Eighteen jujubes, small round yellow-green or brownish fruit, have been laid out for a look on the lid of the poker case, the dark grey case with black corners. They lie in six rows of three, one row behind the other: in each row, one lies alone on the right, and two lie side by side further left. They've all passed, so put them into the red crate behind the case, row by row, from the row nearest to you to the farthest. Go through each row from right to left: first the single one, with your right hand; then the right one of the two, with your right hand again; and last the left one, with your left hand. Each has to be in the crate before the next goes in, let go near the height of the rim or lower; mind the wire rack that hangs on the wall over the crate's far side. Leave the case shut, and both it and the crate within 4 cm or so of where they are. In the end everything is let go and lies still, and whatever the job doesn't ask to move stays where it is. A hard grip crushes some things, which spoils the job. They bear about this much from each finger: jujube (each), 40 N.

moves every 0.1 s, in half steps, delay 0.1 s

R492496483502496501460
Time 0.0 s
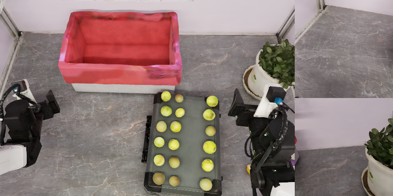C561 R573650337509514599599505490092 L405677350476539589596498527093

R482492466501494503460
R470486438499488504477
R460488421497484508500
R459504416490482508500
R461526420480482508500
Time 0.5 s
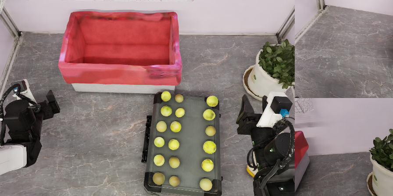C561 R568641325501504600600508499051 L405677350476539589596498527093

R463544426467482506500
R463550431461480504500
R466540430457480502500
R468528427457480502500
R468528422451478498500
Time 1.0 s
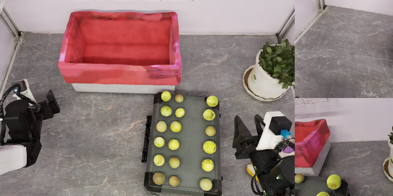C561 R559643312486518597599512512051 L405677350476539589596498527093

R471532419444478493500
R473538416436476487500
R475544413428474482500
R474552407420470472500
R472556396416464464500
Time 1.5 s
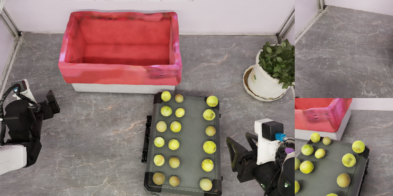C561 R551644298470551581595512528051 L405677350476539589596498527093

R470558385423454459500
R478558380435448457500
R491552397458454469500
R500538420478464482500
R508520450488480492500
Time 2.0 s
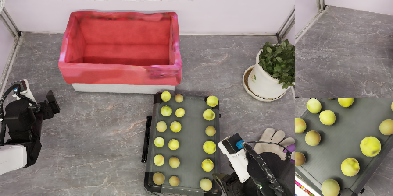C561 R542652279461580545582508557051 L405677350476539589596498527093

R511512474493492495500
R513512487495500494500
R510510492495502497500
R510508492
R509508494
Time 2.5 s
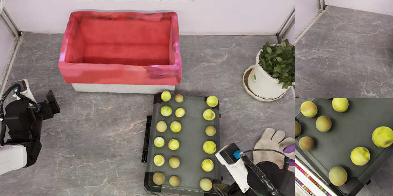C561 R543653277460581542579508560051 L405677350476539589596498527093

R507508493
R505506496
R502504497
hold
hold
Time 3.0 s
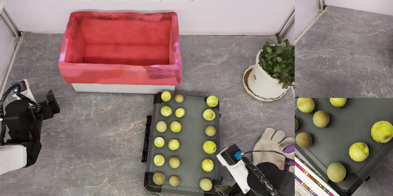C561 R544654276461582541580508559051 L405677350476539589596498527093

hold
hold
R491512496500496500500
R482524490499492502500
R473546496498496503500
R468556507497506508500
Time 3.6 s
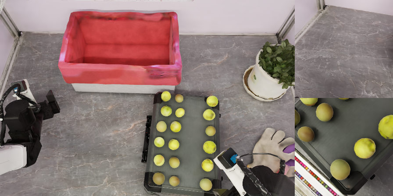C561 R543658274461584538578509562051 L405677350476539589596498527093

R470556518492512494500
R473546525486512481500
R475534526485510473500
R479532524486508471500
R484518520492504480500
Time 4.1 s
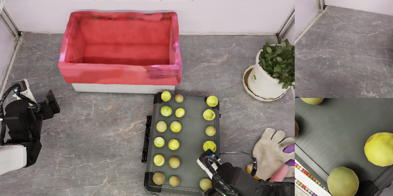C561 R539672275477594526582504558051 L405677350476539589596498527093

R486504520498504489500
R488494518502502497495
R489488516504502501495
R491488513506502502494
R491488513506500502494
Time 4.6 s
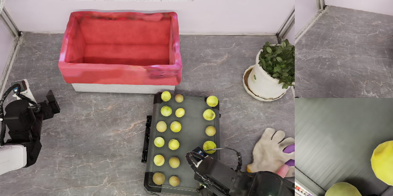C561 R538675276484596523582500557045 L405677350476539589596498527093

R492488512506500502494
R494488513504502501494
R495488511504500501494
R495490511504500501494
R497492508504500501494
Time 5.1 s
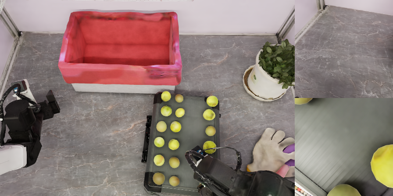C561 R537674277483596524583500556034 L405677350476539589596498527093

R499496504503500499494
R501498503502500501494
R499498502500500500495
R500500500500500500495
R500500500500500500507
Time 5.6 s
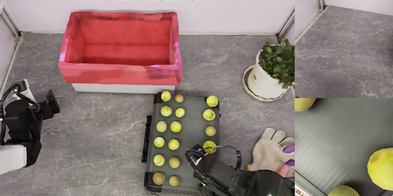C561 R537674277483595525583500556031 L405677350476539589596498527093

hold
hold
R498478503506500512500
R495456507516502523500
R482420541520512528500
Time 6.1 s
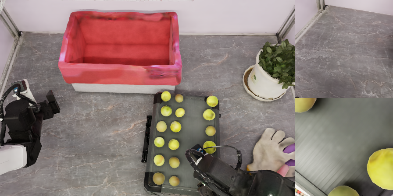C561 R537673278481595526583501556031 L405677350476539589596498527093

R472396573521522526500
R457402616516526519500
R445426637514522512500
R436452653516512511500
R426460658520504514500
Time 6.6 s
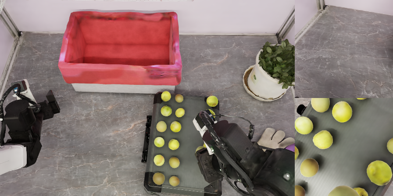C561 R530655300477588542592505539031 L405677350476539589596498527093

R421464664527494516500
R415460670531490519500
R414464674535484517500
R414464674537482516500
R413464676540480516500
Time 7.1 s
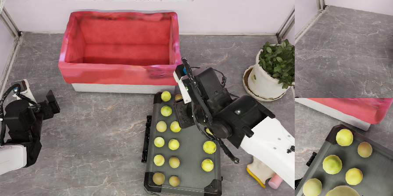C561 R518652333473580554592504539031 L405677350476539589596498527093

R413464676542480517500
R414464678540482516500
R415466677537484513500
R422490655526488511500
R434514632516492509500
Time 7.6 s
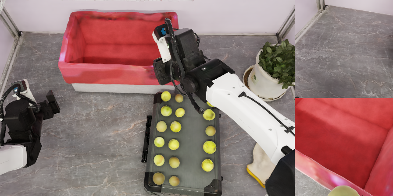C561 R504649369466566567589500545031 L405677350476539589596498527093

R454534585507494505500
R467540552501494503500
R480524522501494503514
R484504513502494504513
R488474504507494507508
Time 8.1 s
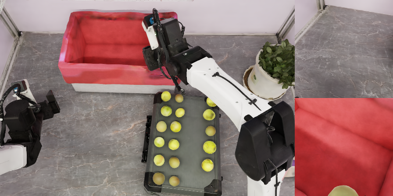C561 R500656379466566568589499545044 L405677350476539589596498527093

R488454499510494510500
R500446447506492509500
R510434398502490508500
R523442346491492506500
R521454321485492504500
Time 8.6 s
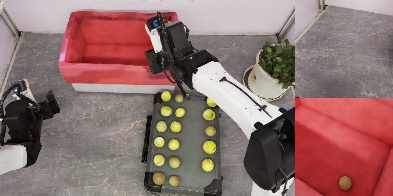C561 R504650369465566567589499547044 L405677350476539589596498527093

R522492309474494502500
R529528306466498496500
R537546309463500494500
R542550308462500491500
R547544309466496489500
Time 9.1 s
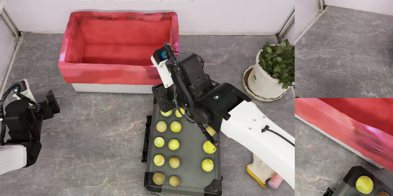C561 R508649331463575555586505551044 L405677350476539589596498527093

R548542310469494488500
R551548309474486489500
R553554310476482489500
R551554324484474491500
R547550340489468498500
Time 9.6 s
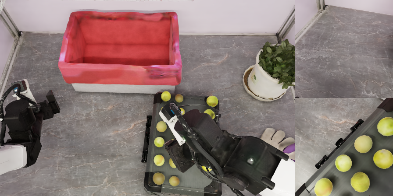C561 R514654293459582540577508563044 L405677350476539589596498527093

R540544382494472501500
R531538417498478503500
R518528456497490501500
R509524480
R507518493496502495500
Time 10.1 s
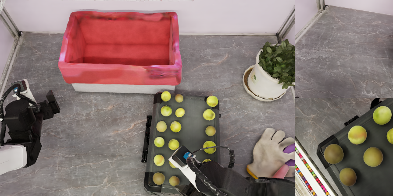C561 R519657277450580532565511575044 L405677350476539589596498527093

R506518495496502495500
R506518495496500495500
R505518493
R503518495
R503512495
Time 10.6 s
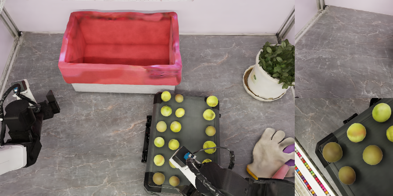C561 R519658277451581532566510575044 L405677350476539589596498527093

R501506496
hold
hold
hold
hold
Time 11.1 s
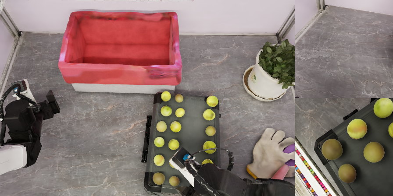C561 R520659276452582532566510574044 L405677350476539589596498527093

R495516504495502489500
R489534509490502479500
R483554515483504464500
R476566520480504455500
R478544519484504467500
R480526515489504480500
R486500510496502495495
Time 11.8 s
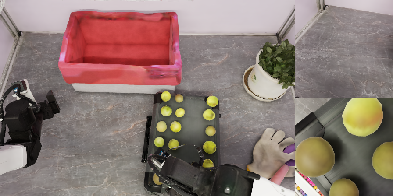C561 R517674278478595522569500573044 L405677350476539589596498527093

R487492508499502502495
R491490506501502503494
R491490506499502504494
R491490506499500504494
R491490506499500504494
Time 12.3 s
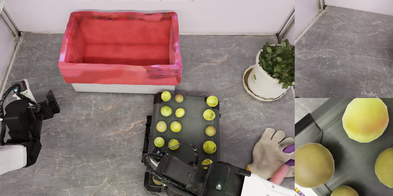C561 R516675278480596521569499572034 L405677350476539589596498527093

R491490506501500503494
R491490506501500503494
R491490506501500503494
R494492505501500503494
R496496502501500503494
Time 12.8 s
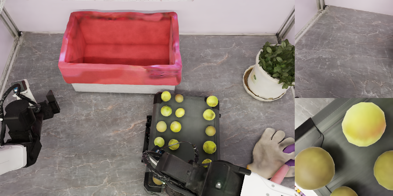C561 R516674279479596521570500572026 L405677350476539589596498527093

R499498502502500501495
R497498501502498501507
hold
R498476503505500511500
R497454508509502518500
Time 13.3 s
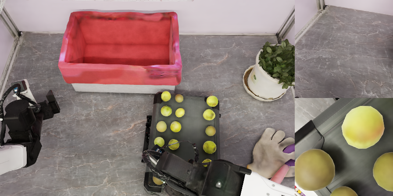C561 R515674279478595521570500572026 L405677350476539589596498527093

R489414544516512530500
R481384577520522538500
R474390618520530531500
R470414639517530521500
R462446658515524510500
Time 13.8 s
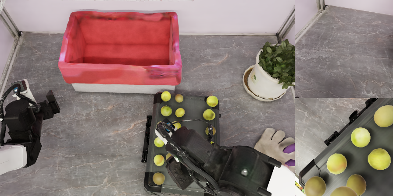C561 R513656293465587535579507561026 L405677350476539589596498527093

R458466667514518507500
R455474671517508507500
R454472672520504509500
R450470675525498510500
R448472675526496511500
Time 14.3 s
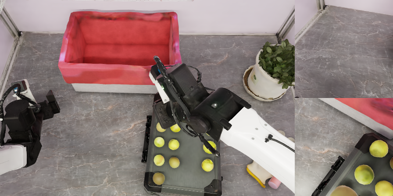C561 R506650332468582548587505549026 L405677350476539589596498527093

R448474678529494510500
R448476678529494510500
R450480679529496510500
R450486679529496510500
R457516655522498508500 L513488492502502497495
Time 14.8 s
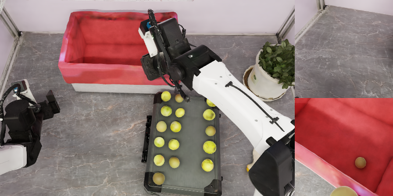C561 R497647369465571561587502549026 L405677350476539589596498527093

R464546630512500504500 L523474484506504495495
R473560581 L550446462512510489494
R480558550498498499500 L573424446518514481494
R488532521500498500526 L595416429519518472494
R491504513503498502526 L602424422515520464494
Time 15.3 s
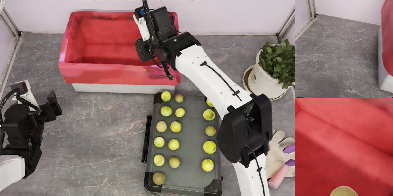C561 R493657387466570563588500548036 L416664344486529595598489518082

R493476503507498505516 L605448414503524461494
R496456499508498506500 L603468411491526460494
R514432461507498505500 L602488408477528462494
R534410422504500505500 L603496411469530464494
R560418374494502501500 L601498414459530472494
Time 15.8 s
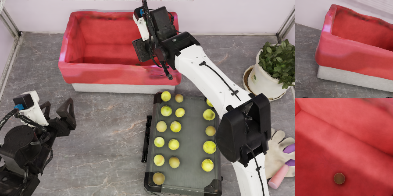C561 R495656383466571562588500548052 L441651327517525595593464492071

R572430350488504499500 L599500413453530480494
R573464337482506495500 L598510410444528493494
R574502332472506491500 L596524406438528506494
R575530331467508487500 L596534406434524522494
R581536333466510486500 L593538404433522534494
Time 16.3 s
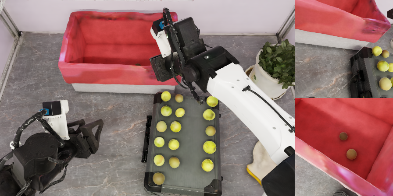C561 R510646353468577555588502547052 L467648309545550574586454479060

R585534330469512486500 L592538401442518545494
R586530329470512487500 L588534400450514551494
R586534329475510487500 L584536402463510554495
R588538330476508489500 L579528406474508552500
R590544331482506490500 L566524422486510541500
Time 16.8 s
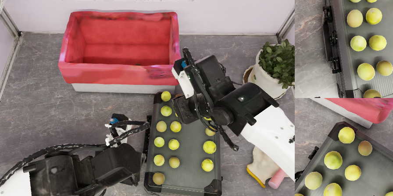C561 R525650320475587543590504544052 L495655288536582543592474472051

R590544334488504492500 L553522434494512530500
R583544348500498500500 L528514456499508519500
R576542365510496507500 L519506472504506512500
R559538400512496511500 L507498490504500508500
R544532429514496512500 L498496499505498506500
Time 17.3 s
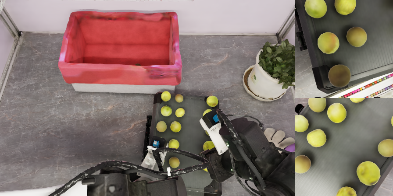C561 R539655290468583545587507549052 L506659277530588536592483464051

R527524465507500505500 L491494506505496506500
R513524485 L489494505505496506500
R507520497496504495500 L491492506504496505500
R506520499496504495500 L491494506505496503500
R506518499496504495500 L492496504505498503500
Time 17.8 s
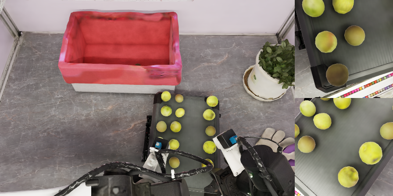C561 R541656286463579549586508551052 L505659277529588537592484465051

R506518499496504495500 L493498503
R506516499 L494498501
R506510499
R503504499
hold
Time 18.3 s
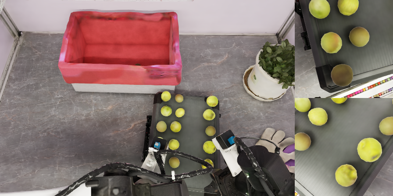C561 R542658286466581548587507550052 L504659277527588539593487465051

hold
hold
L505514506498498506500
L508532510498496511500
R497518505495502494500 L510558517496494519500
R493536510486502488500 L508580520495494528500
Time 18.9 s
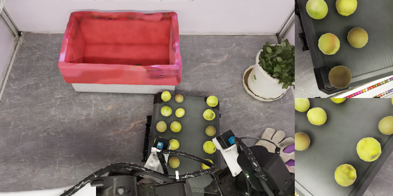C561 R542658286466581548587507549052 L506662278523589539593491465051

R488562518473502476500 L505568521496492524500
R483576525466504469500 L502550518498494518500
R483562525469502474500 L496526512497496508495
R485542519478502482500 L499514512498496503495
R490514515492502497495 L498510511499496502494
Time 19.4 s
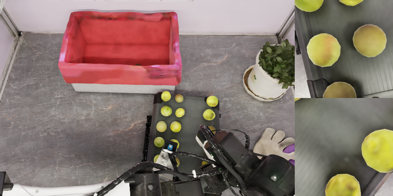C561 R541673288488596527588498547052 L507671280513592538595500468046

R489498512499500504495 L497510508499498502494
R489492512503500507494 L498510506499498502494
R490494508501500506494 L495510507499498502494
R489494505501498506494 L495510507499498502494
R492494504499498504494 L495510507499498502494
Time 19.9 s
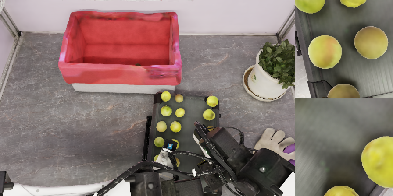C561 R540674289488596527589498546041 L507671280512592538595500468036

R492494504499498504494 L497510505499498502494
R492496504499498504494 L496510502498500503494
R493494503501498503494 L497510501498500503494
R495494504502498501494 L497510501498500503495
R498494503502500501494 L497510501498500503495
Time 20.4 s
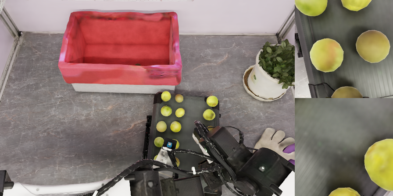C561 R540674290486596526589500546032 L507671281512592538595500469031

R498494503502500501494 L497508501498500503507
R499496502502500501495 L496508499
R499498502502500501507 L496508499
L497508501
L497508501
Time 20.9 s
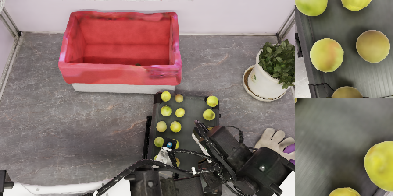C561 R539674290486595526589500546032 L507671281512592538595500469031

L495486504501498496500
L494464508501496488500
L483428546504488476500
L469394583507480466500
L455380622511482464500
L450388640513488467500
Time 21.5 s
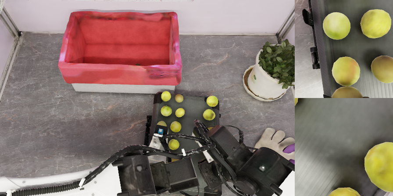C561 R539673290486595527589500546032 L502663294517590541598491480031

L450416650516502477500
L456434652517512485500
L462438654522524489500
L467436657527532492500
L474436662532538495500
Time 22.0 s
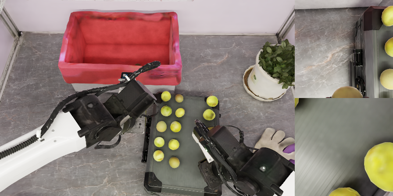C561 R539673290485595527589500546032 L487656324518586547598487486031

L479442668536542498500
L478446669539542503500
L479444672541542504500
R499480502508500506500 L479442675541536504500
R497458505517500514500 L477444678541530504500
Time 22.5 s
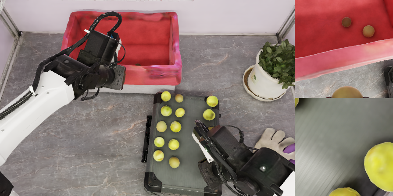C561 R539673290485595528589501546032 L473654361521580556595495471031

R486420534525506520500 L481476655529518503500
R476392563527510521500 L484512632518508502500
R458392607523512516500 L500524585509506501500
R447410633518510510500 L513514552507508497500
R436442653514506505500 L520480528511508495520
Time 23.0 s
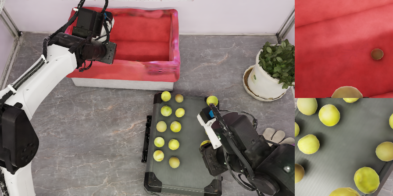C561 R534654303476587544591505541032 L466662385518578561595502469031

R431460661514500505500 L521474512508508496520
R428464664519496508500 L520452506512508494512
R425460669524494511500 L520432502516508491500
R420464673526490511500 L524406461517506490500
R420470673528488512500 L527380422517504485500
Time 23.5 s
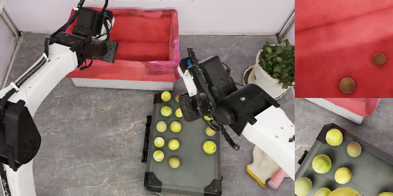C561 R524650333477584549592502539032 L466662386518577561595502469050

R420472673531488512500 L526384370508494481500
R420472673533488513500 L533398338500486478500
R419478675531490512500 L534430324493476478500
R421486674530492513500 L524462320485470480500
R431518649520494509500 L515476319485466480500
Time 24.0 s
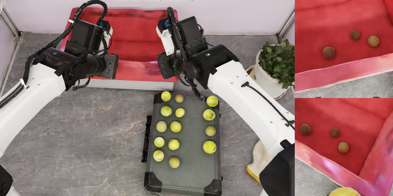C561 R508647370470573562590500543032 L471651356521578559597493475050

R444546624511496505500 L509478321485462480500
R461554582 L506478322490466479500
R471552553500496500500 L504478325493470478500
R484528527499496502515 L501490326495482482500
R486506520502498504515 L500496327497490483500
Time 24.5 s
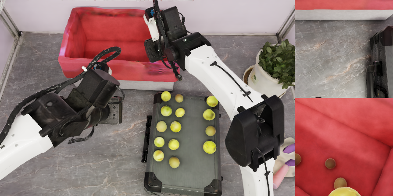C561 R501657386470571563590500544037 L475651319521582553598483488050

R492480509507498505509 L497504345499504487500
R494466501508498506500 L495506363500514490500
R502444458507496505500 L492502402501514491500
R512422416504494505500 L495498429503514492500
R524426366498492503500 L496492463505508493500
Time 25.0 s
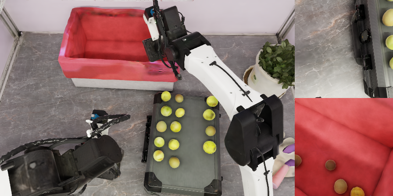C561 R503655382470572563590500544046 L476655292530583547595479477050

R523436339493492500500 L495488482505502493500
R523474322485490497500 L496484495505500493500
R526510321478492492500 L495484497505500493500
R532536323474492492500 L496484495505500493500
R535540322475492490500 L496484495505500493500
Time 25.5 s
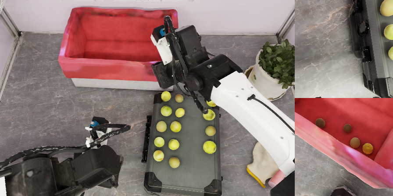C561 R509647347466576555586501551046 L476656291531583547595479476050

R536536324478490490500 L498484496503500495500
R538532325481488492500 L499490497
R539536327486484493500
R541542327488482492500
R538544342492478494500
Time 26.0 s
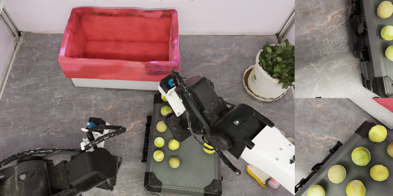C561 R515653311463583543578503562046 L475654290532581548594477476050

R537542358497476498500
R530534397497482501500
R522528425499486502500 L502496501
R511520464 L502496501
R507518483 L503496502
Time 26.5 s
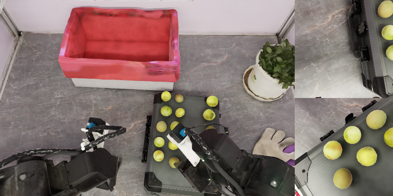C561 R520657289455581537568504574046 L475654290532582548594477476050

R503514495 L503496502
R504512498 L502496501
R504512498
R504510498
R501510498
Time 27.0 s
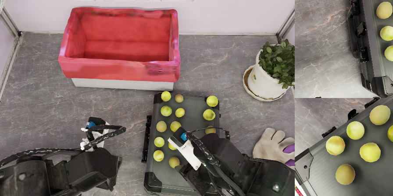C561 R520658289455582537568504573046 L475653290532581548594477476050

R501506498
R501506498
hold
hold
hold
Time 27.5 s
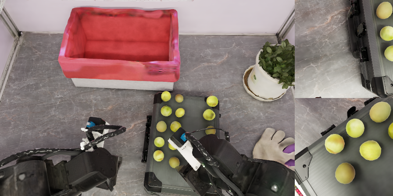C561 R520659288457582537569504573046 L475653290532581549594477476050

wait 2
R494518505494500491500
R489534509488500482500
R483556515479500471500
R478564521477500467500
R478544521483502476500
R482522519490500486500
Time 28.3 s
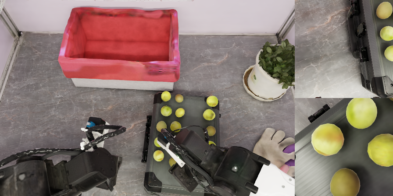C561 R518673290476594523569500572046 L475653290532581549594477476050

R485498514
R489490512
R492488509502500504495
R492488509502500504495
R493488510502500504494
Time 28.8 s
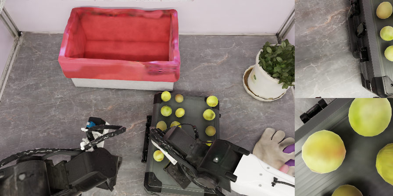C561 R517675291479595521569499572042 L475653290532581548594477476050

R493488510502500504494
R492488509502500504494
R492488509502500504494
R492488509502500504494
R494492508502500504494
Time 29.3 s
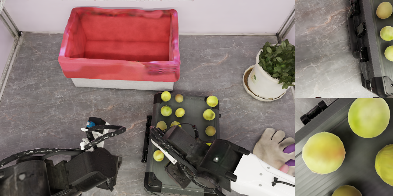C561 R516674291478595522569499572031 L475653290532581548594477476050

R497496505501500503494
R497498501499500502494
R497498498500498500494
R497500498500498500495
R498500499500498500495
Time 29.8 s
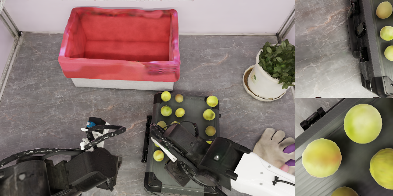C561 R516673292477595522570500572027 L475653290532581548594477476050

R500500500500500500507
R499478502504500508500
R498456503511500515500
R492410526521506529500
R487370547532510539500
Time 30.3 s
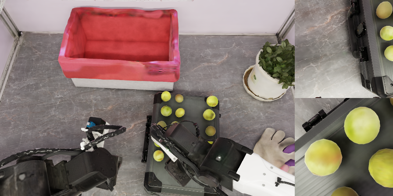C561 R516671293475594525570500572027 L475653290532581548594477476050

R478362592531518536500
R473380620528522529500
R467420647521524519500
R462452658515520513500
R457470665515516510500
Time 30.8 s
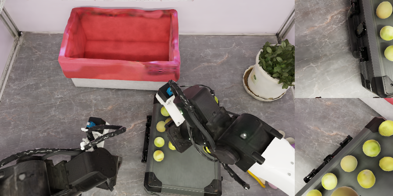C561 R511648318464581546581502559027 L475653290532581548594477476050

R454472670516514511500
R451472670520510514500
R451472673524508514500
R454474672526506515500
R453474674527504514500
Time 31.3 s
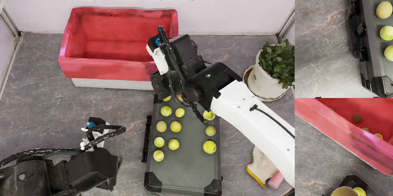C561 R503646353466575557586501551027 L475653290532581548594477476050

R453480674527504514500
R451488673527504514500
R460524643518504510500
R468556614508502506500
R480564568500502500500
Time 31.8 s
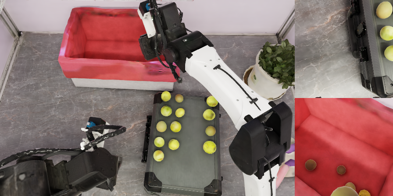C561 R496649385465565567588500547027 L475653290532581548594477476050

R486556541497500501500
R491524520499500502529
R494498513503500502529
R497468505508500506516
R501454498510500507500
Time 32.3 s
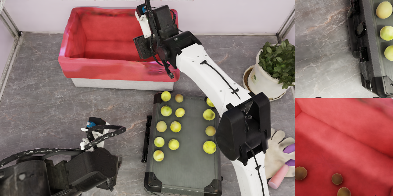C561 R495656390466567566589500546055 L475653290532581548594477476050

R525436454505498503500
R548416412503498502500
R575418367495498497500
R584424346492496494500
R589460338485496490500 L513500502501502503500
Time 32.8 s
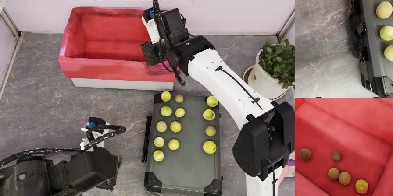C561 R504647373467570564588499547055 L475653290532581548594477476050

R591504332476494486500 L525500503499504504500
R592534330473494484500 L557500505500508507500
R593542329471494482500 L581500505498512511500
R595540327474494485500 L605504507499514512500
R595534327477494487500 L615508509499514512500
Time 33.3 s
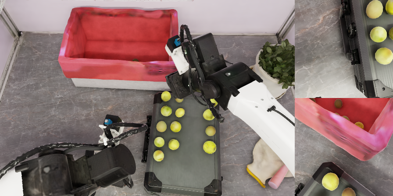C561 R522649340472581552587498550055 L487654291529584545594483472050

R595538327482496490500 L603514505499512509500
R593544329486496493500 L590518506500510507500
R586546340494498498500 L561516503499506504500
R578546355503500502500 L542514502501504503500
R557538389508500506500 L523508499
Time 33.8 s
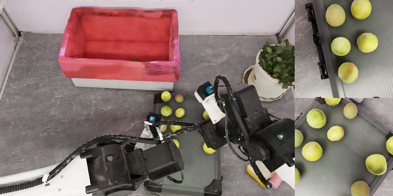C561 R540654308474583549586497551055 L503658293525587542594489467050

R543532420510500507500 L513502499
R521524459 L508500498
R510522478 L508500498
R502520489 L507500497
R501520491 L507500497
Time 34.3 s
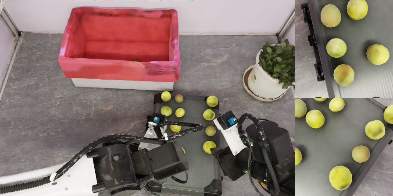C561 R545655299471578556586496550055 L504658293526587542594489467050

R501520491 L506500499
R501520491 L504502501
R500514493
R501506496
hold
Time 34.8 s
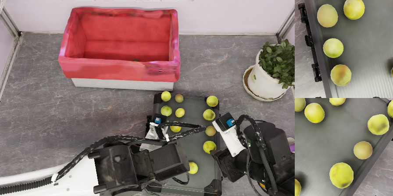C561 R545658298471579554586497551055 L505659292526587542593488466050

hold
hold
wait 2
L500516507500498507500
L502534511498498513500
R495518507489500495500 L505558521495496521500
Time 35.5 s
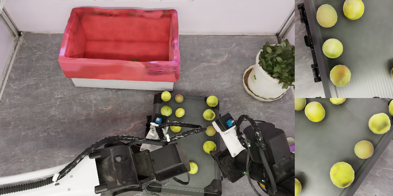C561 R545658298471580553586497551055 L506660293525587542594490466050

R492536512476500489500 L502576526492494526500
R486560520462500481500 L499564523494494523500
R483572525453498477500 L492546522496494517500
R483550525464498482500 L491522513497494508500
R485526521478500490500 L492506512
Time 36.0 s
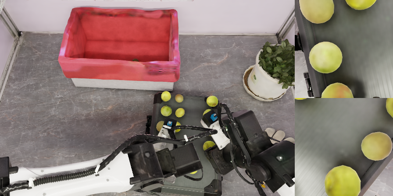C561 R544673301484595528586500552055 L508672295513591539595500467050

R489500516495500497500 L492502512499496502495
R491490513 L490504510499496502495
R493490510502500501495 L490504510499496502494
R495490511503500502495 L492504509499496502494
R495490511503500502494 L493506507498498503494
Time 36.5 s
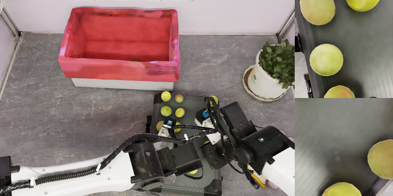C561 R543674302485596524586500552051 L508672296513591539595500468041

R493490510503500502494 L494506505498498503494
R493490510503500502494 L493504503499498502494
R493490510503500502494 L496502499499500502494
R493490510502500501494 L497500498499500502494
R494492508502500501494 L497500498499500502494
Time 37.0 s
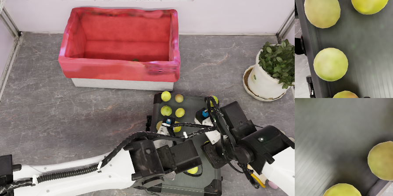C561 R543674302485596525586500552040 L507673297512591539595501469031

R497496505502500501494 L497500498499500502494
R500500500500500500494 L497500498499500502495
R501500498500500500494 L498500499500500500495
R501500498500500500495 L498500499500500500507
R501500498500500500495 L499476502502500494500
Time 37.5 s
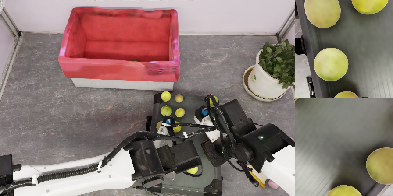C561 R542673303484595526586500552036 L507673297512591539595501469030

R500500500500500500507 L498454503504498488500
L489408526509494472500
L482364551514490459500
L465350593519490455500
L456362620523492460500
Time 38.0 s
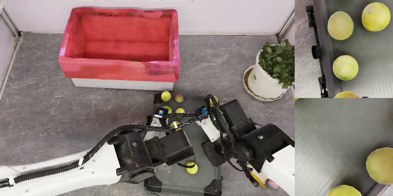C561 R542673303484595526586500552035 L503659304520587544596490475030

L450404640523500474500
L451436649523506484500
L456452652526516491500
L460456657531522494500
L464460662533526498500
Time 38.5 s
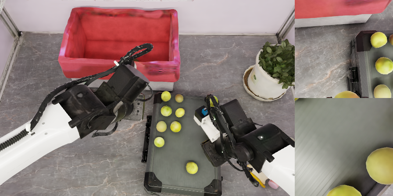C561 R542673303484595526585500552035 L486648335523580555597486480030

L466468666535530502500
L466468669538530504500
L465464670540530506500
R499478502509500504500 L467468671540524506500
R498456503519500508500 L464474672537520506500
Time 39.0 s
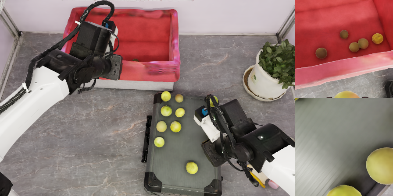C561 R542673303484595526586500552035 L473648364523574563596495471030

R490412522533500515500 L473510644524512504500
R481376542544502521500 L482540618512506504500
R463370579540502520500 L498548574504506501500
R449384606533504515500 L509538547504506498500
R436420636524506511500 L512508528508506496520
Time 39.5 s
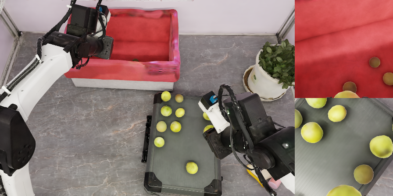C561 R538652313474584547586498551035 L464660387519574564595502470030

R428448650518508510500 L515482525512504494520
R426466658516508511500 L515450520518504491512
R424468664518510512500 L514432515521504490500
R422468667524510514500 L519410469519500486500
R420470669526510515500 L524386427517498482500
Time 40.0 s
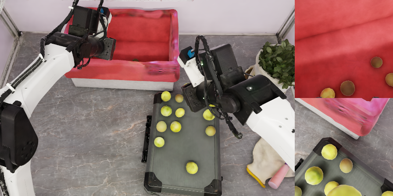C561 R523647343471580553587499549035 L464659388520574565595502469049

R423472668527510516500 L528394371506488480500
R422472670529510518500 L535418337498482479500
R423484668527510516500 L534462320486474478500
R426496668525510517500 L525498316478468480500
R440528641516508511500 L515514319475464483500
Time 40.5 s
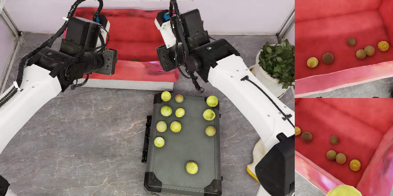C561 R508645372466570563588500547035 L470645360523573564596492475049

R453556614508508506500 L511514318479464485500
R471562570502506501500 L508514319485472487500
R484552547500506500500 L504518321488478489500
R495524528502506501515 L500526337490492493500
R497500522505506503515 L500530355493502495500
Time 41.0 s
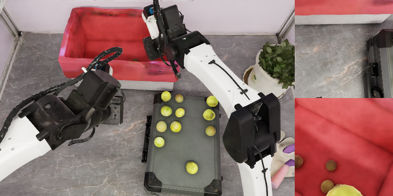C561 R500657388466570563588500547041 L476649319522581555598484485049

R500472514509506504509 L497528396497506498500
R500458510511506505500 L498522426499508497500
R515436471508506506500 L495512465
R528412432508504506500 L496506485
R544418382501506503500 L498500496
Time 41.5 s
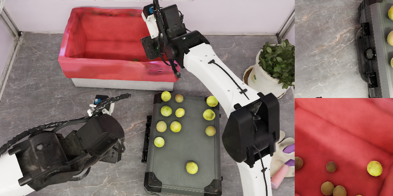C561 R500656386466569564589501546049 L476653304525582551596483479049

R550428353494506501500 L499500497
R549462337485508497500
R550500333476508493500
R554528333471508490500
R560538332469510488500 L502496501
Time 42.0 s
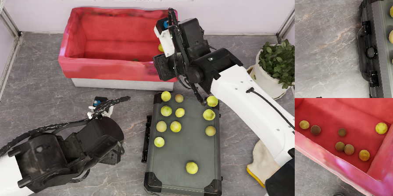C561 R509645357467574559589504546049 L476653303524582551597484480049

R561536331474508489500 L503496502
R562532329476508489500 L503496502
R563532330481504489500 L504498501
R564536333482502490500
R566542334487496491500
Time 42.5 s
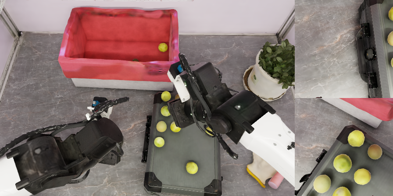C561 R519650322470583546588506546049 L476653303525581553596483480049

R565544336490492493500
R559542351500486500500
R555538368507482507500
R544532404510484510500
R534526433510488510500
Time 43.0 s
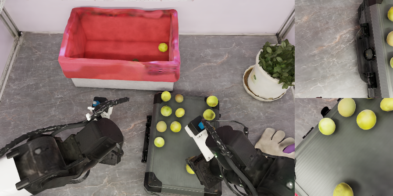C561 R530656287458581542579510560049 L476653303526581553596482480049

R519520469506496502500
R511520491
R508518503499506494500
R508516506499508494500
R508516506499506494500
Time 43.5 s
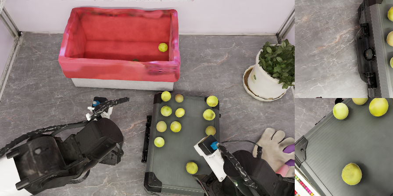C561 R531656283453578542576511564049 L476653303526581553596482480049

R508516506499506494500
R507512505501504496500
R503506502
hold
hold
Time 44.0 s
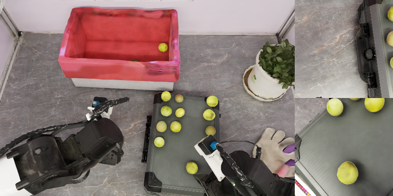C561 R532658283457579543578509562049 L476653303526581553596482480049

hold
hold
R494516505492500490500
R489534512485502480500
R484558520472504466500
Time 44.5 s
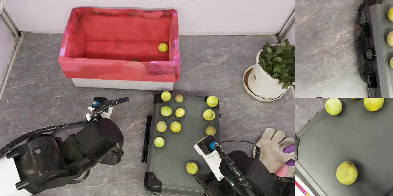C561 R532661284461583541579507561049 L476653303526581553596482480049

R480566525467504460500
R481546524474504470500
R482524519482502483500
R485500511494500498500
R486488510
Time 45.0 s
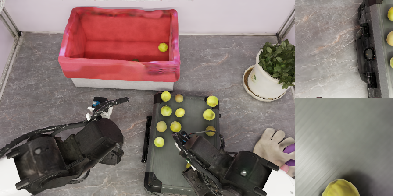C561 R530675287485596525581498558049 L476653303526581553596482480049

R488488506499498504495
R489488505499498504495
R491488503499498504494
R489488505499498504494
R491488503499498504494
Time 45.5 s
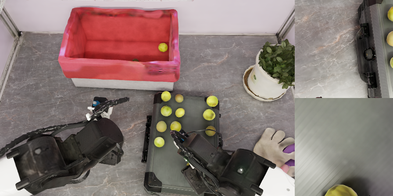C561 R529674288485596525581498558041 L476653303526581553596482480049

R492490502499498504494
R496494499498498503494
R498498499499498502494
R498498499500498500494
R500500500500498500494
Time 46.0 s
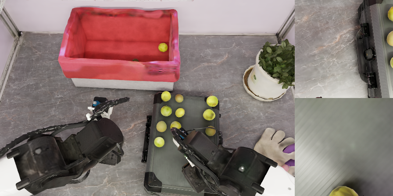C561 R528673288483595525581500558032 L476653303526581553596482480049

R500500500500500500494
R500500500500500500495
R499476502508500510495
R498452506516502519507
R490406532526508530500
R482370558533514537500
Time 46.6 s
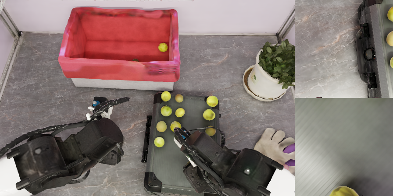C561 R528667289476592530581502558031 L476653303526581553596482480049

R469372602530518530500
R460394628524520521500
R449432655518516512500
R440456668517512507500
R439474674517506507500
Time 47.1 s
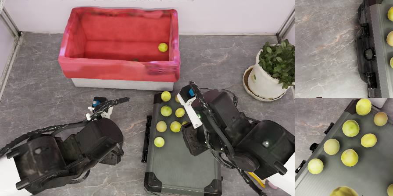C561 R522648312470583546588506547031 L476653303526581553596482480049

R438468676523502509500
R436466682526498511500
R436470682529496510500
R435474683531494512500
R436476682534494511500
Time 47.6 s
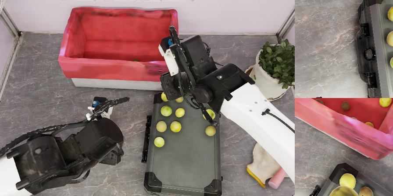C561 R511646347470578555590503544031 L476653303526581553596482480049

R436480682534494511500
R436486682533496513500
R445520654523498509500
R454554626513500506500
R470566579502500501500
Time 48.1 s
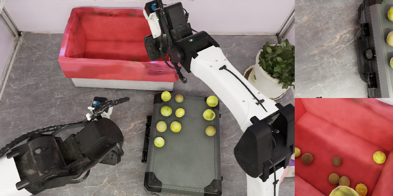C561 R500647382466567566589500545031 L476653303526581553596482480049

R480558550
R490528525502500501516
R494502515505500503516
R495474511508500506510
R497456508511500505500
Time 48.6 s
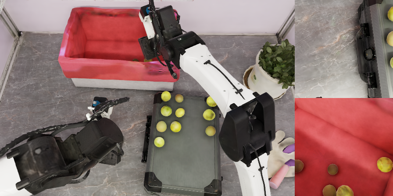C561 R498656389467568565589500545046 L476653303526581553596482480049

R518434474509500504500
R542416439508500503500
R571424393499498497500
R587428370496496495500
R593458358490496490500 L512500501499502502500
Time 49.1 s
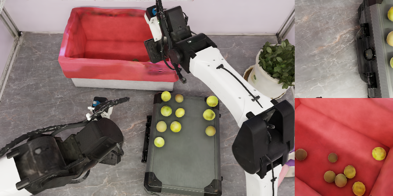C561 R506647376468569564589499546046 L476653303526581553596482480049

R593496355483494486500 L524500500499504504500
R590526351479494485500 L556502500498510506500
R592540349475492483500 L579504498497514508500
R592542349477494487500 L599510500497516508500
R590538351479494488500 L609516500497516508500
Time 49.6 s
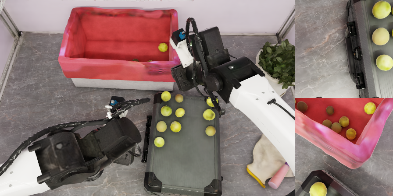C561 R525648347473579555587496548046 L489653303526583549595486473049

R590542351482496490500 L598520499497512508500
R588546351484498491500 L585522500498510506500
R580548363491502496500 L556518500499506504500
R569546378497504498500 L538514502499504504500
R550538410 L518508502
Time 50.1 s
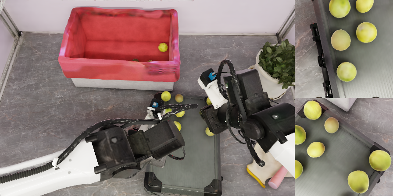C561 R543655319477583550588495548046 L505658302525586545594490466049

R537530436502504501500 L508502503
R518522466
R509522480
R501516491
R500516493
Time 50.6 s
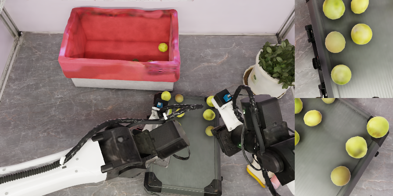C561 R547657312478582552589495546046 L506658303525586545593490466049

R500516493
R500516493
R501510496
hold
hold
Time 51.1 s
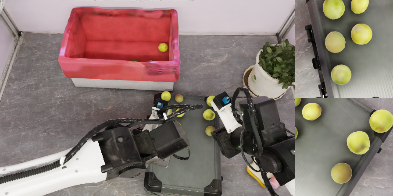C561 R547659311478583551589495546046 L506658302525586545593490466049

hold
hold
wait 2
L503518507499498504500
L504536512496496509500
R497518505489500498500 L507560522493494517500
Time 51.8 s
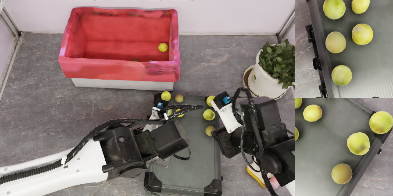C561 R547659311477583551589495546046 L506660303523587544594493466049

R493536510480498494500 L505574528491494520500
R488562518466498489500 L502562526493494517500
R486572524460498487500 L497544522495494511500
R487552523471498490500 L496520517497496505500
R489532519480498494500 L496506512
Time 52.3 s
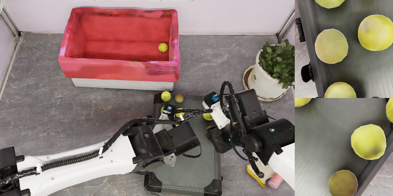C561 R546670313483592535588499547046 L508672305513590541595502468049

R492508512492498497500 L495502511500496500495
R492498512 L494504508500496500495
R494494508500498500495 L494504508500498500494
R495494507500500500495 L494506508500498500494
R495496507498500499494 L494506508500498500494
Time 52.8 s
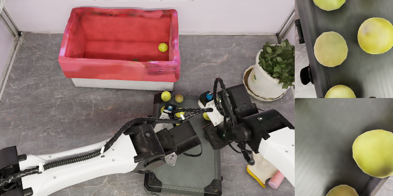C561 R546674315484594529588500547042 L508672306512590541595501468040

R495496507498500499494 L495506507500498500494
R497498505498498499494 L497506505500498500494
R498498499498498499494 L497506501500500500494
R499500497498500499494 L497506501499500502494
R498500496498500499494 L496506499499500502494
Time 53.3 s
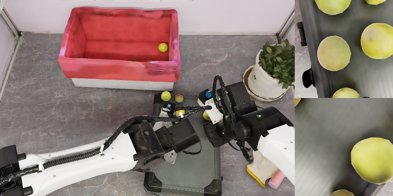C561 R545673316484594530588500547032 L508672307513590541595501469030

R499500497498500499494 L496504499499500502494
R501500496498500499494 L496504499499500502495
R502502497498500499494 L496504499499500502495
R501502498498500499495 L497504498499500502507
R501500498498500499495 L498504499
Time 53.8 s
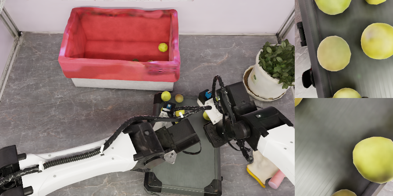C561 R545673316484594529588500547028 L508672307513590541595501469029

R501500498500500500507 L498504499
L497504498
L498504499
L496504499
L497484501501500496500
L496462502504498491500
L488418521510496478500
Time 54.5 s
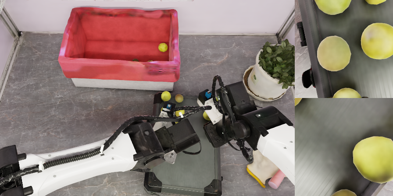C561 R545673316485595529588500547028 L508672307513590541595501469029

L478374539515492467500
L465348575520494460500
L458342600526496459500
L451374624526502469500
L453400632526508477500
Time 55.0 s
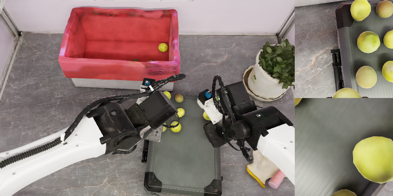C561 R545673316484595529588500547028 L496656323520584551597490478029

L457418640529516483500
L459420644532522485500
L464422648536526491500
L468428653538528494500
L468436655538528497500
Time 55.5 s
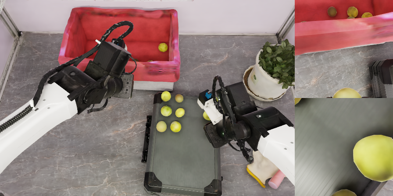C561 R545673315484594529588500547028 L480651349521579558597491477029

L467438657540528501500
L464446658538522502500
L464454658536518501500
R498478503508500503500 L478482631524512500500
R497454505517500507500 L486510605516508499500
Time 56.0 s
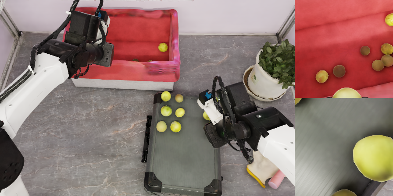C561 R545673316484594529588500547028 L463654382518573566596501473029

R487406523534498511500 L507510568509508497500
R476368542546498517500 L517500546508508496500
R451358582546498517500 L523470533513508492522
R431366615539498517500 L523456523515508493522
R413408644527502514500 L523436516518508491513
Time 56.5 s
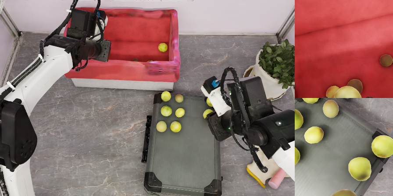C561 R539651324475582551587496549028 L461663389517575564596502473050

R407446660518504512500 L524418514521508490500
R403470662515506513500 L531388480522506486500
R403472666520508514500 L536360447524502483500
R402466668525510517500 L544364394514494480500
R399466671528512519500 L553382357505488479500
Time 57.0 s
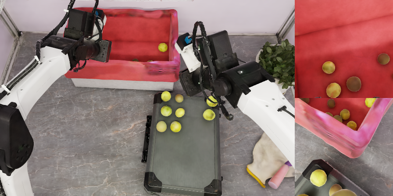C561 R520646355470576557587498549028 L462656382518573566596500473050

R401476672528512519500 L556422337493480478500
R402488671525510520500 L545458332485474480500
R416524646517508514500 L534478334484472481500
R429552621510506507500 L528482335484470484500
R454562578502504501500 L527480337490476486500
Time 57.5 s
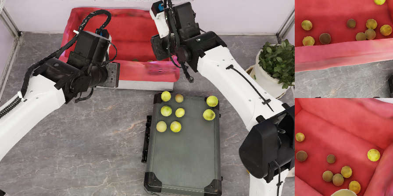C561 R504648382466567566589500546028 L471651352517578560598492482050

R468554551 L528482340494482488500
R482526529502504501523 L520492354496492492500
R487502523505504503523 L517496373496500495500
R490472518509504504514 L511494410501504496500
R492458512511502505500 L508490435503506495500
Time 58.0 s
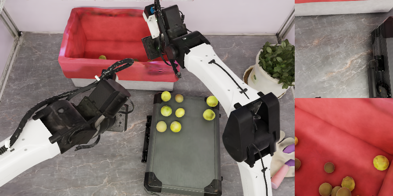C561 R500656389466568565589501546050 L477656319516583553598491484050

R504440473509500504500 L505480467505502493500
R516416438508498503500 L506472485506500492500
R532420386502492497500 L506468495507500490500
R540426357499488494500 L507468497508500491500
R544464341491484489500 L507468497508500491500
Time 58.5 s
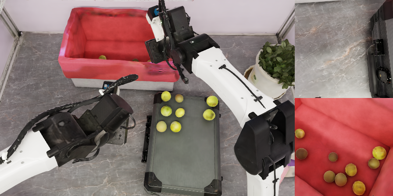C561 R504649378466569564588501547050 L477657316516584552598492483050

R544500341484482484500 L508468496507500490500
R543530343481480482500 L507472497506500492500
R545544339479478481500 L506478499505500493500
R545544339481476482500 L506486502
R544540341483474486500 L506490502
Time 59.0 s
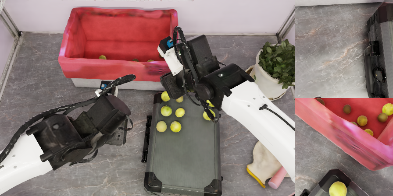C561 R514650345467578553583498556050 L477654315518582554598489483050

R537536358488476489500 L505490503
R532538372490480493500 L505492503
R521530405493484495500 L503494502
R515526433495488497500
R505514465497492498500
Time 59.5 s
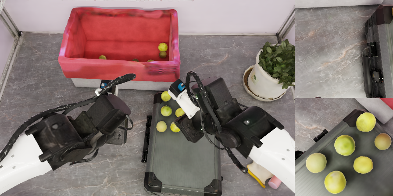C561 R522657318465583544576497565050 L478653315519582554598488483050

R500508483
R496502492
R496502495
R496502495
R496502495
R496502495
R498502496
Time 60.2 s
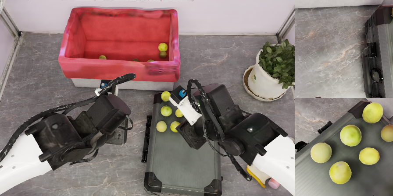C561 R523658315465584542574497567050 L478653315519582554598488483050

hold
hold
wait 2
R494516505493500495500
R489534512487500491500
R482558519479500485500
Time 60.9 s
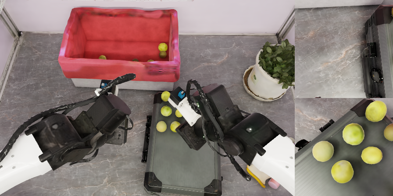C561 R522661315466586539573498568050 L478653315519582554598488483050

R477568523475500483500
R478554521482500488500
R484536516487500491500
R491514513
R492502512
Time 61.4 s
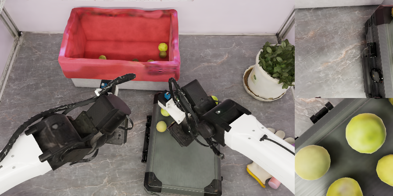C561 R519673318475593526573500569050 L478653315519582554598488483050

R494498508502502501495
R494498508502502501495
R494500508502502501494
R494500508502502501494
R494500508502502501494
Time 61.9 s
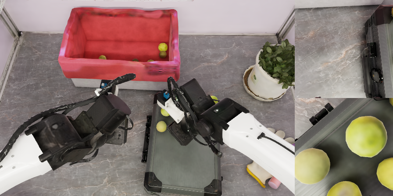C561 R519673318475593527573500569042 L478653315519582554598488483050

R495500507502502501494
R495498507502502501494
R498496506502502501494
R499498504500502500494
R501498503500502500494
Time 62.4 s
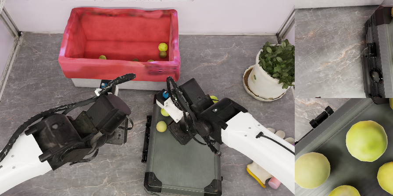C561 R519673319474593527573500569033 L478653315519582554598488483050

R502500501500500500494
R502500501500500500495
R502498501500500500507
R501474503507500505500
R499450504513500509500
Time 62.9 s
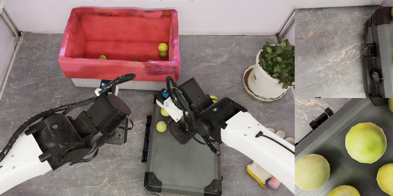C561 R518673319474593527573500568032 L478653315519582554598488483050

R493398524528504519500
R486352541541506528500
R472344587543512529500
R461364621540518527500
R451416656527522521500
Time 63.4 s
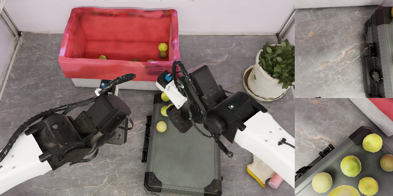C561 R513648330461579547575498566032 L478653315519582554598488483050

R445464671518524517500
R444488680514524515500
R444486680519524515500
R443478682525522520500
R443478682527522521500
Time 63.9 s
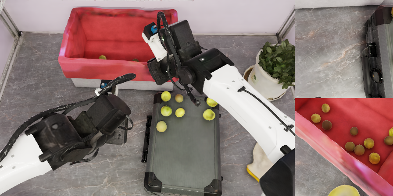C561 R500646365461571559583500555032 L478653315519582554598488483050

R453514660520518516500
R463550635512514508500
R482566587502510501500
R491560555498506499500
R502526528501504498522
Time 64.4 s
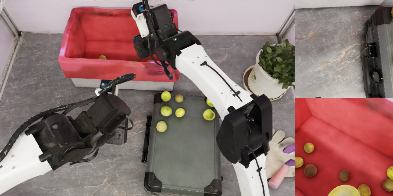C561 R491656388462567564587501550032 L478653315519582554598488483050

R505498518504504501522
R509466511509504504513
R514450505511504505500
R543432469508506503500
R573412433504506501500
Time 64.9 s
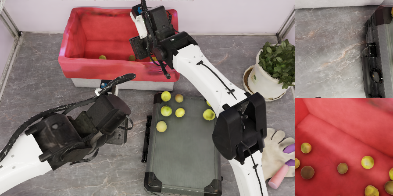C561 R491657388462567564587501549053 L478653315519582554598488483050

R605412393498508496500 L513500499500504500500
R619416376496508495500 L524500500499506502500
R625456365490508490500 L556502500499512502500
R625496360483508486500 L580504500498516503500
R624530359477508484500 L603512498497518505500
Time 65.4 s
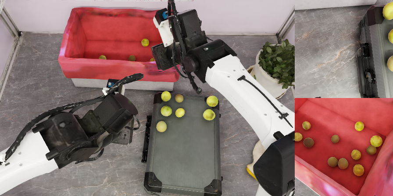C561 R512645364467571562589502545053 L485653315522582553597489478050

R623542356475508483500 L614516496497518505500
R623546356479508485500 L600522496497516505500
R620546357480510486500 L582526498495512507500
R610546369485510490500 L550522501498508506500
R599546381490510490500 L535518502498504506500
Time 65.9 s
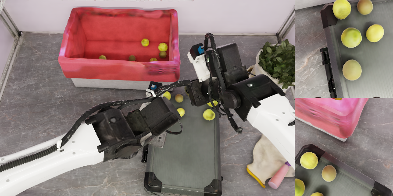C561 R534652340477581554593501538053 L505656315525584549594491468050

R574540410493508493500 L514514497
R554532433495506494500 L504508498
R531520463496502495500 L497508498
R518516478 L496508499
R512514486 L494508498
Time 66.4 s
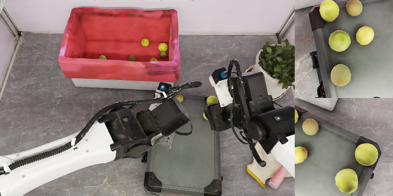C561 R545657326481583552595501532053 L508658315525584548594492466050

R509512487 L494508498
R509512487 L494508498
R509512487 L494508498
R510508490 L496506499
R507504493 L496504499
R504500498
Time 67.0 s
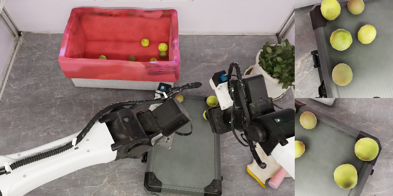C561 R546658324482584551594500533053 L508658314524585548594493466050

hold
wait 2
L503518507498500503500
L507534515495498507500
R499518504492500497500 L510560524491496513500
R498536511486500495500 L514576529489496516500
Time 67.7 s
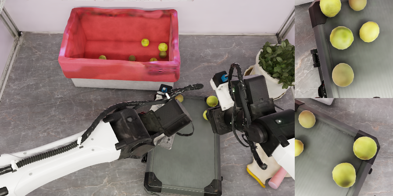C561 R547658324482584551594500533053 L509663315520586546594496467050

R496564519474500492500 L508564527491494513500
R494580527468500490500 L502546521493496510500
R494564527474500492500 L499520512
R492536526483500496500 L500504510
R494508520 L499500509499498497495
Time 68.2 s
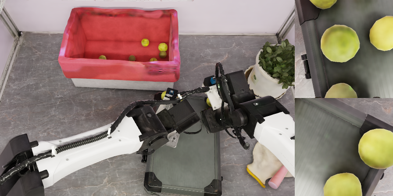C561 R546672326488593535594500533053 L510673318512589543595502468050

R495498518 L500502507499498497495
R495496514502500501495 L500502507499498497494
R494498513502500501495 L500502507499500497494
R494498513502500501494 L500502507499500497494
R494498513502500501494 L500502507499500497494
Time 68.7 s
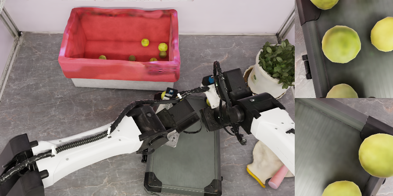C561 R546673327488593534594500533048 L510673319512589543595502469040

R495498514502500501494 L501502506498500499494
R495498514502500501494 L502504501498500499494
R496496512502500501494 L502504497498502499494
R496494509502500501494 L502504497498502499494
R497496505502500501494 L502504497497502501494
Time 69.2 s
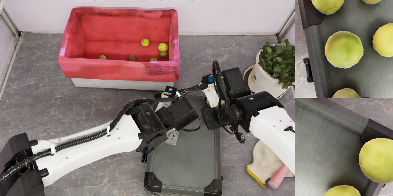C561 R546673328488593534594500533038 L510673320513589543595501469031

R498498503502500501494 L499504497499500502494
R500502500499500502494 L498504499499500502495
R500502500499500502494 L498504499499500502495
R498502499499500502495 L498504499499500502507
R500502500500500500507 L498504499
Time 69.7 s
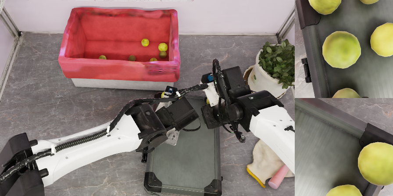C561 R545673329488593534594500533033 L510673320514589543595500469030

L498504499
hold
L498504499
L498502499
L498504499
hold
L498502499
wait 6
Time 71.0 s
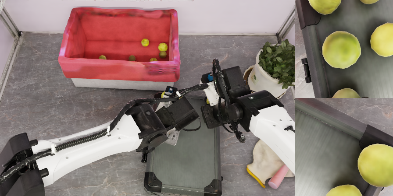C561 R545673330488593535594500533033 L510673320514589543595500469030

R502502494
R502502494
R502502494
R502502494 L497480501502500497500
R502502494 L497460501506498492500
R502502494 L489412516512498479500
R502502494 L482364534520496468500
R502502494 L459336574526498462500
R502502494 L445324605533500459500
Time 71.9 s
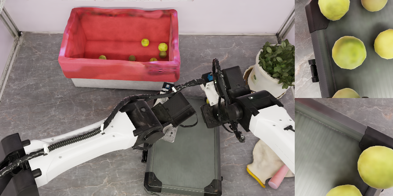C561 R545673330488593535594500533033 L507665323518587545596496471030

R502502494 L434356634534504468500
R502502494 L436386646536510476500
R502502494 L438410649537516484500
R502502494 L443418650541522490500
R501500496 L446422657545524492500
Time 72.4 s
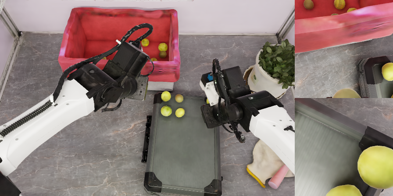C561 R545673330488593536594500533033 L487652351523580556596491472030

L448430661546524497500
L446446660542520499500
L446454660540516501500
L459480634532510500500
L470504611522504500500
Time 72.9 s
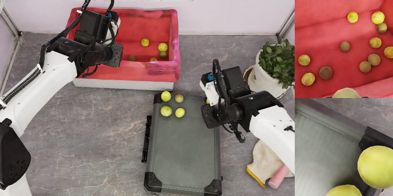C561 R545673330488593536594500533033 L472654378523574563595498467030

R500474500508500503500 L490506571516504499500
R499450502515500506500 L502496550512504496500
R486396520534498511500 L512466532516504494524
R472350544552496516500 L510454524517504492524
R442338591557494520500 L509434518520502492514
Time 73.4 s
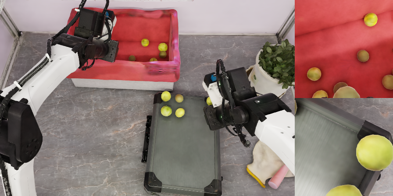C561 R546665328486590541594500533033 L468663388522575562594500467053

R414344628555490519500 L510416514523502491500
R391392658542490517500 L516388480523498487500
R380436675533492515500 L523358445523494484500
R376462680530494516500 L530364392514484483500
R374460680534496518500 L540380353505478482500
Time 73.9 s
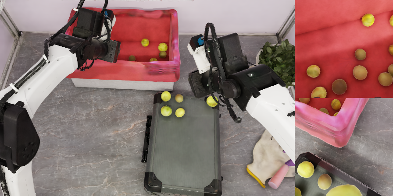C561 R527649353476580556591499540033 L469656382522574563595498469053

R373454682538496519500 L541418334495470482500
R371454683541498521500 L531454335487466487500
R387490660532498517500 L520480337487464491500
R403526637523500513500 L515490338489466495500
R433538597513500509500 L508492355494478498500
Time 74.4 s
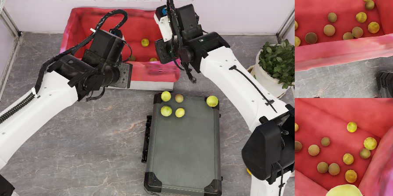C561 R506652382469571563590500544033 L480653347518581556598493480053

R452532569512502508500 L506490375498486499500
R469502544513502509514 L497488416504492498500
R475472536518502510514 L495488443505496496500
R476440532523502513509 L495478472509496494500
R479422527525502513500 L495468489512496494500
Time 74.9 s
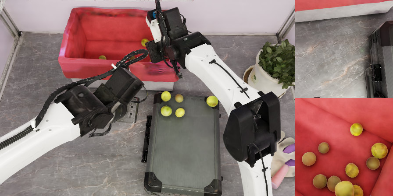C561 R503660387470573561590500544047 L482658328513586549598495481053

R496406485523494509500 L497462498513496492500
R513382446523488506500 L497460501514496490500
R534388397517476497500 L497460501514496490500
R544398372514466490500 L497460501514496490500
R547442358507458486500 L499464502513496492500
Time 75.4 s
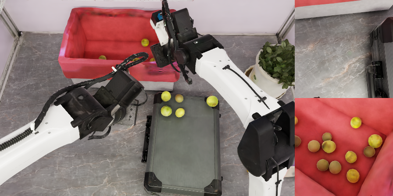C561 R510650372468574560586496550047 L481656327514585551598495482053

R549488354498452482500 L502476504509498494500
R550524357492452480500 L504492505
R549536359490452483500 L504502505
R543534374492462490500 L503502502
R535528388496468495500 L502504501
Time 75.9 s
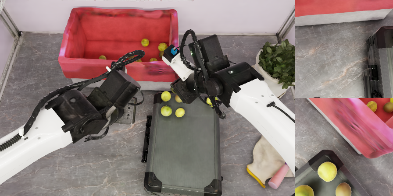C561 R523656339466584542570493571047 L481653328515582555598493483053

R521514424500478500500
R511508452503486502500
R497496486507492505500
R492490502508494506500
R487482513510496507500
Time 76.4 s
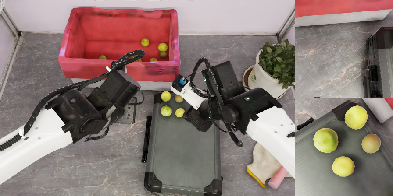C561 R528661326467588535564494577047 L482652328516582555598493483053

R485480514510496510500
R487480515510496510500
R487480515510496510500
R488482514510498507500
R491486513508498506500
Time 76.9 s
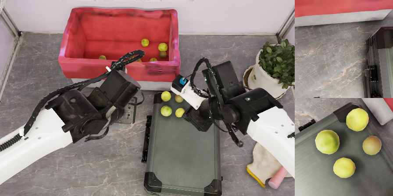C561 R527660327464586536563494577047 L482653328516582555598493483053

R493490510505500503500
R497494505
R498498503
hold
hold
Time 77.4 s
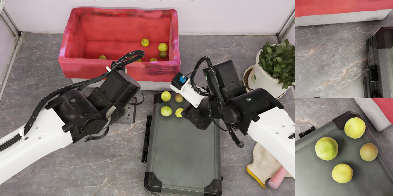C561 R526659328463585538563493577047 L482653328515582555598493483053

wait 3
R497516505495498497500
R492534509487498494500
R485560514480496491500
R480580518472496488500
R484572513476496489500
R485552507481496492500
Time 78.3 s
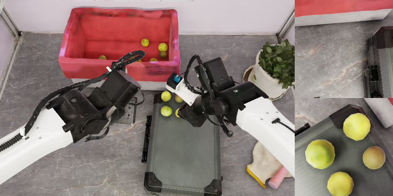C561 R525668331466589530563497578047 L482653328515582555598493483053

R488526499491496496500
R491514499494496498500
R493512495494496498495
R493512495495496497495
R493512495495496497494
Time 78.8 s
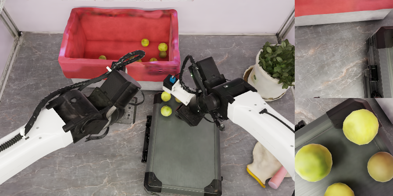C561 R524672332468591526562499578042 L482653328515582555598493483053

R493512495495496497494
R495512497497498498494
R497512498495498497494
R498512499497498498494
R500510500497498498494
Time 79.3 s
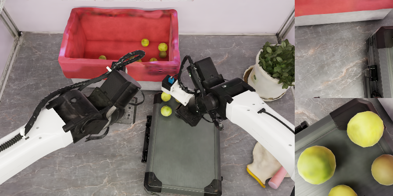C561 R522672331467591524561501579032 L482653328516582555598493483053

R504508501499500497494
R504508501499500497494
R504508501499502497495
R504508501499502497495
R504506501499502497507
R503506499
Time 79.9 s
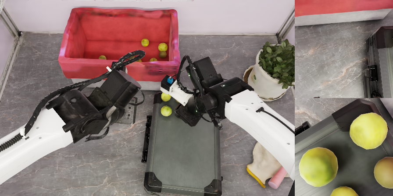C561 R522672331467591524561501580031 L482653328516582555598493483053

R503506499
R503506499
R503506499
R503484499506500502500
R502460501511500505500
R496410512525504513500
R491358523542508519500
R473322557551518528500
R453306589552526533500
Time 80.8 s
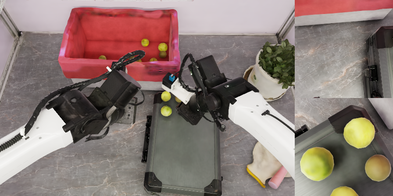C561 R523662334466587535563493577031 L482653328516582555598493483053

R434352627539534534500
R426406646526538533500
R423458658515542532500
R422470660512542532500
R422462660517540536500
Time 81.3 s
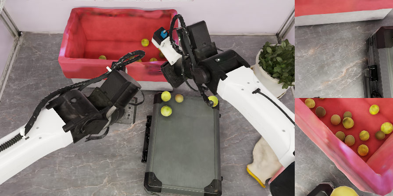C561 R510649360464576554577492563031 L482653328516582555598493483053

R421452661523538538500
R434478634518528530500
R445512608512518521500
R465522566505510513500
R476516539503506509500
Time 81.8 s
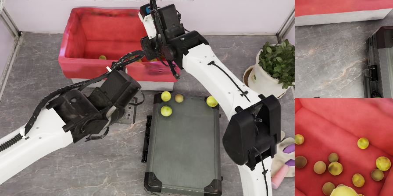C561 R497658388466569564588499548031 L482653328516582555598493483053

R486482520506504509525
R488452514512502511525
R493428507514502512515
R496416502515502513500
R526396472515502510500
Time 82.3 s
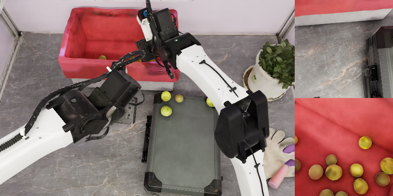C561 R496661390467570563588499547055 L482653328516582555598493483053

R556376444513502509500
R591374410508500503500 L513500499500502500500
R611380395506498499500 L526500498500504500500
R624412386502496494500 L559498499500510500500
R623450378494494491500 L588492500501516498500
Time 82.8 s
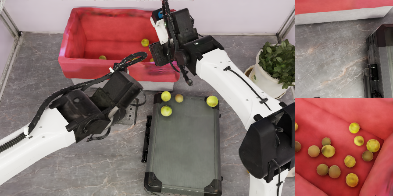C561 R513650375471572563590497544055 L484656327515584553598495481053

R616480374490492490500 L614488503503518495500
R612492373487490491500 L623492502503520495500
R609504373487494494500 L611500501503516495500
R605510376487496494500 L597504501502514497500
R590516387489500498500 L568500503502508497500
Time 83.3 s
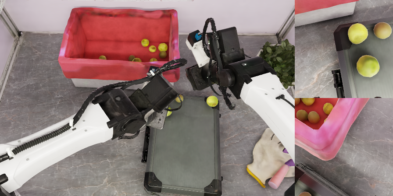C561 R539655351479582554590494544055 L505659327520585549595496469053

R578516401492502502500 L553494505503506495500
R553510427495502504500 L531486504503502495500
R533502445499502504500 L519482504503502495500
R510488468503498507500 L517480504505500493500
R499480480505496506500 L512482504503500495500
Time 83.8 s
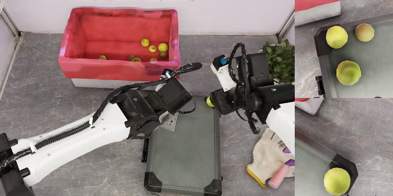C561 R552661338485586549592494539055 L510660327521585549594496467053

R492474490507496507500 L512482504503500495500
R492474490507496507500 L512482504503500495500
R492474490507496507500 L511486502
R492474490507496507500 L507492500
R494478491505498506500
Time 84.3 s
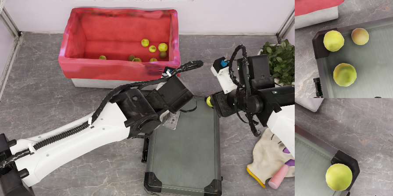C561 R551660337483585550591495540055 L511658327523584550594494466053

R496488495
R498498496
R499504497
hold
hold
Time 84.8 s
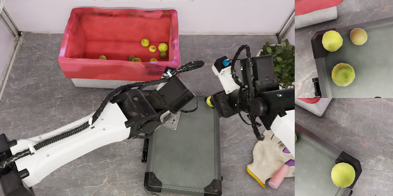C561 R551658336481584551591496541055 L512658327523584550594494467053

hold
L502516508499500504500
L504534515497498508500
R500520507494500498500 L507560525494496513500
R498536513487498498500 L506578531491494516500
R492564522476498496500 L503566527494496513500
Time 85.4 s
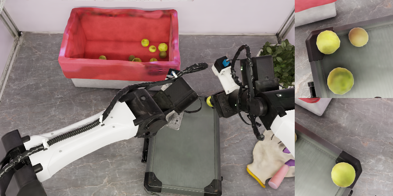C561 R551660336481585549591496541055 L515666329519586547594498467053

R490578529472498495500 L496548524494496508500
R488560528479496495500 L491518520498496503500
R489534526488498496500 L496504517
R492508522 L496500512500498500495
R494498520 L494502508500498500495
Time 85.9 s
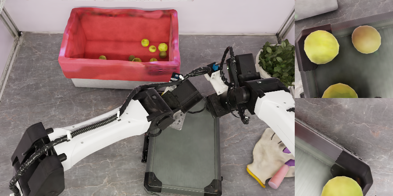C561 R550673339484592535591501541055 L515672331515588546595501468051

R494498515503498499495 L494504508500498500494
R494498513503498499495 L493506507499498502494
R494498513503498499494 L493506507499498502494
R494498513503498499494 L493506507499498502494
R494498513503498499494 L495504504500500500494
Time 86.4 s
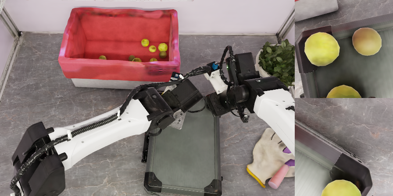C561 R550673339484592535591501541048 L515673332514588546595501469041

R494498513503498499494 L496500502500500500494
R494498513503498499494 L500500500500500500494
R495496511503498499494 L499500497500500500494
R497496508503498499494 L498500499500500500494
R499496504500500500494 L498500499500500500495
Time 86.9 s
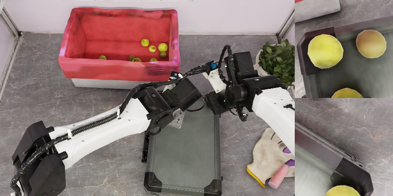C561 R550673341483592535591500542036 L514673332514588546595501469035

R501498503500500500494 L498500499500500500507
R500500500498500499494
R502502497498500499495
R502502497498500499495
R502502497498500499507
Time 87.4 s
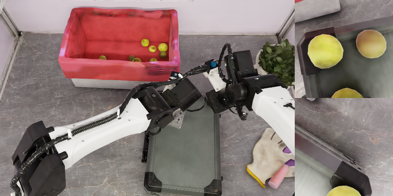C561 R549673342483592536591500542034 L514673332514588546595501469035

hold
hold
hold
hold
hold
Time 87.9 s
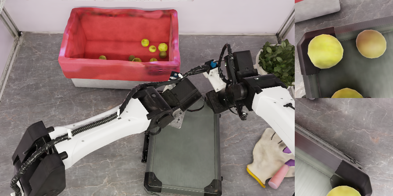C561 R549673341483592535591500542034 L514673332514588546595501469035

hold
hold
L500476500503500495500
L499452502507500490500
L487398515514502480500
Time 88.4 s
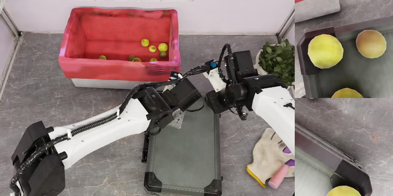C561 R550673341483592535591500542034 L514673332514588546595501469035

L478346531522502469500
L448328571528504466500
L428340601532508468500
L408394626530512482500
L403444634526516494500
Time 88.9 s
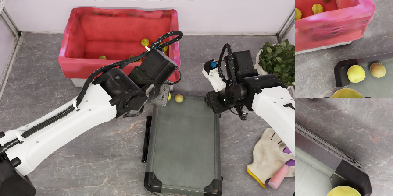C561 R550673341484592535591500542034 L503649345525578558595490472035

L407472635526520501500
L414472635529524503500
L419478639529522503500
L422492645527520506500
L439526631517514507500
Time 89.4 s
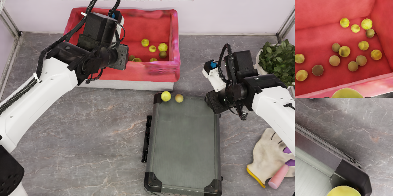C561 R550673341484592535591500542034 L474648375523570567595497470035

L452544615508508506500
R499476502508500503500 L481542577503508502500
R499452502515500503500 L500532553503508499500
R490400510532500507500 L516502530507508497518
R484348520549500510500 L520480524509508494518
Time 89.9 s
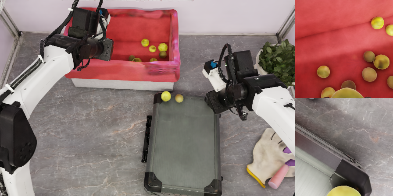C561 R550671341483591537591499542034 L464661388519574564595501470041

R453328550556500514500 L520452521515506493512
R427334574554500517500 L519434518517506492500
R398392602538500519500 L530408482517504490500
R384446622525502517500 L540382445518502488500
R377486634515506517500 L549392393509498487500
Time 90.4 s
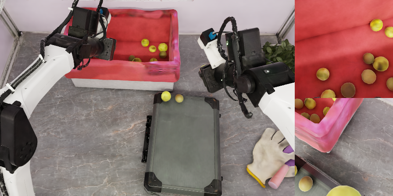C561 R534644356474575561589494546034 L465657386520572566595500470052

R375494635514508519500 L562418351498494489500
R375488635520510521500 L560468335486492493500
R375482635523510523500 L552508337478488497500
R392510618518508520500 L538532354476492503500
R410538599510506514500 L529532370479496505500
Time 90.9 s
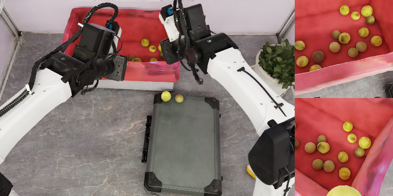C561 R508648382468569565589498545034 L478650355522576561595496470052

R445548566504504508500 L518516403488498504500
R464540546501504506500 L512502430496502502500
R481510524504504505514 L506490463
R488484518507504507511 L504486483
R493454507512504508505 L503482495
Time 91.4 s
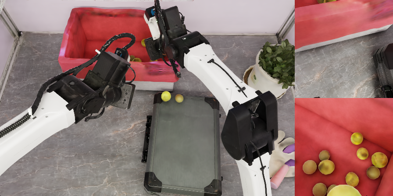C561 R502659389468570564589500545046 L480655341520580556595498469052

R495436504515504510500 L505482496
R517416461512494504500 L505482496
R539392422513484499500 L505482496
R563402373508470488500 L505482496
R577420349502458482500 L504484498
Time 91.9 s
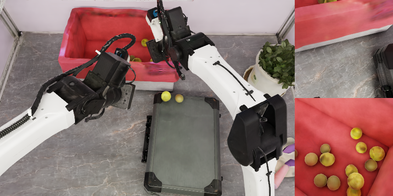C561 R505655382468571562588497548045 L480655341520580556595498469052

R583474341493450478500 L503488499
R584526339484446474500 L502492501
R572562350479452478500 L503494502
R560570359477460484500 L503494502
R540546392484474491500 L502492504
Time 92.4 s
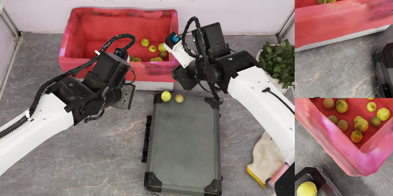C561 R523656351465582545570491571045 L481654341521580557595497469052

R527526422489484498500 L502494504
R511502456498490503500 L501496503
R504496473499494504500
R500492483501496506500
R500490486501498506500
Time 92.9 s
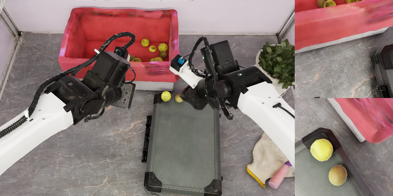C561 R527660342465585539565492575045 L481653341521579557595497469052

R500490486501498506500
R499490487501498506500
R498490489
R499494494
hold
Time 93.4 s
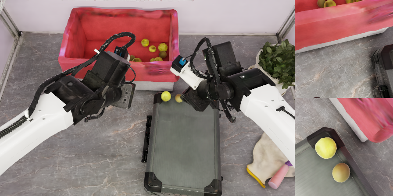C561 R527659341464584539565493576045 L481653341521579557595497469052

hold
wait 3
R495518507494498498500
R490536510489498495500
R483562518483496493500
R477582523477496491500
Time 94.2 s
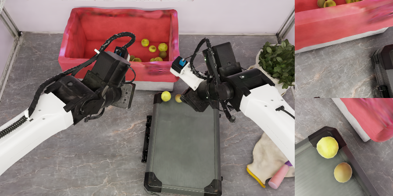C561 R526663341464586536565495576045 L481653341521579557595497469053

R480570522480496494500
R480548518486496495500
R484522513494496498500
R485508511
R485506507498496499495
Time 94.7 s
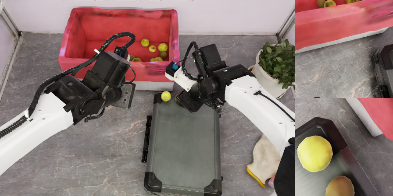C561 R525672343467590527564500577045 L481653341521579557595497469053

R485508507498496499495
R485508507498498499494
R487508508498498499494
R487506508498498499494
R490506508498498499494
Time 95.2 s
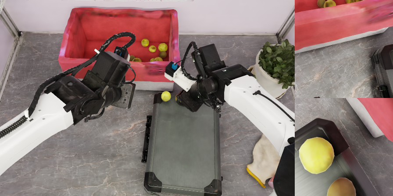C561 R525673344466590527564501577034 L481653341521579557595497469053

R491506506498498499494
R496504502498500499494
R500502500500500500494
R501500498500500500494
R501500498500500500494
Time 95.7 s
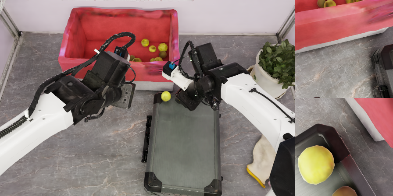C561 R523673344466590526563501578026 L481653341521579557595497469053

R501500498500500500495
R500476500506500502495
R500452500514500505507
R497396508528506512500
R494342515544514518500
R475320551549526524500
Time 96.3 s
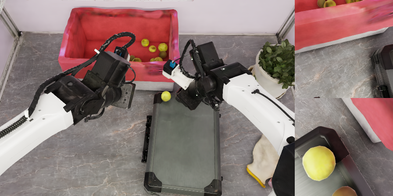C561 R523666345464587533564497577026 L481653341521579557595497469053

R458324585548538528500
R437384631536546529500
R427446656521552529500
R421500674512552528500
R423518675510552528500
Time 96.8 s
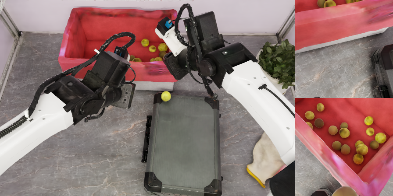C561 R508645367460571558579494561026 L481653341521579557595497469053

R438528649510542524500
R448532629511532520500
R470534586506522512500
R484534559505516506500
R495514533505512503526
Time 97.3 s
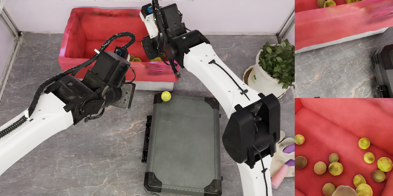C561 R498656387464569563587501549026 L481653341521579557595497469053

R499490523508508503526
R503458517513508506515 L514502500498502499500
R509442511514508507500 L527502499498504499500
R550428484511512505500 L559502499500510500500
R589408459511516505500 L589504498500516500500
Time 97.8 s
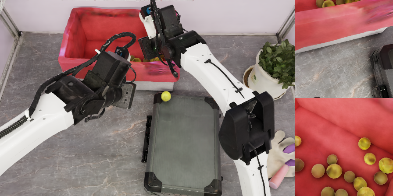C561 R498658388465570563588501548051 L483653341523579557594497467053

R631404430508522503500 L612512499500520500500
R657402424509528501500 L621518501499520502500
R668426419504530501500 L608522502499516502500
R663456415501532498500 L594524501499514502500
R646476418499530497500 L562524501499508502500
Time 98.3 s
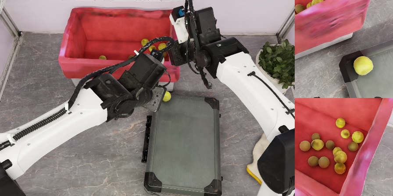C561 R526646371474571566593501536051 L506656340530580553589497454053

R631480425501528498500 L544518503499504502500
R598474446504524501500 L527512504
R572470462509520501500 L517506504
R542476481507514500500 L511504502
R525486488506510499500 L508504503
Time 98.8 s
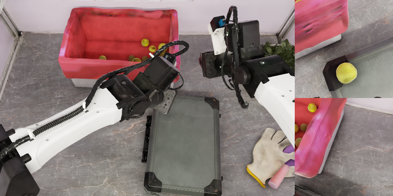C561 R543643360482571568597501524051 L510658340531580551588497452053

R518490495506508499500 L508504503
R517492497504508501500 L508504503
R517490497504508501500 L508504503
R516488499506508499500 L504504501
R511486498506506499500
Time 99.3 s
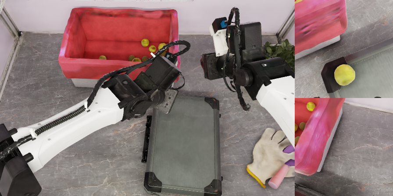C561 R544644360482571568597501524051 L511658340531580551588497452053

R510488500506504499500
R506490502
R502496504
R502500504
hold
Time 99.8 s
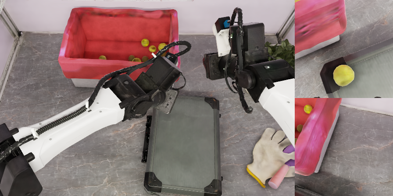C561 R545642359484570570598500522051 L511658340531580551588497452053

hold
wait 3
L503518507496500502500
L505536513494500505500
L512562525492498509500
L513580531489498512500
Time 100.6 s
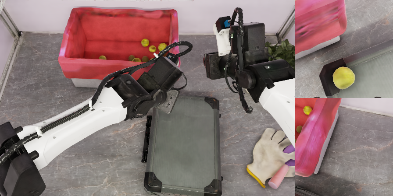C561 R545642360484570570598500522051 L513662341529582550588498453053

L512568525490498510500
L504548522493498507500
L498520518
L494504515
L494500513500498500495
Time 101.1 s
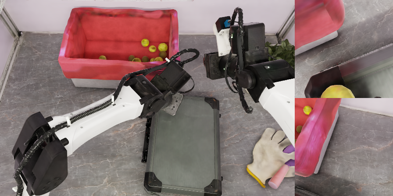C561 R545642360484570570598500522051 L515672344524585547588501453053

L493502510500498500495
L496504509500498500494
L494504508500498500494
L494504508498498499494
L495506507498500499494
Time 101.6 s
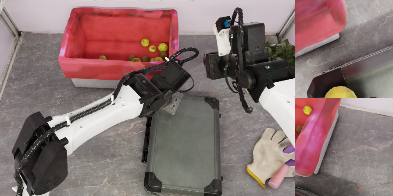C561 R545642360484570570598500522051 L515672345524585547589501453043

L498504506498500499494
L502502501498500499494
L506500499498502499494
L504498498499502497494
L504498498501502498494
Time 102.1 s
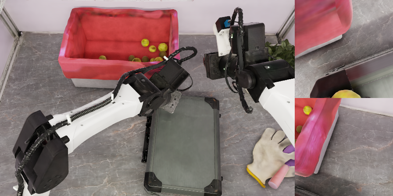C561 R545642360484570570598500522051 L514673346523585547589501454033

L501500498500502500494
L500498500500500500495
L500500500500500500495
L500476500503500495507
L499452502508500491500
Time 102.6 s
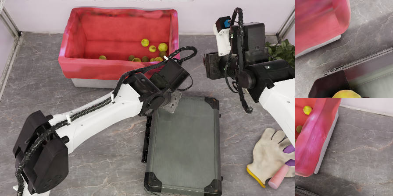C561 R545642360484570570598500522051 L514673345524585546589500454031

L493400507517502482500
L485348514525502474500
L454318541532500468500
L427318567535498471500
L394374594530496482500
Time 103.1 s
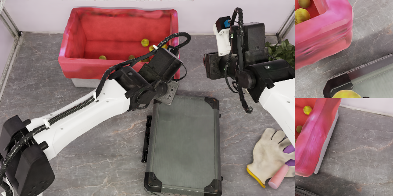C561 R545642360484570570598500522051 L511656349532578554589495454031

L377430608523494491500
L374468610520496499500
L376480606519498501500
L383490604518498502500
L387502607517498504500
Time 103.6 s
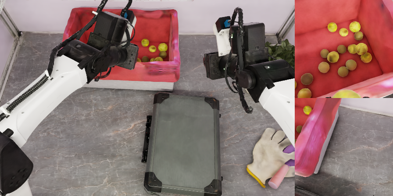C561 R545642360484570570598500522051 L483646373529569566593497463031

L407538596507496505500
L425564584498494506500
L459560557495498504500
L482542536496500502500
L499506519503502499521
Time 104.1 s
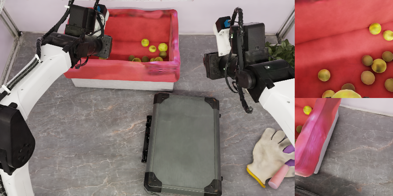C561 R545642360484570570598500522051 L463659389520573565596500471031

L505484513507504497521
L504462508511502498513
L503446507515502496500
L489418480515502496500
L477388455518500495500
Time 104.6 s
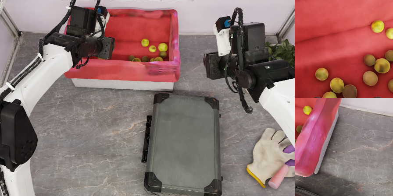C561 R545642360484570570598500522051 L463660389521573566595500470052

L455392411511498498500
L438414375503496499500
L436450371
L441476384493496503500
L459486418496498502500
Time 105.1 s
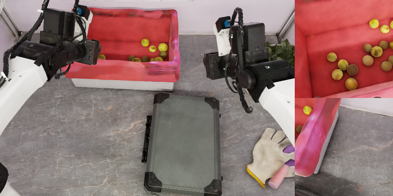C561 R545642360484570570598500522051 L453644370520569569596500473052

L473486440
L484488463
L490492476
L492494483
L494496484
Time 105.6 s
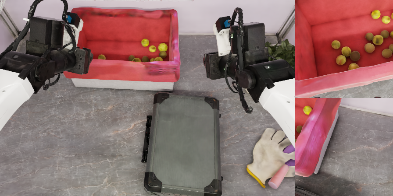C561 R545642360484570570598500522051 L451643365519570569596500473052

L496494485
L496494485
L496492488
L496492492
L498496496
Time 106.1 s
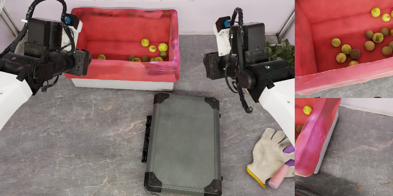C561 R545642360484570570598500522051 L450642363519570569596500473052

hold
L501504498
hold
hold
hold
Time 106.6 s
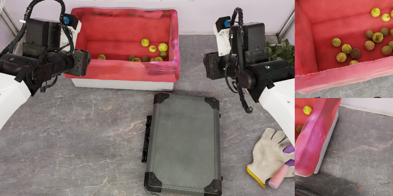C561 R545642360484570570598500522051 L450642363519570568596500473052

hold
hold
hold
hold
hold
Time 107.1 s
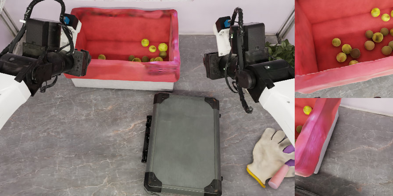C561 R545642360484570570598500522051 L450642363519570568596500473052

hold
hold
hold
hold
hold
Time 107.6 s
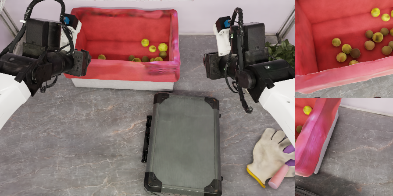C561 R545642360484570570598500522051 L450642363519570568596500473052

done
